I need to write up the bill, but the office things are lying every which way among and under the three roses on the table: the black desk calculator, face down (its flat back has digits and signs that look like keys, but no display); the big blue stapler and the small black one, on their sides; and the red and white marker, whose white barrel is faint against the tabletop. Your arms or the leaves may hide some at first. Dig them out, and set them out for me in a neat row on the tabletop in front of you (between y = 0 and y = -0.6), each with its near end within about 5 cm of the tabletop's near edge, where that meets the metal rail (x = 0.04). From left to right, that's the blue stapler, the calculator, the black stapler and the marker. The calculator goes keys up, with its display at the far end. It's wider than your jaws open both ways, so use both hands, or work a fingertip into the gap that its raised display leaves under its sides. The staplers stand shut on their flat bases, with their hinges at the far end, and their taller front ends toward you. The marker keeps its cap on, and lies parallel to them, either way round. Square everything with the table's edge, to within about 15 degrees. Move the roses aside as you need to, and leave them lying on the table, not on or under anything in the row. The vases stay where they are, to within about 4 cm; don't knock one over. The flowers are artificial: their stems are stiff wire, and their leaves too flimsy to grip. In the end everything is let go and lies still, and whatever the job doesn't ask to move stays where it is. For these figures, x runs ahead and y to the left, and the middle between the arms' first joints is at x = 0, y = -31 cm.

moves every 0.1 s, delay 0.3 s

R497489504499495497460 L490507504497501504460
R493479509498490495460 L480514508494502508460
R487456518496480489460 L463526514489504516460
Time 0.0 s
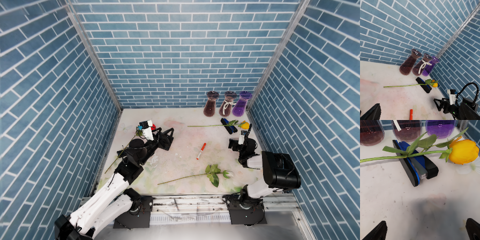C550 R602711380508549587599501490093 L483639355555503583571445455093

R482435528497471485480 L455532514485508522480
R479439529494465481489 L453533513483513525489
R475458523490461479500 L457534510482517526500
R472487517485459478500 L460540508480520526500
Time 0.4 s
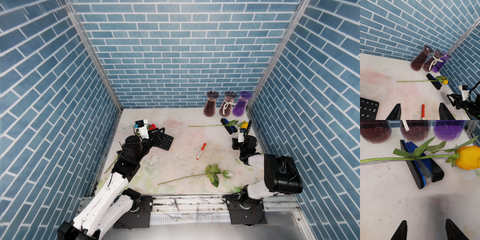C550 R600704384502552586600496500040 L472646360550515585577448464040

R470505516483457477500 L459543506479521526500
R470513516483456477500 L457541505480520526500
R469511517485455477500 L454537506482519526500
R468509517487454478500 L452538507481518526500
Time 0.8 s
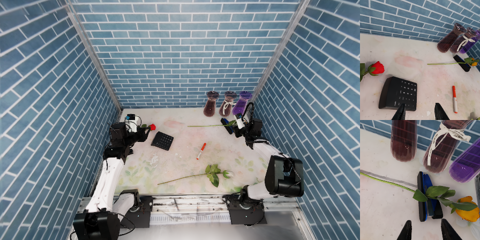C550 R595686395486553584593478529035 L453657368545542579587459472035

R467510516488453478500 L449540508481516526500
R468520513487454478500 L446540508480514527500
R470528510486455479500 L443540508480513527500
R474531504487460482500 L448534506482511524500
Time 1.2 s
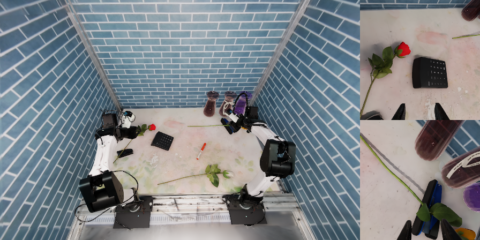C550 R587688407469571564563465569035 L434672375539571558592477468035

R479530499488465484500 L453529503483509522500
R487522492490474488500 L467520498487507516500
R492515491492481490500 L477512497490506512500
R497508488493488494500 L487505494493504507500
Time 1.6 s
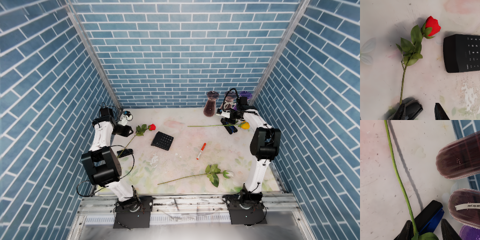C550 R579695417463582543522463590035 L417684381524588541592493461035

R499505489494493496500 L492501494495502504500
R499504490495496498500 L496500495496501501500
R499504491496497498500 L497500496497501500500
R499503493496498499500 L498499496
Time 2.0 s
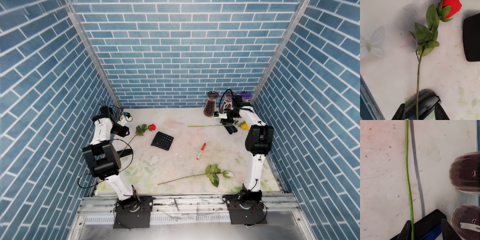C550 R576699417463587533504466594035 L410689382515593533590500457035

R499503493496498499500 L498499496
R498502495497499499500 L499500497
R498502496 L500500498
R499501498 L501501498
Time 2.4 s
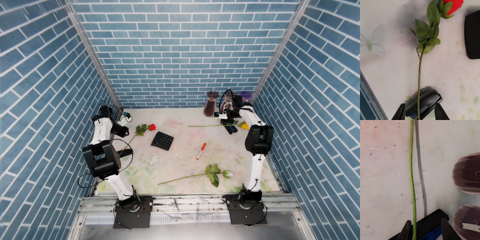C550 R576699416463588531501467595035 L410689381514594531590501456035

hold
hold
hold
hold
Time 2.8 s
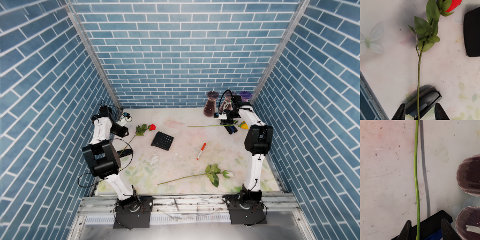C550 R576700415464589528500470595035 L409689380515594529590500456035

R499507502500499500500 L500508502
R496514503 L500517503
R492529506501498501500 L500536505500502500500
R487541508501497501500 L501553505
R485546508 L501563507500503500500
R484545509 L501563510502504500500
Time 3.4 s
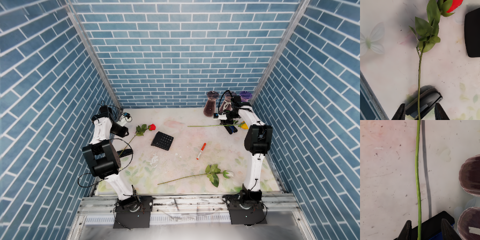C550 R575702415464589528499470595035 L409690381514594530590500456035

R488532508 L502553515504504501500
R492520507 L503546518505503501500
R496510505 L504533516505502501500
R498506502 L504525512504501501500
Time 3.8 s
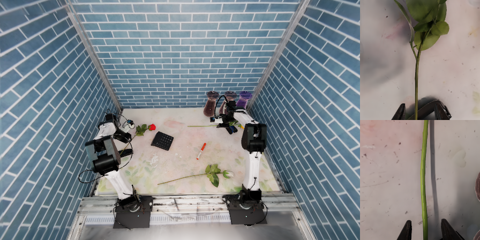C550 R572715417463589525496471596035 L409709380516595525589497454035

R498506499 L506514508503501501500
R498507498 L506509505
R498507497 L506507501
R498507497 L506508498
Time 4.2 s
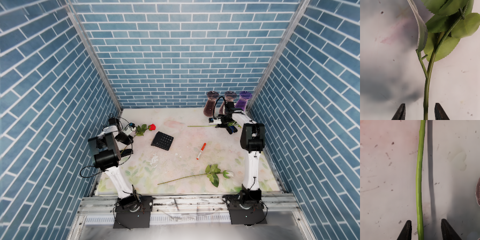C550 R571717419463589528496469595035 L408719384515595528588499453035

R498506497499501501466 L506508497
R498504498499501501466 L506508496
R498501499500500501485 L505506497
L503504499
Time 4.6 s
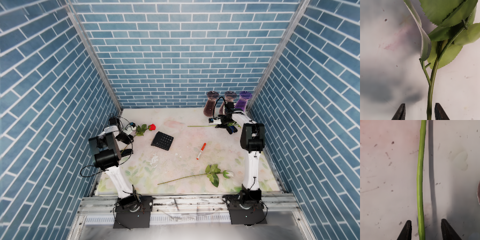C550 R570718418463589527496469595025 L409719386515594530588501453035

L501501500
R499500499
R499500498 L500501499500500499466
R499500498 L500501499500500499466
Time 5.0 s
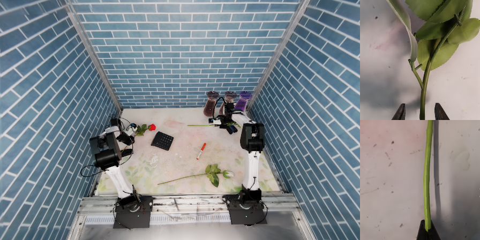C550 R570719419463589528497469595002 L410720385515594529588501452035

R499500498 L500501499500500499487
R499500498
R499500498
R499500498
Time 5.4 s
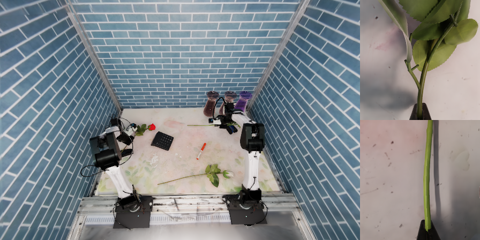C550 R570719419463588528497469595002 L410721385515594529588501452003

R499500498
R499500498
R499500498
R499500498
R499500498
R499500498
R499500498
R499500498
R499500498
R499488498 L502488500
R499476498 L502476499
R494457497501500500499 L503457504
R489438498503500501499 L502438510
R478421501508500501499 L503421523504500503498
R471405503513501502499 L508415528505500503498
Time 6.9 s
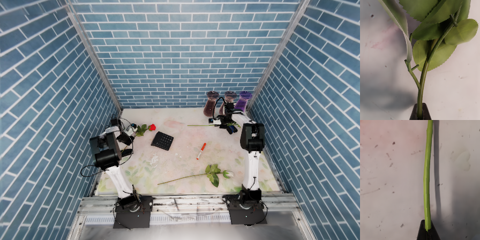C550 R570719418463589527497469595002 L411721384516595528588499452003

R459410504514502503499 L516428535507502506498
R451424504513503504499 L519445540509504508498
R442449505510505504499 L521472548511505512498
R436467505508507504499 L520489558513506515498
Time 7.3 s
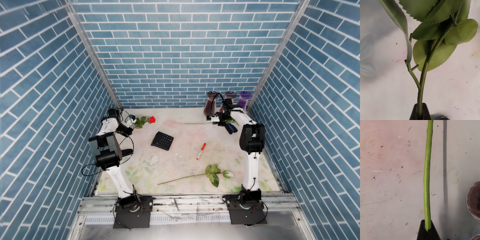C550 R562705416461588526495470595002 L412701393517594531587501450003

R433473509509509505499 L517493568517506518498
R432474514511510505499 L515486578523507519498
R433476518511510506499 L509487576522506518498
R434479522511511506499 L504491570519505517498
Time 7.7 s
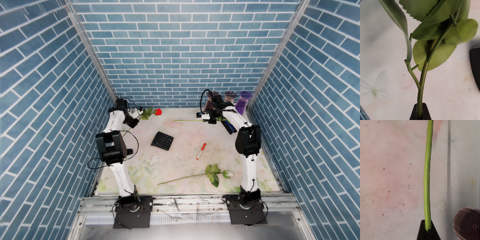C550 R544696413457586527495467594002 L421694405515592537582510443003

R441491525509511505499 L496508554509502513498
R450502523507510504499 L492524539500500510498
R470519524504510501499 L490528524497499507498
R485530525502509499499 L490527511496499506498
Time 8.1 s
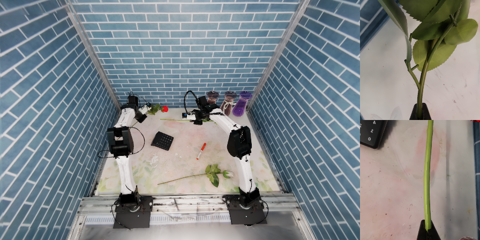C550 R519694411454583531498464593002 L429699424508588547574526438003

R497531525503507499499 L491519504499499506498
R502527525505506499499 L492511507503499506498
R502518523507505501499 L492507509505499505498
R502516523508505501499 L491511507504498506498
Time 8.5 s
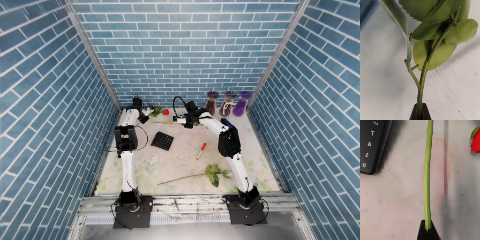C550 R504707411455585529502469595002 L429715432506591541572525435003

R503515521508504501499 L491509504503498506498
R502517518506503502499 L490509502501498506498
R501517515505503502499 L489505500500497507498
R501514514504502502499 L489503499499497507498
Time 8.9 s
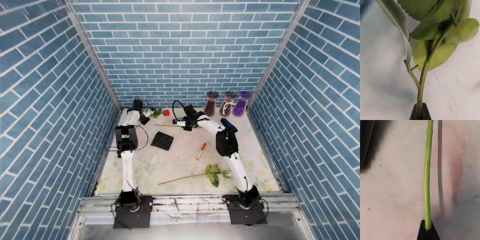C550 R504716413458585530503468595002 L430719434508589544571526435003

R501512512503502502499 L489503499499497507534
R500509511502502502499 L489503499499497507534
R501509510502502502499 L490502500500498506523
R501508510501502502499 L491499501501498505500
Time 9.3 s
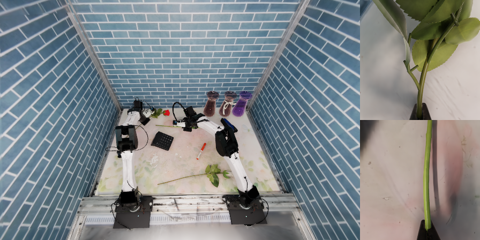C550 R504718414458584533504465594002 L430720434508589545571526435003

R501508510501502502499 L493497502501499505500
R501508509501502502499 L493497502501499504500
R501507509501502502535 L493503502501499504500
R501507508501502502535 L493508502501499504500
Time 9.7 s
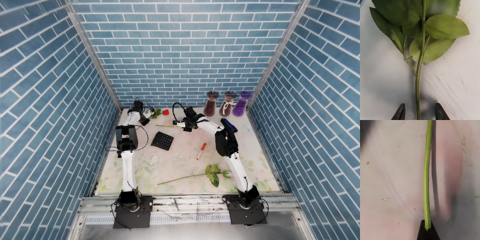C550 R504719414458584534504464593002 L429722434506590544571527435035

R502506508501502502524 L493508502501499504500
R502496508 L494508501501499504500
R501499506 L494508500500499503500
R500504504 L495508499499499503500
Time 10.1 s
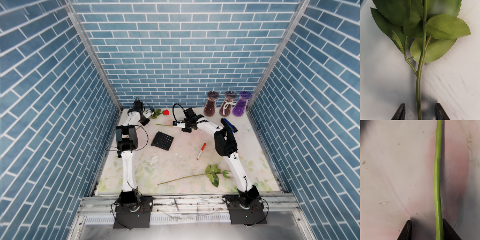C550 R504722415457584533505466594035 L429722434505589544571528435035

R500504502 L495508498499499503500
R501504501 L495508498499499503500
R502504499 L495508498499499503500
R502505499 L495508498498499503500
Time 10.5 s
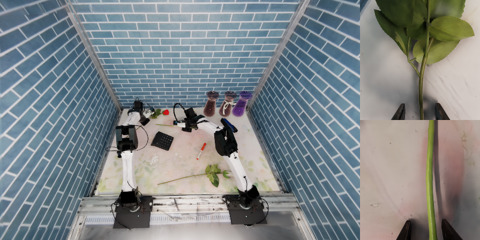C550 R504722417456582535507464593036 L429722435504589545571529436035

R502505498 L496508497498499502500
R503505498 L496508497498499502500
R502505498 L496508497498499502500
R503505498 L496508497498499502500
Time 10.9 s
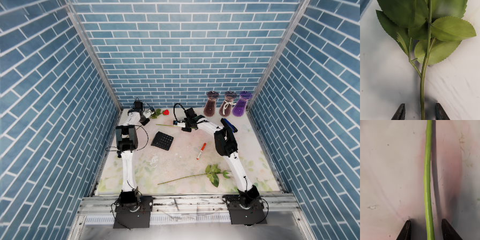C550 R503722417455582536507463593036 L428722435504589546571530436035

R503505498 L496508497498499502500
R509493493 L496496491498499502500
R514483488 L496484485498499502500
R519462482498500497500 L496463479498499502500
R523441479498500497500 L497442474497499502500
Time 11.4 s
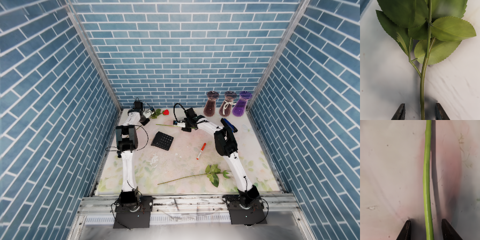C550 R503722417455581536507463592036 L428722435504589546571530436035

R521428470498499496500 L495427465495502503531
R516416463501498497500 L492413461496504504531
R512417449501496495500 L487415450493507507516
R510427439499495493500 L482424440490509509500
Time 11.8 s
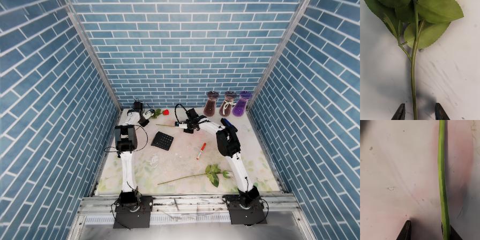C550 R509721411459586531507469595036 L428720428501592540570528435043

R507444429497494491500 L478443430486510510500
R507456424495495490500 L477460423482511511500
R511466422494496489500 L478474417479512512500
R514468424494497490500 L478479417479513512500
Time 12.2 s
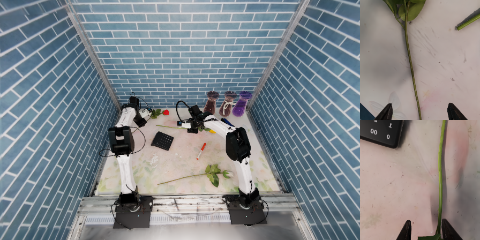C550 R514705399464589528505472596036 L425704417498595532565525429066

R515469424495498490500 L478483420481513512500
R515470424495498490500 L478485425483512512500
R514471424495498490500 L480488437486511510500
R515473424494499490500 L482491447488510509500
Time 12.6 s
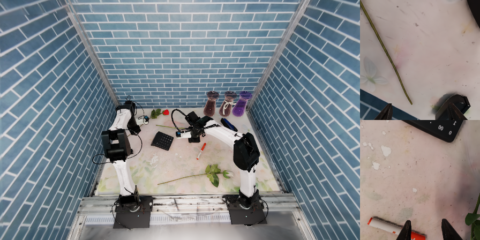C550 R516700372476596516493482598036 L418701390488599508553513416066

R516475425493499490500 L487490464493507507500
R518477426493500490500 L490487474496505505500
R518479435494500491500 L493483488500503503500
R517480443495501492500 L495481494503501502500
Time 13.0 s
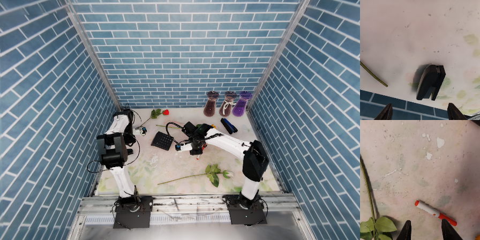C550 R519696348488599507487491599036 L413703371479597491543501410066

R515481460497502495500 L497481497504500501500
R512482472498502497500 L498481497504500500500
R510483484 L499481498504499500500
R508483490 L499481498504499500500
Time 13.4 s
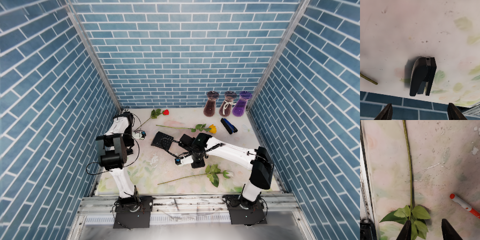C550 R521695328498600500483500599036 L411704367476596487539498408066

R506483494 L499484498503499500500
R505483494 L500489498
R505483495 L501495499
R504483495501499503500 L501498500
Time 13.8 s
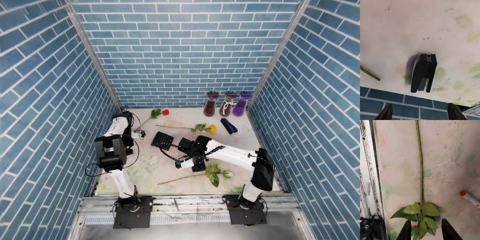C550 R523694324501600498485503599036 L411702367475596490539501408066

R503485496501499502500 L500498502
R502491497 L500499503
R500496499 L500500502
R497498501
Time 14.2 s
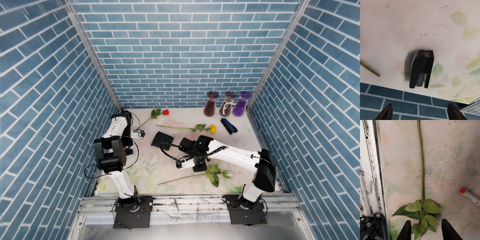C550 R524692323500600498485502599036 L411700365475596490539500408066

R497498502 L500502500
R497498502 L500502500
R497499502
R498500502
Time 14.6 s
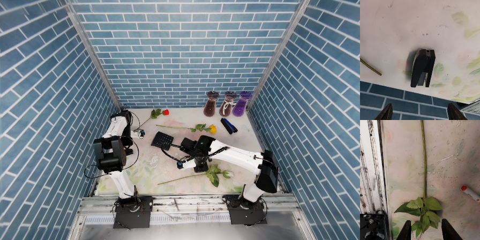C550 R525690322501600498485502599036 L411699366475596491539501408066

hold
hold
hold
hold
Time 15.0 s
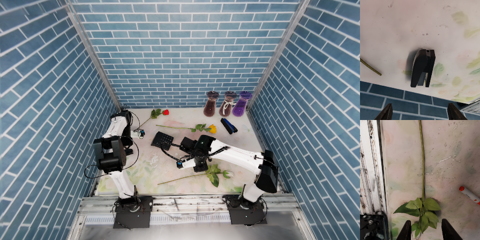C550 R524690322500600499485501599036 L411699366475596491539501408066

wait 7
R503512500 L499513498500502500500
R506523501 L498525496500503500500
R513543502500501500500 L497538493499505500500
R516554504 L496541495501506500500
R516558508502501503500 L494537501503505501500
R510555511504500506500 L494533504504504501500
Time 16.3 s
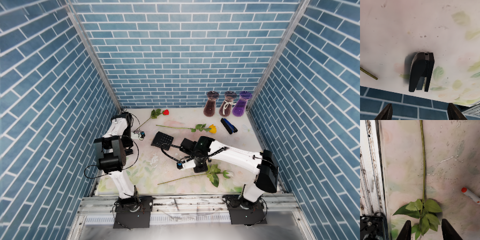C550 R525694322501600498485502599036 L411704364475596489539500408066

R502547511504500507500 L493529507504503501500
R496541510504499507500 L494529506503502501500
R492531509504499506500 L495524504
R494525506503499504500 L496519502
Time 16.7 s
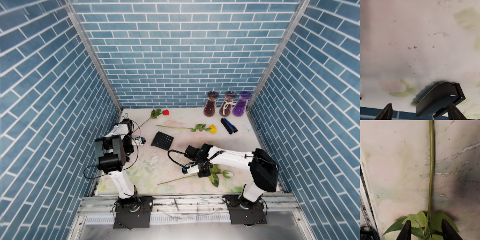C550 R533714322505600496487505599036 L409715362475596490535500406066

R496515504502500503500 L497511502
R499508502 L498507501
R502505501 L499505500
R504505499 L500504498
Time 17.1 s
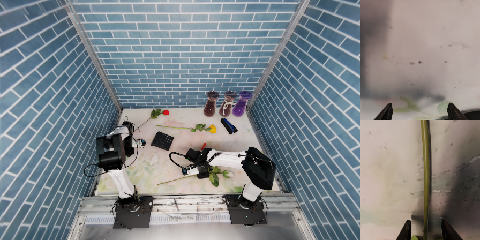C550 R532722324501600498487502599036 L408722363475597492535501406066

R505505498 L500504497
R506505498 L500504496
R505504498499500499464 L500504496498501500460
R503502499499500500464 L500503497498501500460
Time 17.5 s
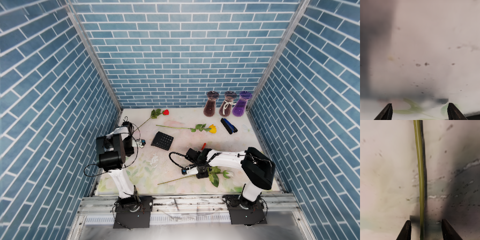C550 R531723324499600500486500599036 L408722364475597494535503406066

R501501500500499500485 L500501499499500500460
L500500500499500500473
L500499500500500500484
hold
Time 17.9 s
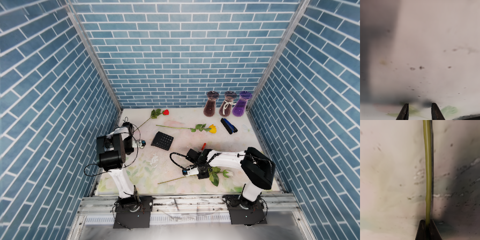C550 R532724324500600499487501599004 L408724363475597493534501406022

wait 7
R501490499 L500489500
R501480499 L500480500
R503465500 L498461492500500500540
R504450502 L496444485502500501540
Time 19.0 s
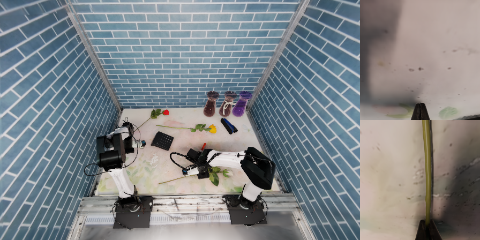C550 R532724324499600499486501599004 L408724363475597492534501406000

R511436507 L493438468503500501540
R522431509 L491441453502500501527
R529437506 L492459445500501500520
R529445502 L494476441496501499507
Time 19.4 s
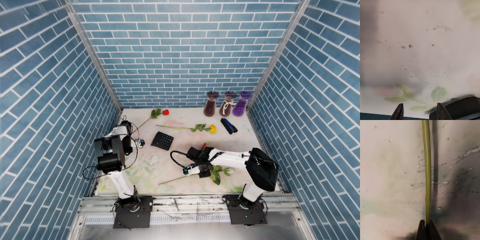C550 R533717325500600499485501599004 L407715360475596491534500406043

R522459498 L498489455496502499500
R516469496 L499493469497502499500
R509478496 L501496484
R505483497 L501498492
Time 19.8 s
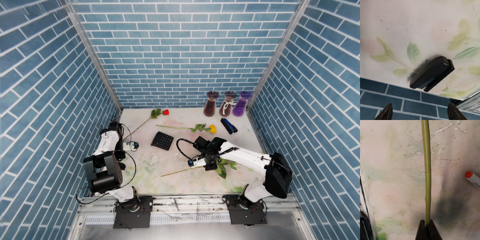C550 R540701329498600501487499599004 L404701345474596493536503407065

R501485499 L501499496
R499485500502502502497 L501500497
R498485501502502502497 L501500497
R498485501502502503497 L501500497
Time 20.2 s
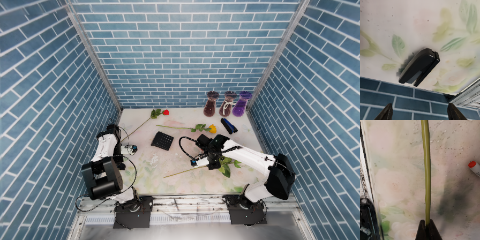C550 R543698328501600498485502599004 L403700339475596492535501406065

R498487501502502502497 L501499498
R500493500
R500498499
hold
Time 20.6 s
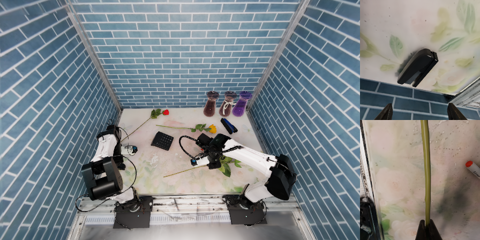C550 R543695328500600499485501599004 L404700339475596491534500406065

hold
hold
hold
R511501505500505500497 L501511500500510503500
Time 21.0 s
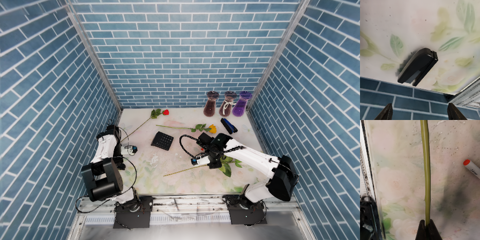C550 R543694328499600499486501599004 L404699339475596492534501406065

R523500509500510500497 L501522499499520506500
R546500515500520500497 L501533500499530510500
R563501516499526499497 L498535507501536513500
R573503516498530499497 L493532514503530511500
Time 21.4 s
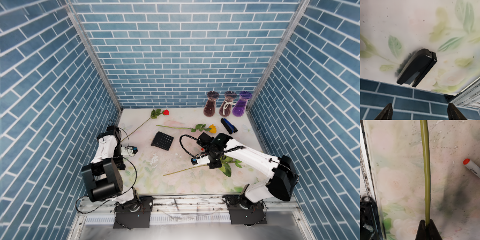C550 R544694329499600499489500599004 L404701337474596492531500405065

R573504515498530498497 L487527519505521509500
R572505515497528499497 L484523522506512507500
R571505515497527499497 L485525520505507505500
R571505515497526499497 L487523514503503504500
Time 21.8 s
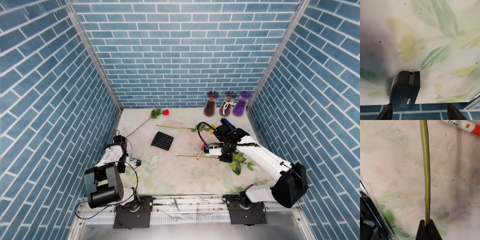C550 R564692337498600502522499597004 L406714333467594496502497400065

R569505517497525499497 L489517512503502503500
R560511518498522499497 L492509511503501503500
R552517518499519499497 L494504510503501502500
R535533513499511500497 L496503507
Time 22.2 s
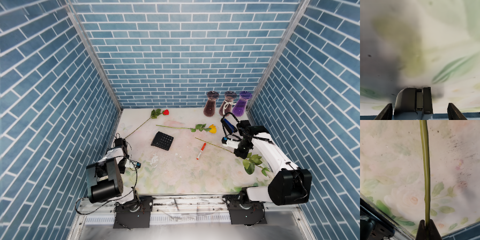C550 R589692343499600501557500582004 L403721335464593501495499400065

R523546512500506500497 L497503504
R511558508 L498504503
R504565504 L498504503
R503558505 L498503502500500501460
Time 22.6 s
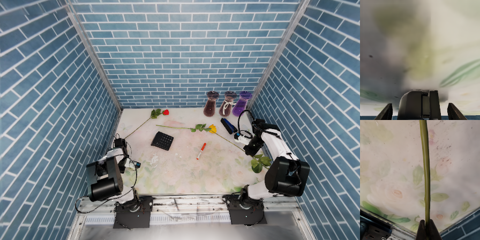C550 R604697347499600499575501567004 L402722337463593503494501400065

R503550508503498499497 L499502501500500501460
R503536509504498499497 L499500501500500501460
R503527507503498499497 L500500500499500501462
R502517504 L500500500500500500463
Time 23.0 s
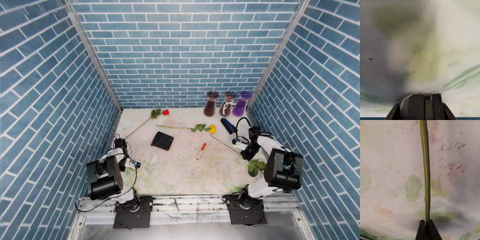C550 R606714347499600497576503565004 L401723337462593503494501400043

R501513500 L500500500500500500463
R500511496
R499511494497498500497
R499511492497498501533
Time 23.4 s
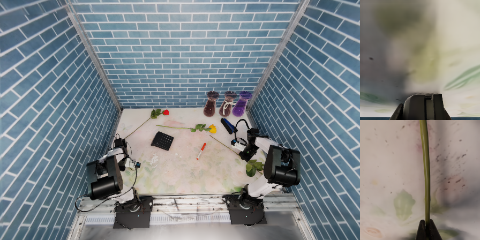C550 R606720349500600501576500565004 L401723337462593503494501400038

R499511492497498501533
R499509493497498500523
R500505497
R501502499
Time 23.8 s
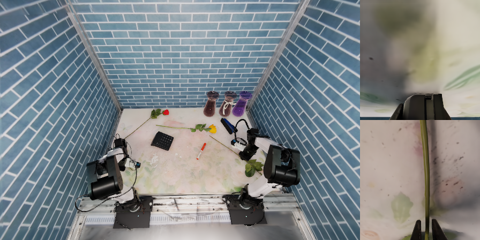C550 R606720350500600502576499565013 L401723337462593503494501400038

hold
hold
hold
hold
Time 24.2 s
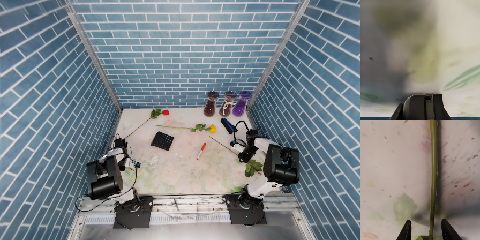C550 R606723348499600499575501567035 L401723337462593503494501400038

hold
R500486499 L500489500
R500472500 L500478500
R499450501 L502459504508495498490
R499429505503500500500 L504441511518490497490
R482431505507498499517 L506429516529484494490
R464443501508496498517 L510428516534480490490
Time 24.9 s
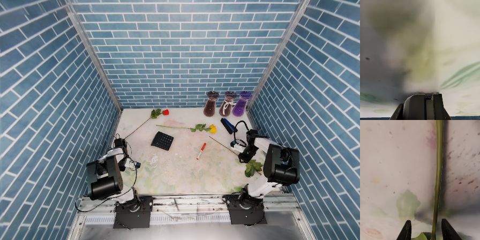C550 R606720347499600497574502567035 L402722337463593502494500400038

R441463498509494497509 L513431515536477487490
R431473503513494496500 L515431517537477486490
R429479508517496495500 L516428519539476485490
R431483511519498495500 L515425520541476485490
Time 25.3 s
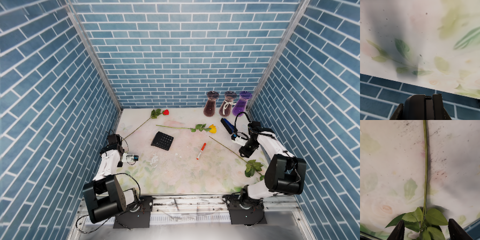C550 R600702351502600506570495571052 L402702340463591520507525403038

R432485515521499496500 L514425521542477486490
R432486519523500496500 L513425521542477486490
R431487522525500497500 L513431520538480488490
R429489525526500497500 L510435519535483489490
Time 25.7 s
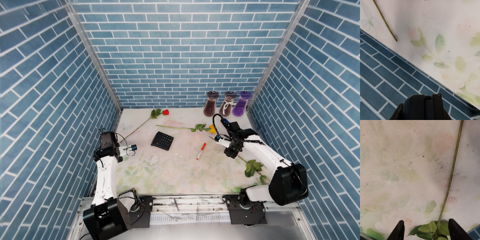C550 R575697350505598518557482580052 L405684344464583542532553422038

R427487529527500498500 L505446516529486492490
R423482532529499500500 L501453514524489495490
R422479532529498501500 L499460512520492498490
R421479531529497501500 L499463512517495499490
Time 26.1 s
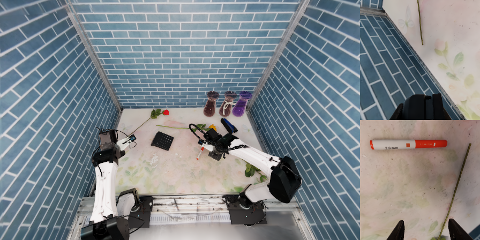C550 R553698351510593534545465582052 L409671347463574557550567445038

R420479530529497501500 L499465511516497500490
R420479528529496501500 L499465511515498501490
R420479527529495501500 L499466511515499501490
R420478525528495501500 L499466511515499502490
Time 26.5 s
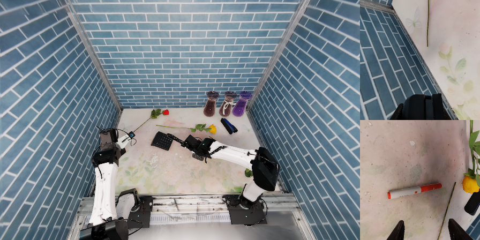C550 R529699356510584554533446577052 L409668348461572558556568453038

R420481525528494501500 L500470510513500502490
R419483523528493501500 L500479507509500501490
R421488522527492500500 L500491504504500500490
R420490521527492500500 L500498502
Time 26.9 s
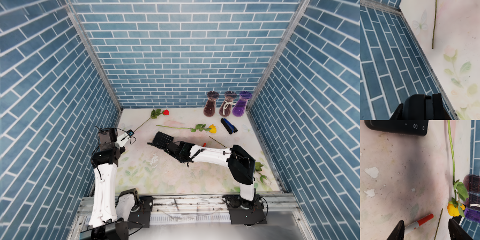C550 R504700361507570571523430567052 L409663349460567563556572459038

R419491520527492500500
R419490518527492501500 L501502500
R433496515524493502500 L501502500
R448501512520495503500 L500502500
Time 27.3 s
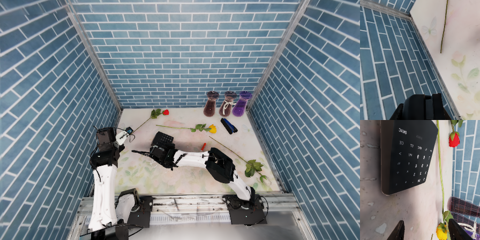C550 R480705366501555584510417554052 L409659350459562567556575464038

R469500508515499505500 L500502500
R480497507511501507500
R487485504508502509500
R488478503507502510500
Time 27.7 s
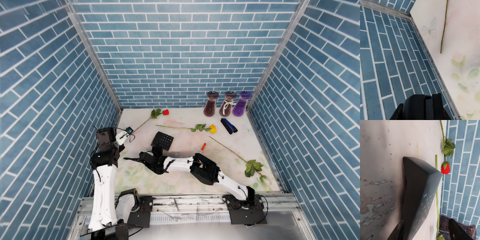C550 R462714369494540591499409540052 L409659350459562567556575464038

R489476503507503510500
R490477502506503510500
R490478502506503510500
R491480501505502509500
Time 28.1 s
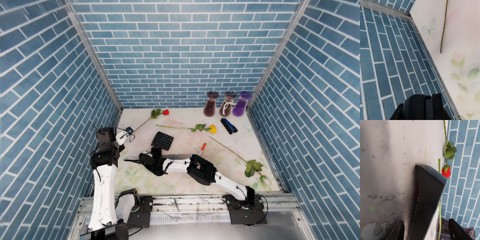C550 R460717370494538592498407538052 L409659351459563566556575464038

R492484501504502508500
R495490500503501505500
R497495500502501503500
hold
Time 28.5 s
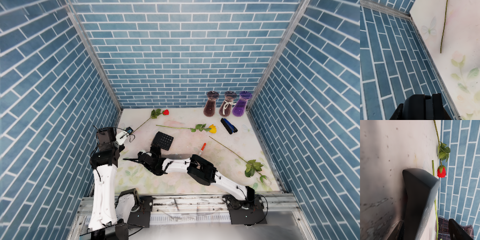C550 R459714371493534594503406534052 L409659351459563566556575464038

hold
R501502500
hold
hold
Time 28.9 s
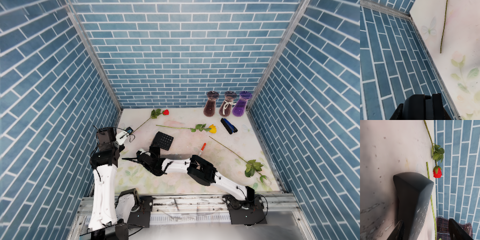C550 R457711371493531595506405532052 L409659351459563566556574464038

hold
R500510501
R500518502
R500525503
R501527503499501500500
R500517503
R499507502
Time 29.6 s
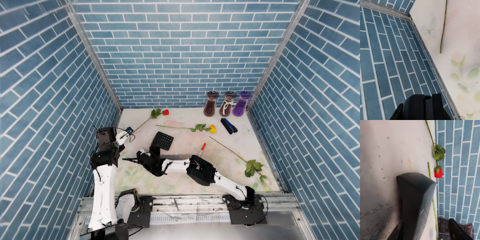C550 R457714371493531595507405532052 L409659351460563567556575464038

R499507501
R500507501
R500507506
R500507511
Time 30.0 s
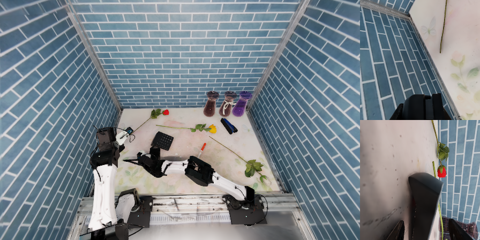C550 R457717371494531595508405531052 L409660350460563566556574463038

R500507517
R501508522
R501508526498498498500
R501508526498498497500
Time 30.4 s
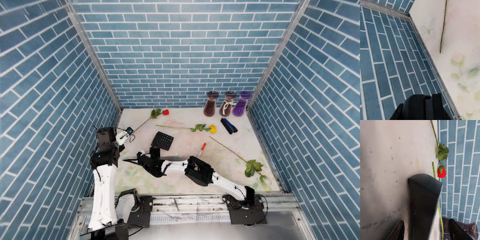C550 R457717372494530595509405531052 L409660350460563566556574463038

R501508521498497496500
R500509515498497496500
R500509510498497496500
R500509507498497497500
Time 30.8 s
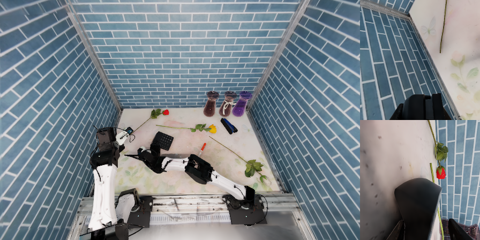C550 R457717379495530595510405530051 L409660350460563566556574463038

R501509506497498497500
R501509505497498498500
R501505506498498498460
R502501506498498498460
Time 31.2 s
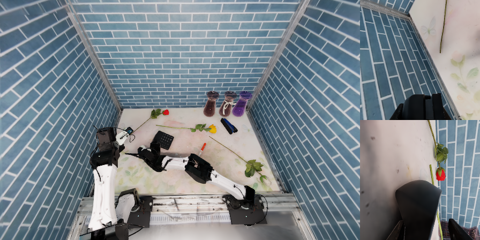C550 R456717380494530595509405530051 L409660350460563566556574463038

R502494507498499498466
R503492506497498496472
R503484505497498495472
R503476505497498496472
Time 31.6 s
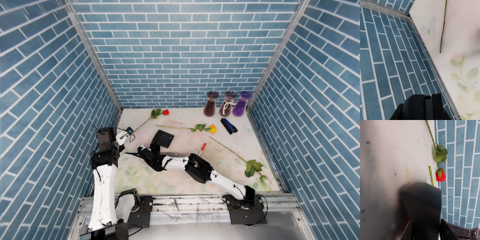C550 R456717381494529595511405530029 L409660350460563566556574463038

R503466504498498496490
R503457504498498497490
R511443496499498498490
R518430488
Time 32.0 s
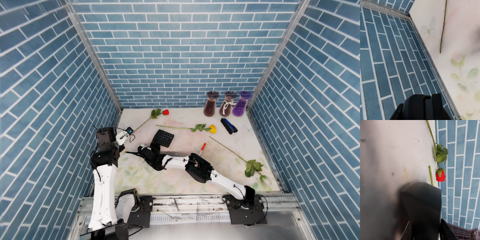C550 R456717382494530595509405531029 L409660350460563566556574463038

R521423483
R518419483503500505490
R512430487503500506490
R510447489503500505490
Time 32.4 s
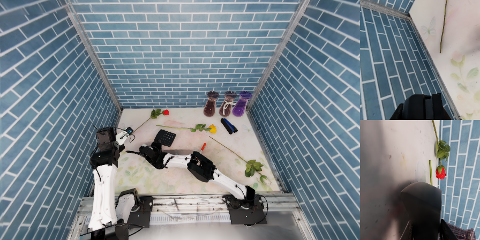C550 R461712380495535594502406535029 L409660350460563566556574463038

R507463491502500503490
R505472493502501502490
R503471495502501503490
R503469496503501504490
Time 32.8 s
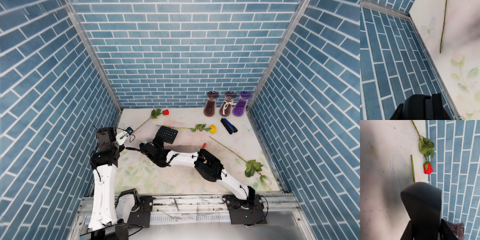C550 R464699378494534594504406534029 L409660350460563566556574463038

R502468496503501504490
R502467496503501505490
R502468496503501504490
R502471498503501504490
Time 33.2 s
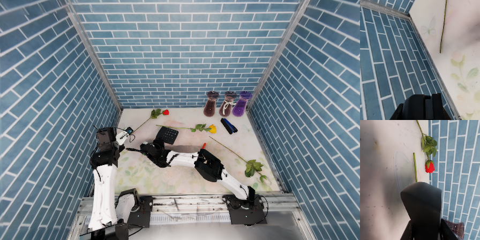C550 R465700378495535593503407535029 L409660350460563566556574463038

R503481500503501503490
R503494501
R502505501
R500508501
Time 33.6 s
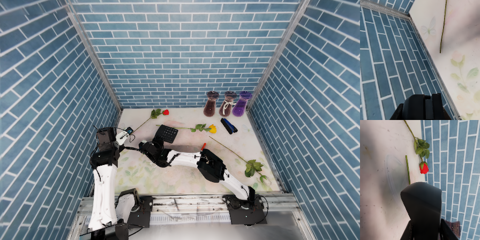C550 R465692376493533594507406534029 L409660350460563566556574463038

R499506501
R499506501
R499506501
R500506501
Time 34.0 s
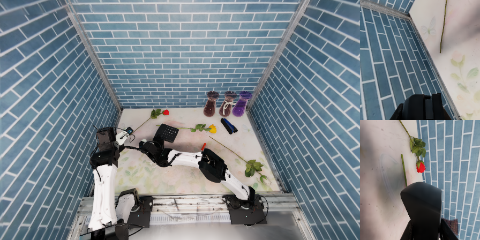C550 R465691376494532595508406532029 L409660350460563566556574463038

R500506501
R500506500
R500506500
R499506500
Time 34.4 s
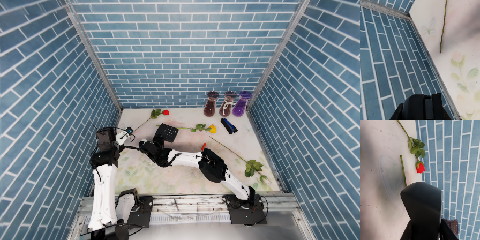C550 R465690376493531595508406532029 L409660350460563566556574463038

R500506500
R499505500
R499505500
R499505500
R500503500
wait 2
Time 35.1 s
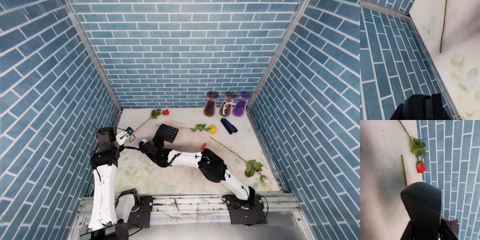C550 R465691376493532595507406532029 L409660350460563566556574463038

R500498500
R502496497497500510490
R505493493494500519490
R511485484488499537490
R513467477483498553490
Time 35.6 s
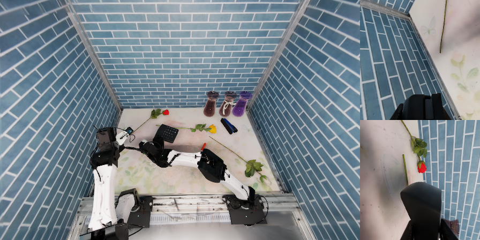C550 R465692376494532595507406532029 L409660350460563566556574463038

R516439469480500567490
R515420466478502576490
R518422462474502577490
R520435459470501575490
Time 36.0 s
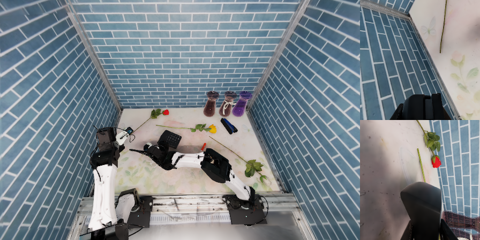C550 R471700372490541591520412542029 L409660350460563566556574463038

R521457456465500571490
R521471453461499568490
R520486451457498566490
R519493450455497565490
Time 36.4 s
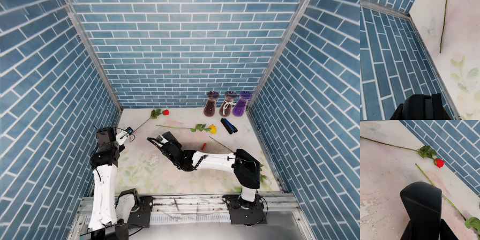C550 R482679359462545581572460556029 L409660350460563566556574463038

R517502451454496563490
R514507451454495560490
R509511456457494555490
R504510460461493550490
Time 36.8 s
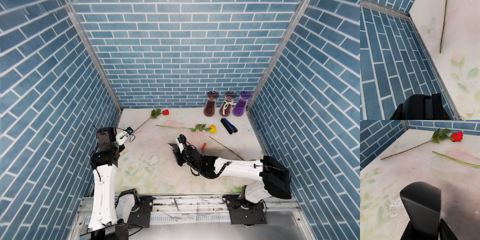C550 R495683345441548565580525555029 L409660350460563566556574463038

R499509466466493546490
R497509469470492542490
R493511477479492533490
R492511482487491524490
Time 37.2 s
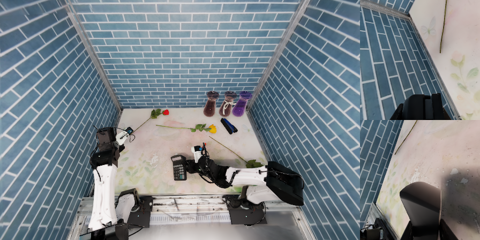C550 R505699333424545548562573529029 L409660350460563566556574463038

R491504486494492517490
R493501488498492511490
R495497489500493507490
R496496490500494505490
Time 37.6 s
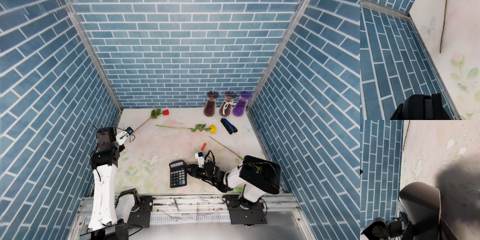C550 R505708329415535540542590511028 L409660350460563566556574463038

R497495491500494504490
R497495491500494504490
R497495491500494503490
R497495491500494503490
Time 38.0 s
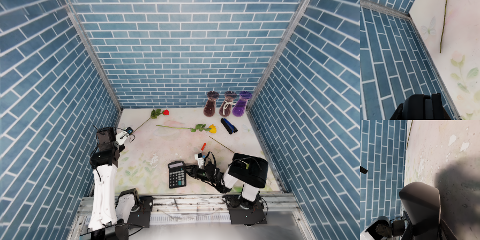C550 R504709328413530538536593510028 L409660350460563566556574463038

R498499492500495500535
R498503494500496498535
R499508497500498494530
R500513498500499491500
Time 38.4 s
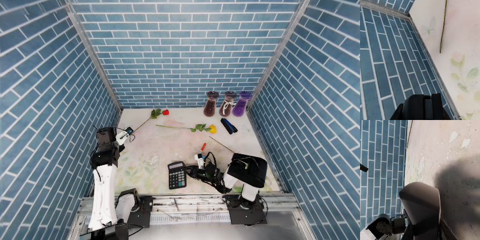C550 R504710327411529536535593510030 L409660350460563566556574463038

R500517499499500489500
R499516500500500489500
R497511501501500491500
R497507502502501492500
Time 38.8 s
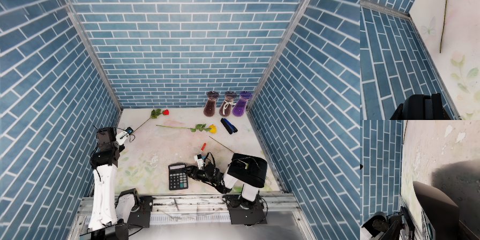C550 R505712326412532534538592509062 L409660350460563566556574463038

R498503503502501494500
R498499504502501497500
R502498502501501496500
R507498501501501494500
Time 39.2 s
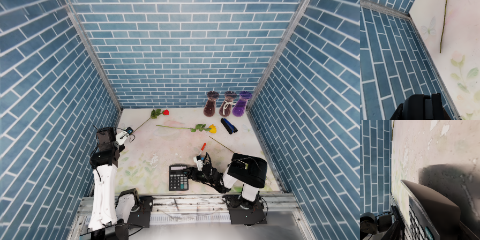C550 R505717325415542532546588508062 L409660350460563566556574463038

R512499498499501491500
R517501496498501489500
R522507493497501486500
R526513492496501484500
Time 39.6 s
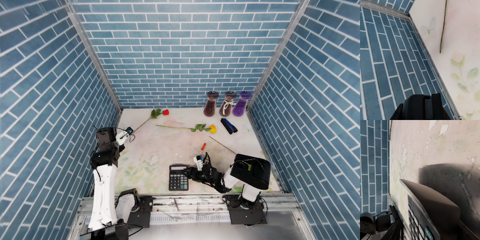C550 R506717324416543532548587508062 L409660350460563566556574463038

R524516492496501485500
R521517494496501486500
R516516496497501489500
R513514498498501491500
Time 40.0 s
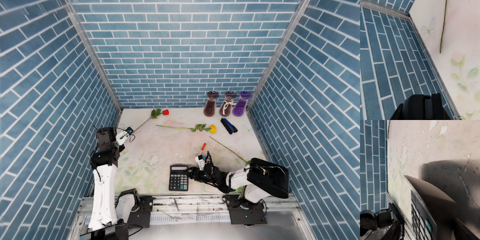C550 R509713323418547531552585507062 L409660350460563566556574463038

R510512499499501493500
R509509500500501494500
R508508500500501494500
R508508500500501494500
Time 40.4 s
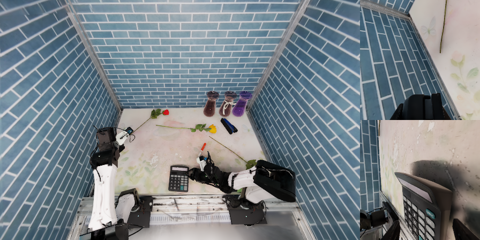C550 R512715321421554530557582505062 L409660350460563566556574463038

R507506501500501495500
R505504501500501497500
R503502501
hold
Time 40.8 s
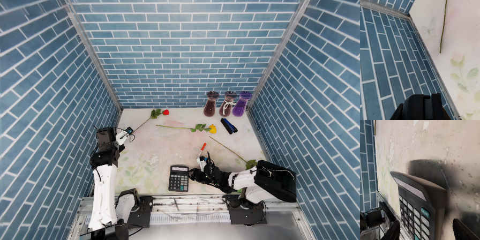C550 R513717321423556529560580505062 L409660350460563566556574463038

hold
hold
hold
R501489499 L511503498499505504490
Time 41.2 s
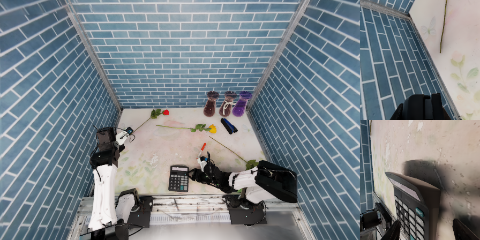C550 R514717321424558530562578504062 L409660350460563566556574463038

R503478499 L522506497498510508490
R506458498 L541513493496520517490
R508447498 L552520488494525524490
R505447506499492500493 L556524487493528529490
R504457514499484499494 L553523487493527531490
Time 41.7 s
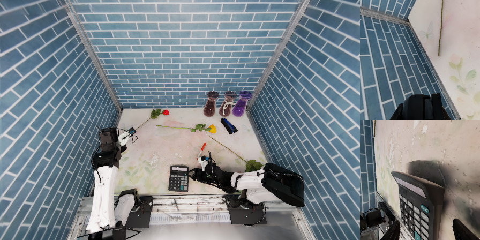C550 R515715321424557531561579505062 L412659351462562568553575461038

R499475523499473499500 L549523487493525533490
R491479522500462502500 L547523486494524534490
R483473522501454507500 L546524487494523535490
R479464520503450512500 L545526488494523536490
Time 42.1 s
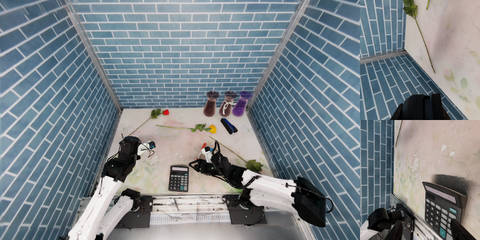C550 R517693329420551533556582509056 L439665348479558579512582443038

R479459517504450516500 L545526488495524536490
R482460514503451517500 L546524488496525536490
R488468506501457515500 L547522489497527535490
R492474501498463513500 L550518491498528534490
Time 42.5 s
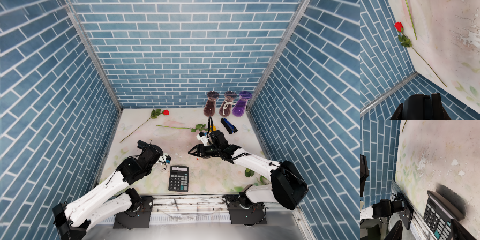C550 R516688343415551511552582523056 L458671344489558581473577442038

R498482490495472510500 L552511493499529531490
R500487485492479508500 L556508495500529529490
R502492481491487506500 L548506496500526526490
R501493483490492506500 L541507496500523523490
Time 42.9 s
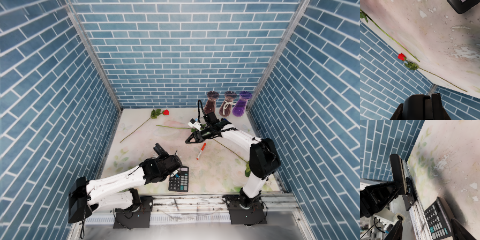C550 R510678356412542481529583548056 L477682339495563578432555452037

R500494486490495505500 L526506497500518518490
R499493491491497505500 L517504497500513514490
R498494494491498505500 L506502498500508510490
R497494495492498505500 L502501499500505508490
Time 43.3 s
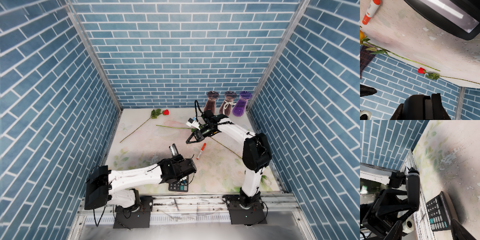C550 R510676354415540467519583552056 L497686337503564576409533476037

R497494496493499504500 L498501499500503506490
R498495497495499503500 L497501499501501505490
R499495498497500502500 L496501499501501505490
R499497499 L496501499501501505490
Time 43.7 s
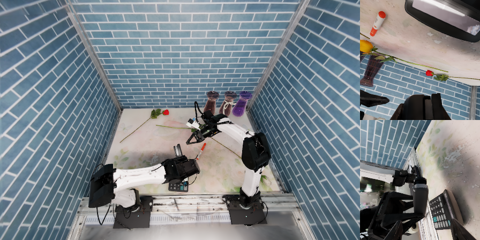C550 R510676353415537464516586549056 L500686337505565576405527483037

L496501500501500504490
L496501500501500504490
L496500501501499503490
L496499501
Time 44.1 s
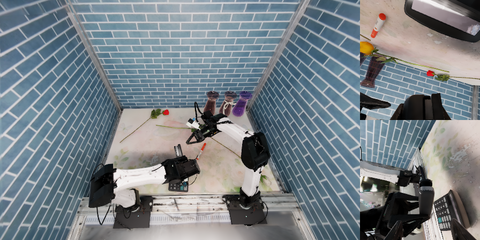C550 R510674352414534462514588546056 L501687336506565576405526485037

L497498501
L498499501
hold
hold
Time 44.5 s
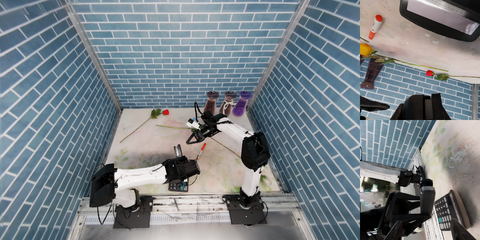C550 R510674352414533462514588546056 L500687336504565575404523485037

hold
hold
R490507495499500499500
R479512490497501498500
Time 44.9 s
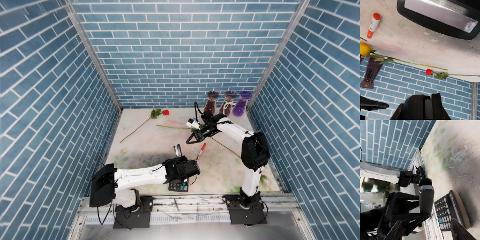C550 R510674353414533462514588546056 L499687336503565576404523485037

R465518485496501497500
R454516482498501497500
R459507490502502499500
R469500498505504501500
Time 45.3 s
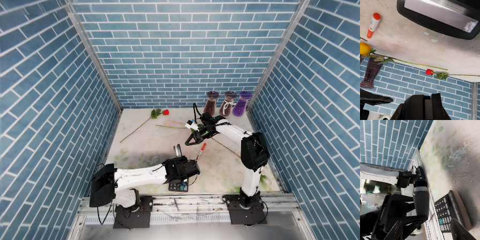C550 R508677352414533462516589543056 L499687336503565576404523485037

R482493507506505502500
R491491509506505502500
R495489508507503501500
R498490505506502501500
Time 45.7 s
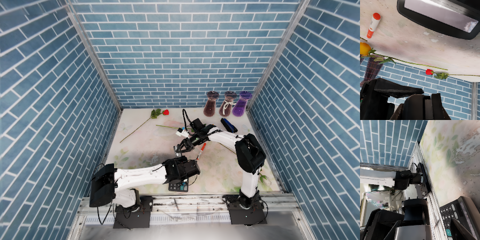C550 R495685343416534457518591537056 L499687336503565576404523485037

R499491504506502501500
R499491504506502501500
R499492503505501501460
R500496502504501500460
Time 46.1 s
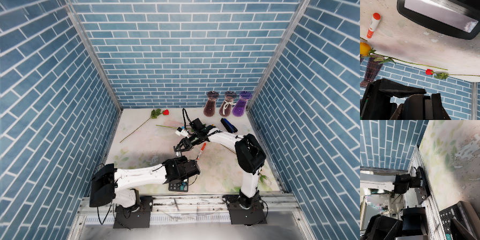C550 R494685345415534459518591537056 L499687336503565576404523485037

R500500501502500500462
R500503501501501499474
R500503502501501499474
R500503502501501499474
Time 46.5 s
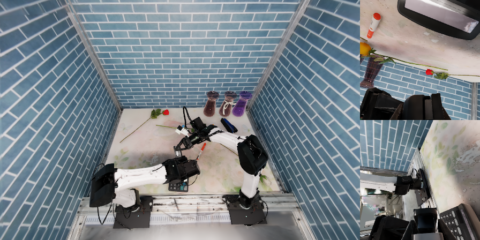C550 R494682345414534461517590540027 L499687336503565576404523484037

R500503502
R500503502
R500502502
R500502501
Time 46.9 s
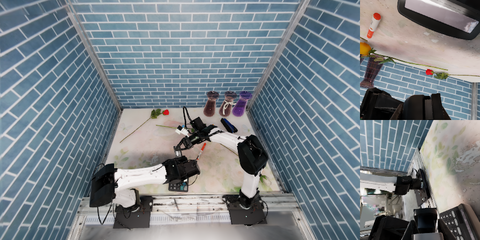C550 R494682345414534462517590541026 L499687336503565576404523484037

R500502501
R500502501
R500502501
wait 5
L500500500500501500524
L500500500500501500524
L500500500500501500522
R499495496498497503490
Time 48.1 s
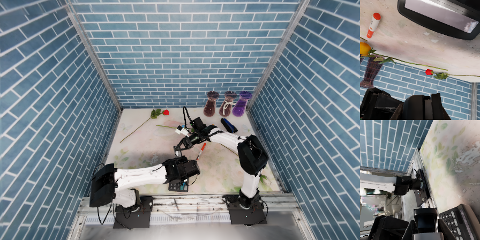C550 R494682345414534462517589541026 L499687336503565576404523484037

R499493495497497504490
R499493495497497504490
R499493495497497504490 L498495492
R499493496498497503490 L497488485
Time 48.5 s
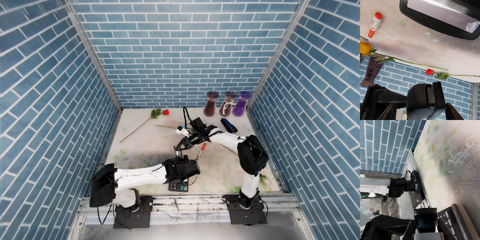C550 R494684347415539465522588543026 L500687336504565576404524485060

R499495497498498503490 L496476471
R499497498 L495465462
R503500495506496499490 L482466468497491494474
R507504492512493497490 L466474479495485490474
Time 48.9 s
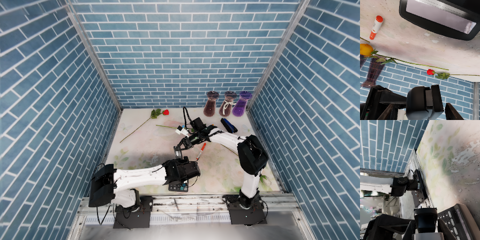C550 R494683346414537464520589542026 L500686335504565576404522486060

R514509485524487494490 L446487497491475484486
R520513480534483491490 L437495506489471478500
R524517476541479488490 L434503511486468473500
R527515472544475487490 L435510509484468472500
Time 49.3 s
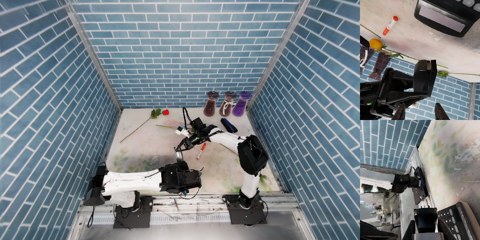C550 R495683344416536461516587546026 L499675324508565575407531483035

R530511474546472488490 L442512507483470470500
R531511477545471488490 L447513506483471469500
R533513478543469487490 L451513506483473468500
R534516478541468486490 L458511507483475467500
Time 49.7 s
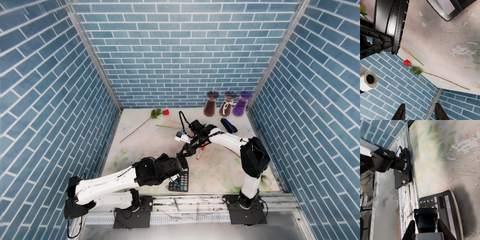C550 R499687338425552459511570570026 L480671329504569573426551456035

R536520478539466484490 L471511509484477466500
R537521479538466483490 L483510512485480466500
R537521481537465483490 L501512516486481465500
R537520483536464483490 L512511521487480464500
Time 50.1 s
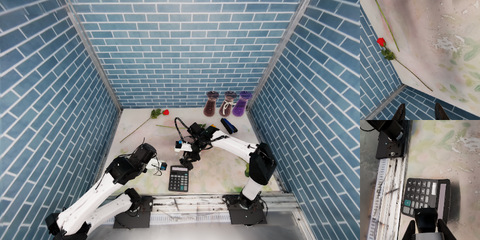C550 R504687330440572465489536593026 L457671334500576566469562428035

R537519485535463482490 L527509526487477463500
R537519488534463482490 L535505531488473463500
R537519489533462481490 L545501536489468464500
R537518491533462481490 L551499539490464464500
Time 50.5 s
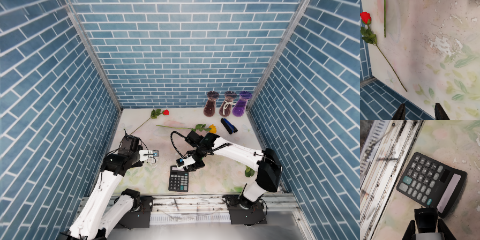C550 R511692320460588475453504588026 L447675339505584554515553417035

R536517492532461481490 L558501538490464466500
R536515494532461480490 L560502536490464468500
R536514496532461480490 L563504532490467472500
R535513497532461480490 L566506529491471476500
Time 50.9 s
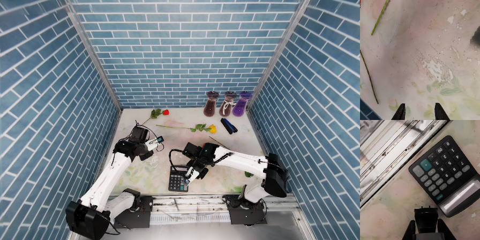C550 R517697312478597488422490561026 L457680348513589544551532420035

R533518501529466482490 L570509524492476481500
R528522505527471484490 L571512520493480486500
R521534512521482488490 L574514515494485491500
R514543515517489492490 L575516512495488495500
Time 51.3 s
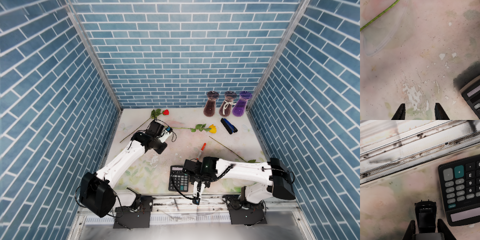C550 R523702305492600505403491521026 L476684356520590539575511435035

R509543517514495495490 L575517511496491497500
R506540517512497496490 L574520509496492498500
R504528517511499497490 L571521508495492499500
R503519516510499498490 L569522506495493500500
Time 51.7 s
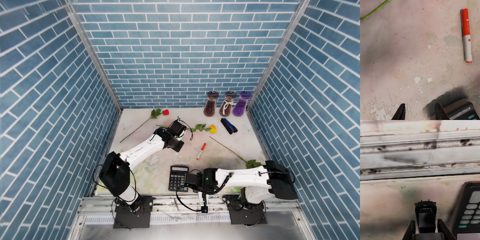C550 R528711302498599515400497501026 L496690359521591534581503442035

R506511515510500497490 L558520503494493501500
R509508513509500495490 L546520500494494502500
R511507512508500495490 L528516498494495503500
R511507512508500495490 L517514498495495503500
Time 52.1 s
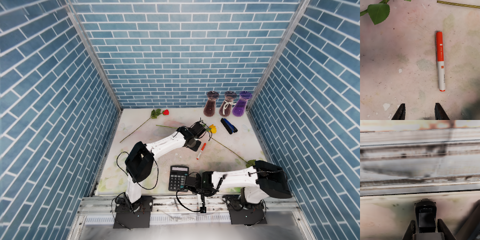C550 R527721303497598517400497499026 L522696362521592533583501444035

R511507512508500495490 L505511496496496503500
R511507512508499495490 L501510496496497503500
R511507512508500495490 L499509495496498503500
R511507511508500495490 L500508496497499502500
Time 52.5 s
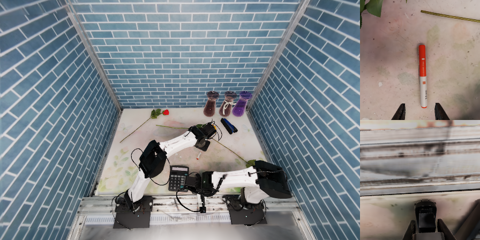C550 R527721304496598518400496499026 L535700364520593531585500447035

R511507511508500494537 L500509497497499502500
R511507511508500495537 L500509497497499502500
R512507511508500494530 L500508497497499502500
R510502509507500495500 L501505497
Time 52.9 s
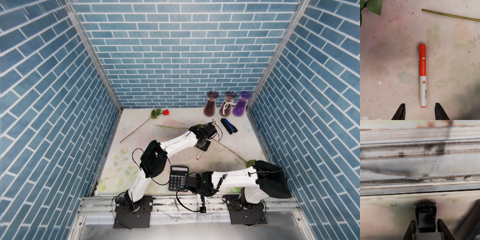C550 R527721304496598518400496499028 L535700363518594530585500448035

R507498507505500496500 L501501498
R505498504503500497500
R504499501
R503499500
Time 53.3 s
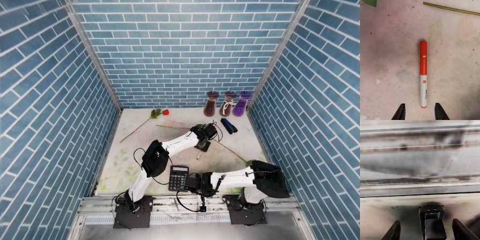C550 R528723306498597523400498499061 L535702363516595528586501449035

hold
hold
hold
R498499499
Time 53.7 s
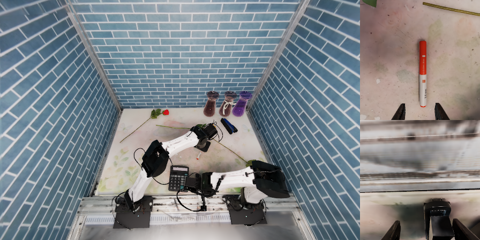C550 R529723307500597526400500499061 L535702363516595528586501449035

R497499499
R497499499
R497499499
R497499499
R498499499
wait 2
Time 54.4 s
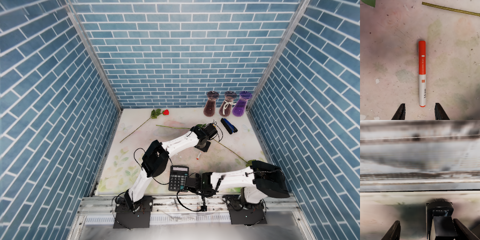C550 R530723307501597526400501499061 L535702363516595528586500449035

hold
R497490497 L501510500
R494479494 L502520500
R494461491 L503538500
R499449489 L503555499500499500500
R510441492499506502523 L504557501
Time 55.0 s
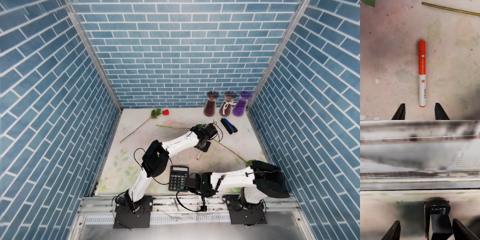C550 R529721307501597526400501498061 L536702363517595528586500449035

R518439496498510501523 L507549504
R533457506496522503513 L509530506502500497500
R543474514494533506500 L508519506503500497500
R552489520492542509500 L504510503
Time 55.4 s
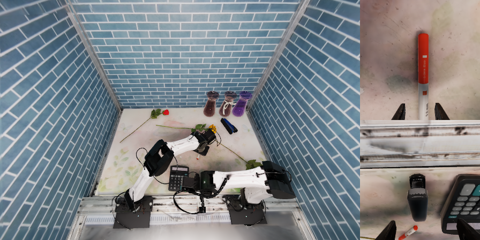C550 R525706304497597526400497498077 L535717362514595526586501449035

R553495521492545511500 L501508501
R549498519491546512500 L498508499
R545499519491545513500 L496508498
R542499518492545513500 L496509497
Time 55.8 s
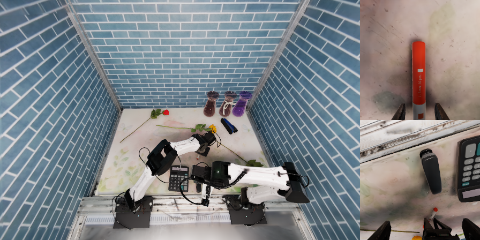C550 R536696310496597523405489528084 L538721364517594528586500449035

R541500517493545514500 L496509497
R540500517494545514500 L496507498500500501465
R540500517495545514500 L498503499500500501465
R539501518496544513500 L500501500500500500487
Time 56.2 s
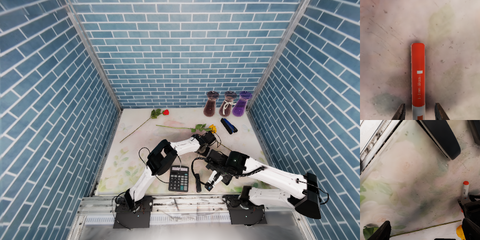C550 R551693318494598520431482570084 L538722364517594529586499449035

R538502518497544512500 L499501500500500500487
R538502519499544511500 L499501500500500500487
R537502520500544510500
R537502522502545510500
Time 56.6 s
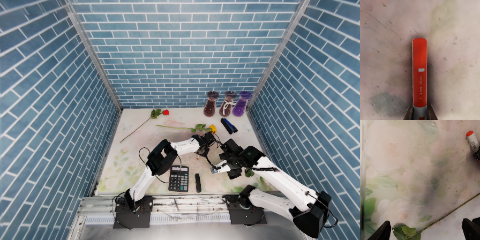C550 R566692326492598520475478594084 L538723364517594528586500449014

R537501524503545510500
R536501529504545510500
R535500534506544510500
R531499544508540510500
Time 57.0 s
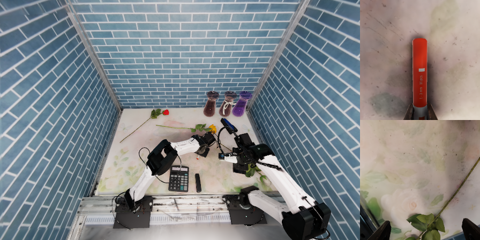C550 R580692332496597522523479595084 L538723364517594528586500449014

R528496554510536510500
R522497566512530512500
R519498574513525513500
R515500581515520513500
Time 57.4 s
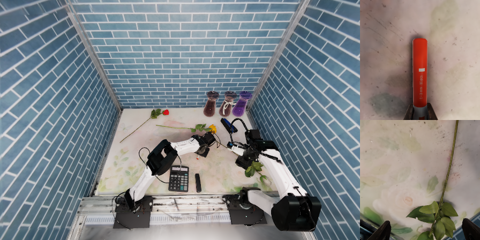C550 R592694339501598521562483576084 L538723364517594528586500449014

R512500587515517514500
R510499590516515514500
R510498591516514515500
R511498588516514515500
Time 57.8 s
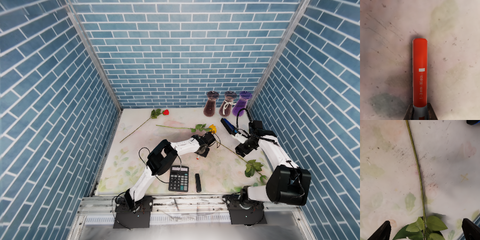C550 R599697358497597525580488558084 L538723364517594528586500449014

R511498586516514515500
R509497575514512513500
R508495566513511512500
R506493549511508509500
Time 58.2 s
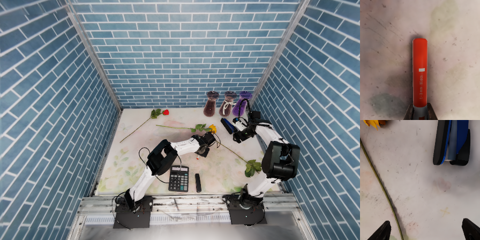C550 R602701383489594533588494546084 L538723364517594528586500449014

R505491537510507508500
R504491524508505506500
R503490517508504504500
R503491513507503503500
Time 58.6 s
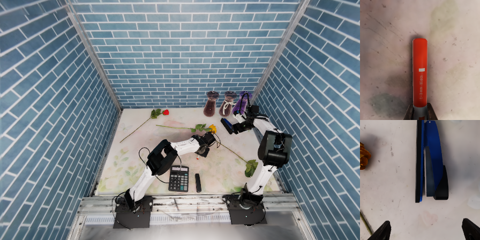C550 R604704400485591539592499538084 L538723364517594528586500449014

R503491512507502503500
R503491511506502503500
R503492511506502503500
R503492510506502502500
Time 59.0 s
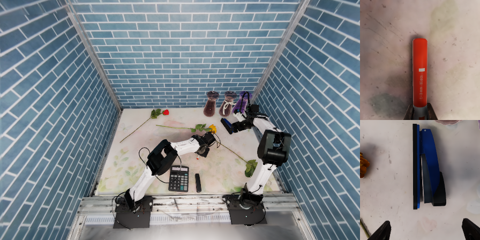C550 R604703402484590541593500536084 L538723364517594528586500449014

R502494508505501501500
R500495505
R500497502
hold
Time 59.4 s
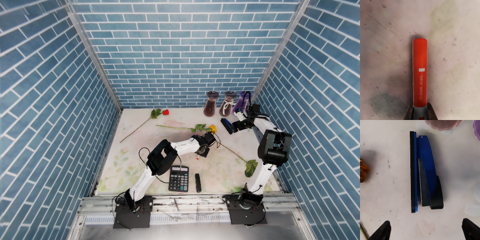C550 R605703404483588544594501535084 L538723364517594528586500449014

hold
hold
R500511500 L498489499
R500523502 L498476499
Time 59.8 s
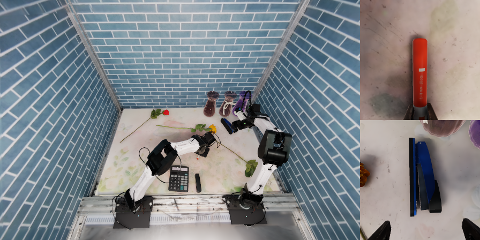C550 R605702406482587547594501535084 L538723364517594528586499449014

R500537504 L498453499
R499549504497499500500 L498430498
R498551506497499500500 L502418492501497498490
R496545507 L502416483501494496490
R495536508 L502432462500488494490
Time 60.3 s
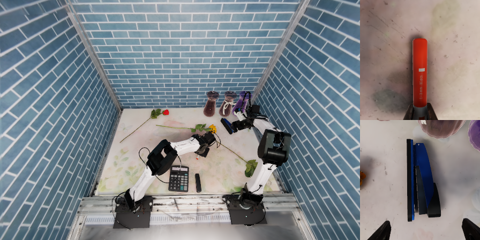C550 R605705407483586548594500535084 L537721364515595527586501449014

R494532509 L504448447499483493490
R495528507 L506464435498478491490
R494526504 L506475430497474490490
R494519501 L506480431497470489490
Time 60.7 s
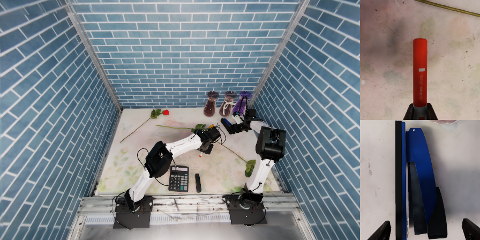C550 R606717410482586547594500534084 L540704358517594528589498454014

R495513499 L508479435498468488490
R495511498 L507482444499468487490
R495511496 L505487450499470488490
R495511496 L500504471500476490490
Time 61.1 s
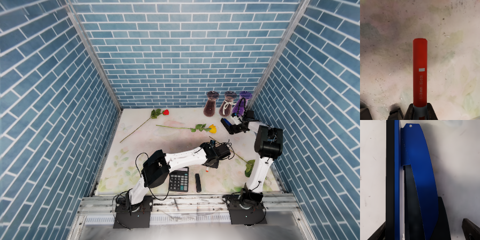C550 R605721412482586548594500534084 L544701336517595528594493468014

R495512496497499500500 L499519488501482492490
R496512495497499500460 L498524502502488494490
R498510495497500500460 L502521509503492494490
R500506496498500499460 L507517509503495494490
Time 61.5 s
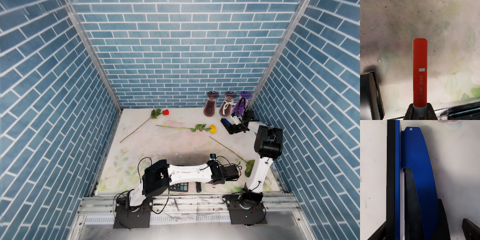C550 R605721412482586548594500535084 L547706315517594529599485492014

R502506496498500499460 L507519508502496495490
R502506496498500499460 L505519507502497497490
R502506496498501499460 L502518506502498498490
R502506496 L502512506
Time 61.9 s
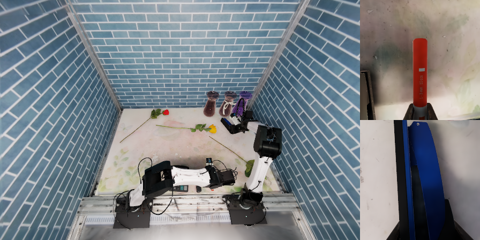C550 R604722412481586548594501535052 L546714314518593531598482498014

R502506496 L502507506
R501506496 L502501506
R501506496 L500499506
R501506496 L499498506
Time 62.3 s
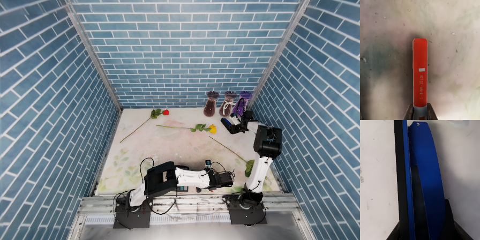C550 R604722412481586548594501535052 L547722315519593531598480499014

R501506496 L497499506
R501506496 L497499505501498502520
R501506496 L497499505501498502520
R501506496 L497499505501498502517
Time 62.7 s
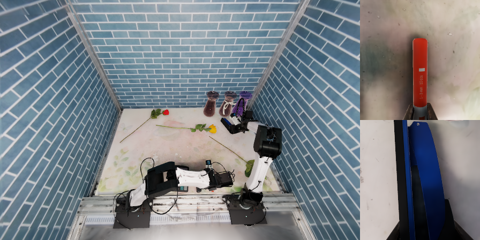C550 R604722412481586548594501535052 L548722315521592532598478499014

R501506496 L498497504
R501506496 L499496504
R501506496 L501496502
R501505496 L503496501
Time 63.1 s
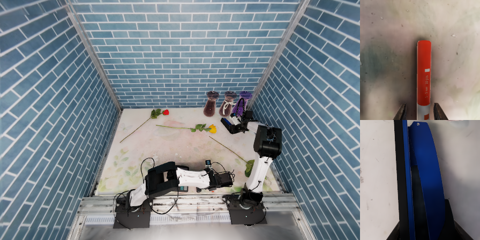C550 R604722412481586548594501535052 L547723315519593533598480500032

R501506496 L503497500
R501506496 L502498499
R501505496
R501505496
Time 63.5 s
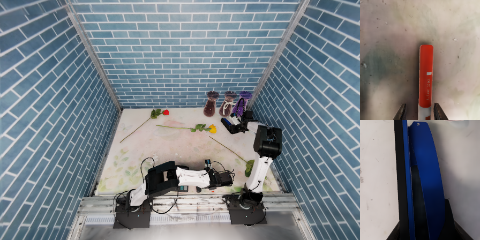C550 R604722412481586548594501535052 L547722316519592533598480501033

R501506496
R501506496
R501506495
R501493495 L497489495
R501481495 L495477490
R501459488 L492455487
R501436481 L492433486
R497419475500498498490 L484424493495494493537
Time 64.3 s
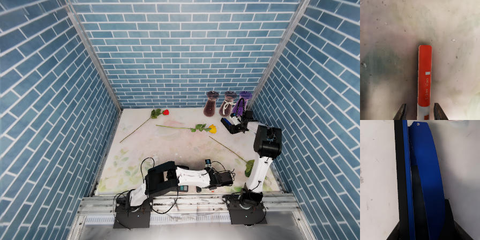C550 R604722412481586548594501535052 L547722316518593533598480501033

R493403478506496496490 L471428501490487491537
R479405482515490492490 L452448510480479491520
R466415481520485488490 L440465518473473491500
R448438475523479484490 L433479519468470491500
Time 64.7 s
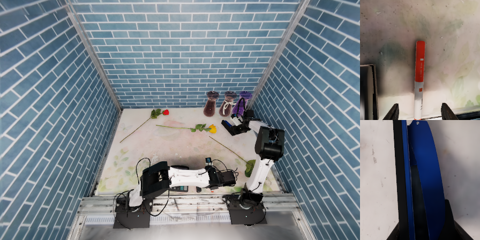C550 R603717403482591538594504534052 L545707313520593532598478503059

R438456472524475481490 L434482514466470489500
R438463476527474479490 L440482509465471487500
R441459483531474479490 L444480507465471485500
R443452489534475479490 L445480507465471484500
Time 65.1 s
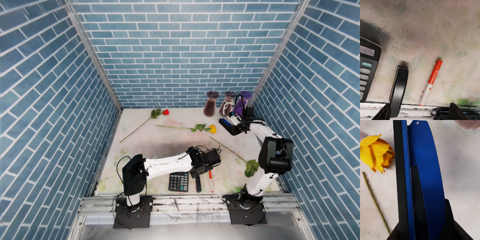C550 R594700395485589544589493545052 L530695323521595521591473532070

R443448492536475480490 L445480505465471484500
R441449492536476481490 L447480503465472483500
R441451490535477482490 L449479502465473483500
R440452489534478483490 L451478501465474482500
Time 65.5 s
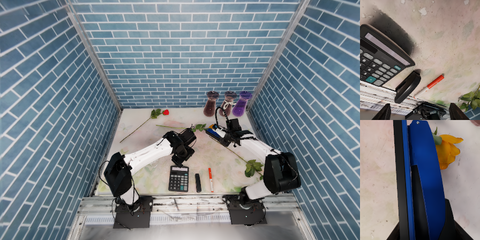C550 R569701377488585551563467570052 L507689334530595501565479573070

R440451488534479485490 L454476501466474481500
R439450488534479486490 L465475500471479482500
R439449487534480488490 L474478499474483483500
R438448486534480489490 L487482494480489485500
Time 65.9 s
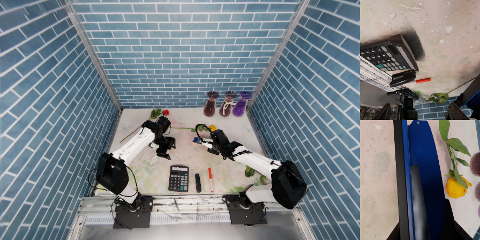C550 R548699366486577563526442577052 L486685343545589487531498595070

R436451485533481489490 L495484491484493487500
R436455485531481489490 L503486489490497489500
R436456484529482489490 L506487490493499491500
R441450490527485493490 L508489491495500492500
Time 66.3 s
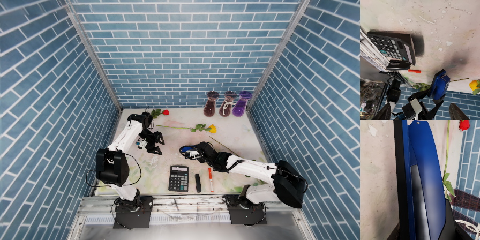C550 R527695355477565572489425565052 L474681347556580481511516598070

R444443494526488498490 L508490492495500493500
R457444501522493504490 L508491493496500493500
R469449505518496506490 L507492493496500493500
R480454509514500509490 L506493494497500494500
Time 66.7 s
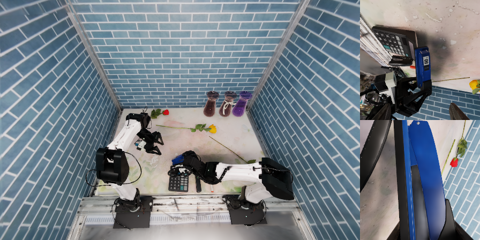C550 R512697345471560575458422546052 L473680346559578479509519598070

R485455511511503510490 L505495495497499496500
R486455511509504512490 L503497497498499497500
R486455510508504513490 L501498499
R488457510508504513490
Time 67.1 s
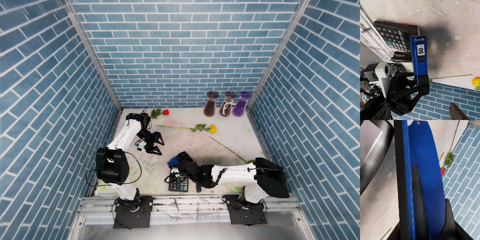C550 R503694342466554577447421531052 L474679345562575477511521597070

R489460509508504512490
R490464508507503512490
R493471506505502510490
R497481503503501507490
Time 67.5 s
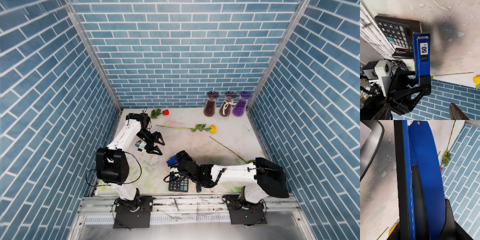C550 R502692342466552579448420530052 L475677344564573476510522597070

R499488501501500504490
R500492500
R500496500
hold
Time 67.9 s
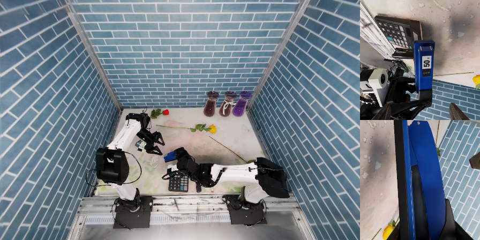C550 R500684345464544582455415526052 L475677344564573476510522597070

hold
hold
hold
L505506499
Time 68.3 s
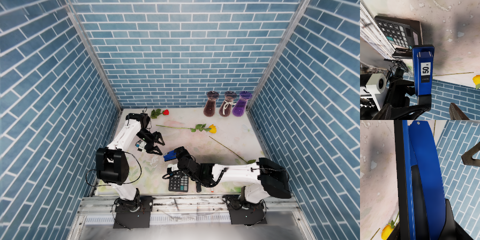C550 R500682345463543583457414526052 L475677344564573476510522597070

L511511498500499501500
L524521497499498501500
L534528496499496501500
L536527497501495501500
L533523501503494499500
L524514506504494498500
L518508507504495498500
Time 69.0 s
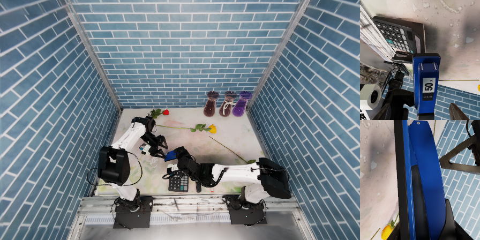C550 R500682345463543583457414526052 L480684342562573473510526596070

L512502506504497498500
L509499504503498498500
L506497502503499498500
L505497501502499498500
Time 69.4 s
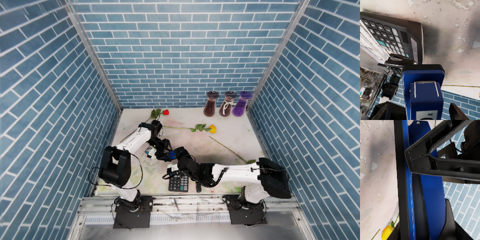C550 R499683344463543582457414526052 L487692341562574475507527596070

L505497500
L505497499
L504496499501499498460
L503496499501499498460
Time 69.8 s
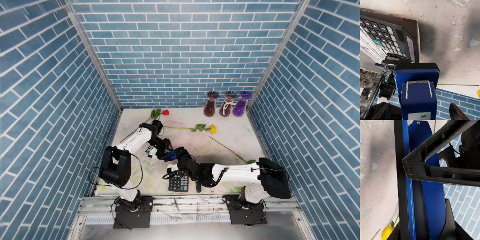C550 R499683344463543582457414526052 L488692342563574477506525597070

L502498500501500499460
L501500501500500500469
L500501499499500500474
L500501499499500500474
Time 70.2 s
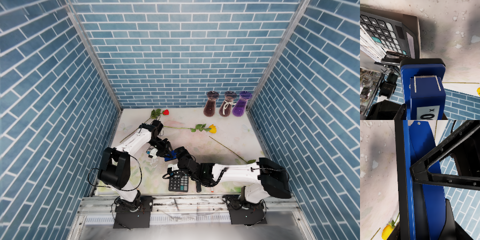C550 R500683345464544582456414526052 L489691341564574478506524597029

L500501499499500500474
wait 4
L500501500499500500529
L500501500499500500529
L500501499499500500525
hold
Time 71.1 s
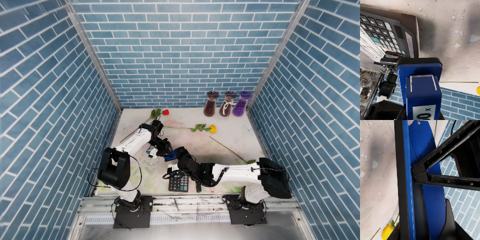C550 R500683345463544582456414526052 L489691342564574478506524597028

hold
hold
L501505499
L503508498
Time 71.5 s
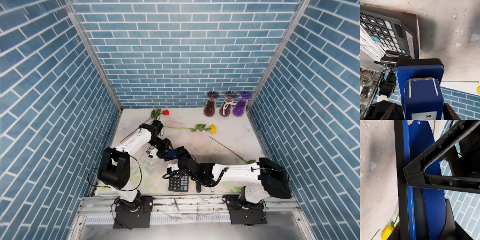C550 R499682345463543582457413526052 L489691342565573478506524597054

L503507499
L502504502
L501502504
L501501504
L501502504502500500460
L501501504502500500460
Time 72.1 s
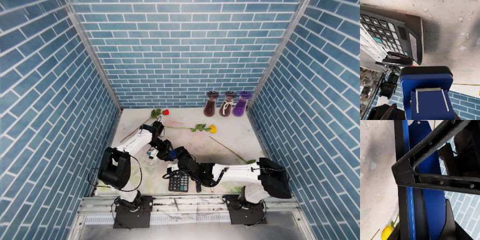C550 R499682345463543582457413526052 L490692340564573477506526596054

L500501502501500500462
L500501503501500500461
L500501503501500500461
L500501503
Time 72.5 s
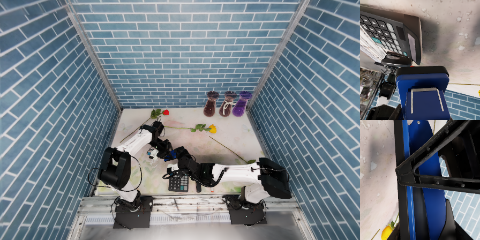C550 R499682345463543582457413526052 L490692340564573477506525597040

L500500503
L500500503
L500500502
L500500502
L500500502
L500500502
L500500502
R500500500501500500528
R500500500501500500528
R500500500501500500524
R502504499 L500497497
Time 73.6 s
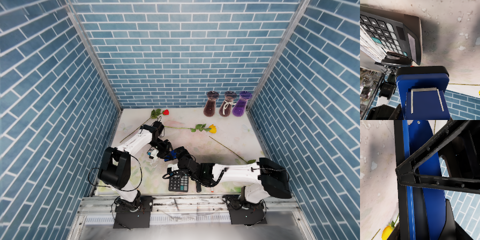C550 R500682345463543582457414526052 L490693340564573477506525597040

R503506499499500496500 L500495496
R504507499499500496500 L500495496
R504507499499500496500 L500495496
R507502491499500496500 L501495496
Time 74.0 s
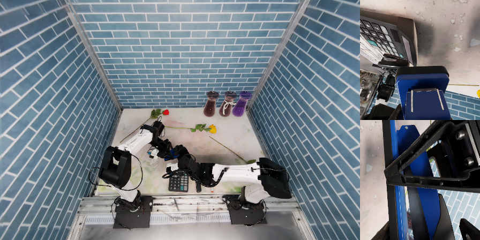C550 R499681345462541583460412525078 L490694342563574478506523597040

R510498484499500497500 L501496497
R516489469 L501496498
R523481460 L501496499
R537485466495506504500 L497497496503507499490
R549493478490512507500 L493499494506514500490
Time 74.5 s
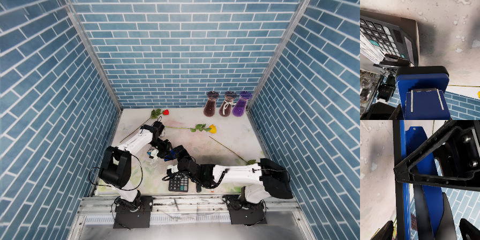C550 R499680341462542582457413525078 L490694341563574477505525597040

R565505497483519513500 L486503489511528502490
R575514508477524517500 L480506486516538503490
R581520514473526521500 L475511485519545505490
R579523513470525523500 L470517482518549508490
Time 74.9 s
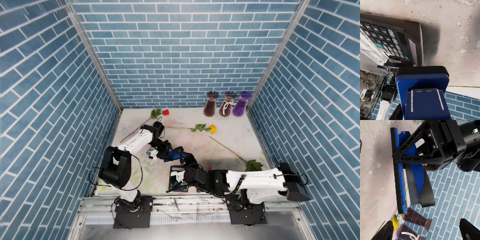C550 R505671330458541581464411527078 L489694340562574475509525596040

R574525509468523525500 L468519481518551509490
R570526505467521525500 L467519481518552509490
R566527503466520526500 L466518481519553509490
R562528500466518526500 L464517480519553510490
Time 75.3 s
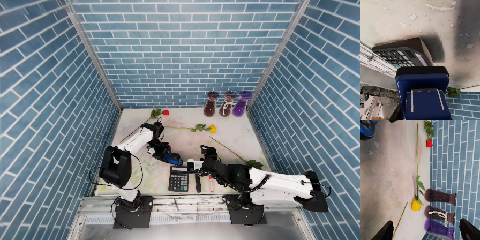C550 R532668337470549582502414552078 L483694335549581468547507588040

R557528498466516527500 L462517478519553511490
R552526497466513530500 L461515479519553511490
R544520496467510532500 L464520484517548511490
R537512497471507534500 L466526489516544510490
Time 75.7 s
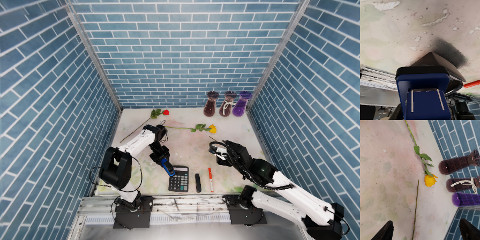C550 R559668343478560577544435563078 L477698330528590466582496557040

R521507497476502533500 L475541498512532509490
R512505497481499531500 L481552504510522507490
R499503495487495525500 L488553510508513506490
R494500494491495520500 L492550512506509505490
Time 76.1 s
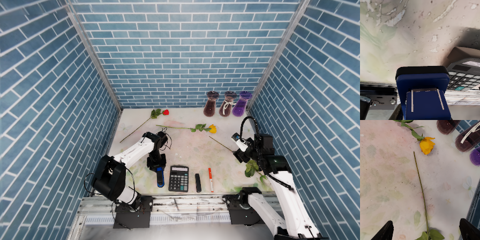C550 R582672346484573566574465557078 L470702323512595471598494520040

R488499493495494515500 L495539513505506505490
R487499494497494511500 L495530512505505504490
R487501494498495509500 L494520509505505504490
R488501496498496508500 L492514506503505505490
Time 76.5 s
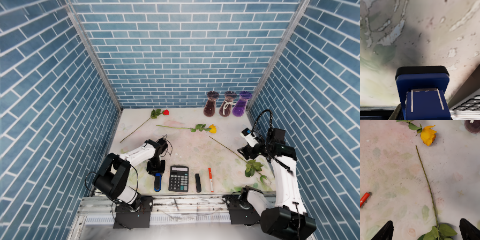C550 R590674347472579555583491555078 L466715321505596474600496506040

R489501496498497508500 L491511503502504506490
R490501496498497508500 L490510502501504507490
R491501497498497507500 L489510501501504507490
R494501498498498505500 L489510500500504507490
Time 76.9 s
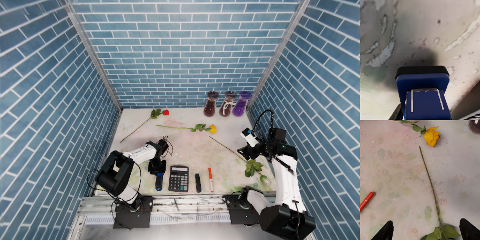C550 R590674347469578554582494557078 L468720324507597477600494505040

R495500499499498503500 L490508500500503506490
R498499499 L493505500500502504490
L496502500501502502537
L498500500500501501537
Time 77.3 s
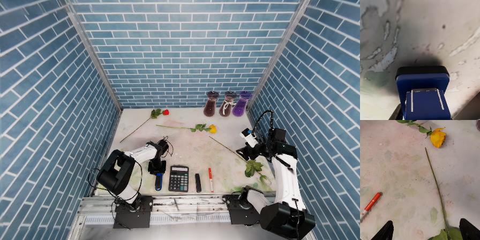C550 R588674346463577552581499558078 L467722324505597478600496503040

L499500499500500501533
hold
hold
hold
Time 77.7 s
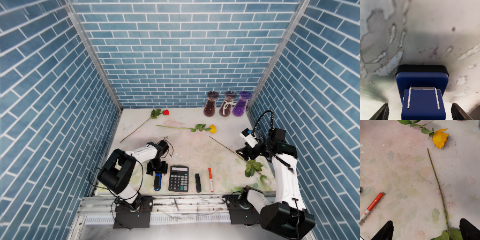C550 R587674346461577551580501559078 L465723324501597478600499501075

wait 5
L500488502
L500476505
L501459509
L502445515
L499435513503501498500
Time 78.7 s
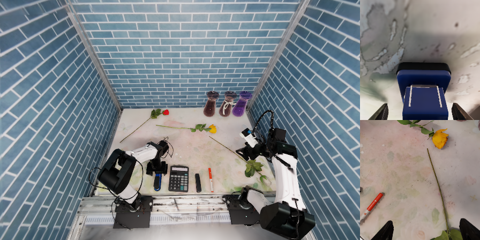C550 R587674346461577551580501559078 L465722323500597476600500501076

L494431507503502499500
L481439507510508497500
L472448510518514495500
L462457515526519493500
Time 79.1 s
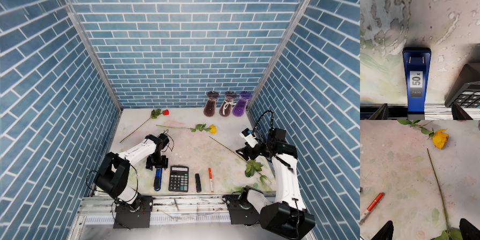C550 R587674346461577551580501559078 L467710327501598479600499501076

L460462521533524492500
L461467525536527492500
L464470529538530493500
L469469534539532493500
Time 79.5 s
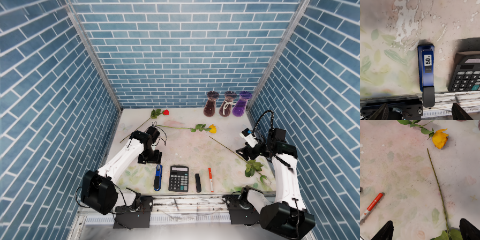C550 R587674346461577551580501559078 L458690331507600498599493492076

L473467537540533492500
L481468535538532493500
L487469533536531494500
L497473528531527495500
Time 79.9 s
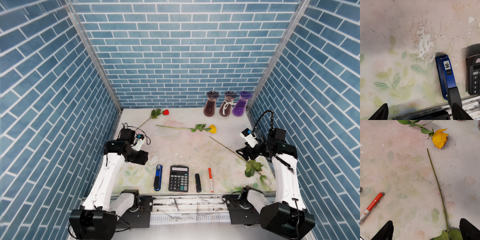C550 R587674346462577551581501559078 L442683335515595527596492474076

L501476525526523497500
L504481520520517498500
L505484517515512499500
L503486515513508499500
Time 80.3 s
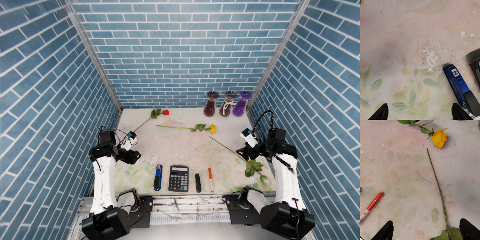C550 R587674346462577551581501559078 L435677340528585544589494455076

L502487515511506499500
L501487515511505499500
L500488514510504500500
L500488512509503500500
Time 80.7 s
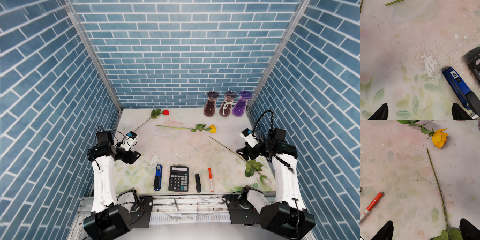C550 R587674346462577551581501559078 L436676341533582546584496447076

L500491509507502500500
L499493506505501500500
L499495504
L499497502
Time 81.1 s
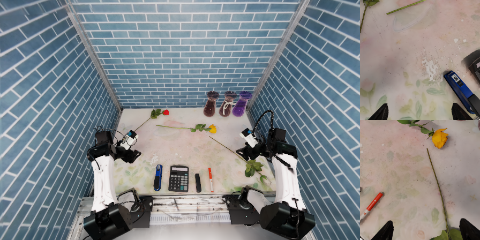C550 R587674346462577551581501559078 L437675343536579550583499444076

L500498500
hold
hold
hold
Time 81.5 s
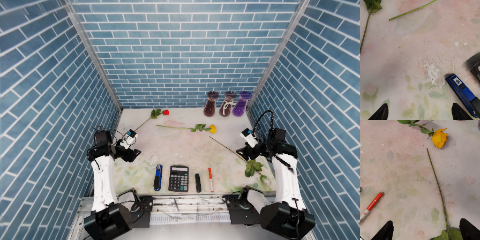C550 R587674346462577551581501559078 L437674345536577553582500443076

hold
hold
hold
hold
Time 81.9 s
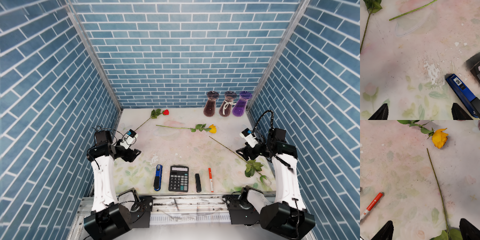C550 R587674346462577551581501559078 L437673345536577553582500443076

hold
hold
hold
hold
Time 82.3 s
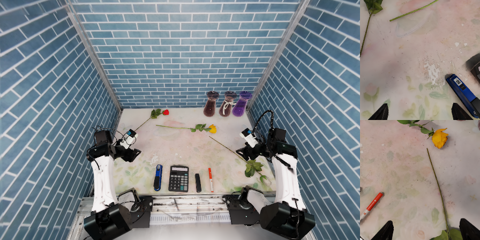C550 R587674346462577551581501559078 L437673345536577553582501443076

hold
hold
hold
hold
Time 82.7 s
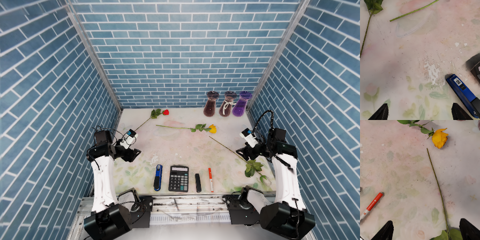C550 R587674346462577551581501559078 L437673345536577553582501443076

done
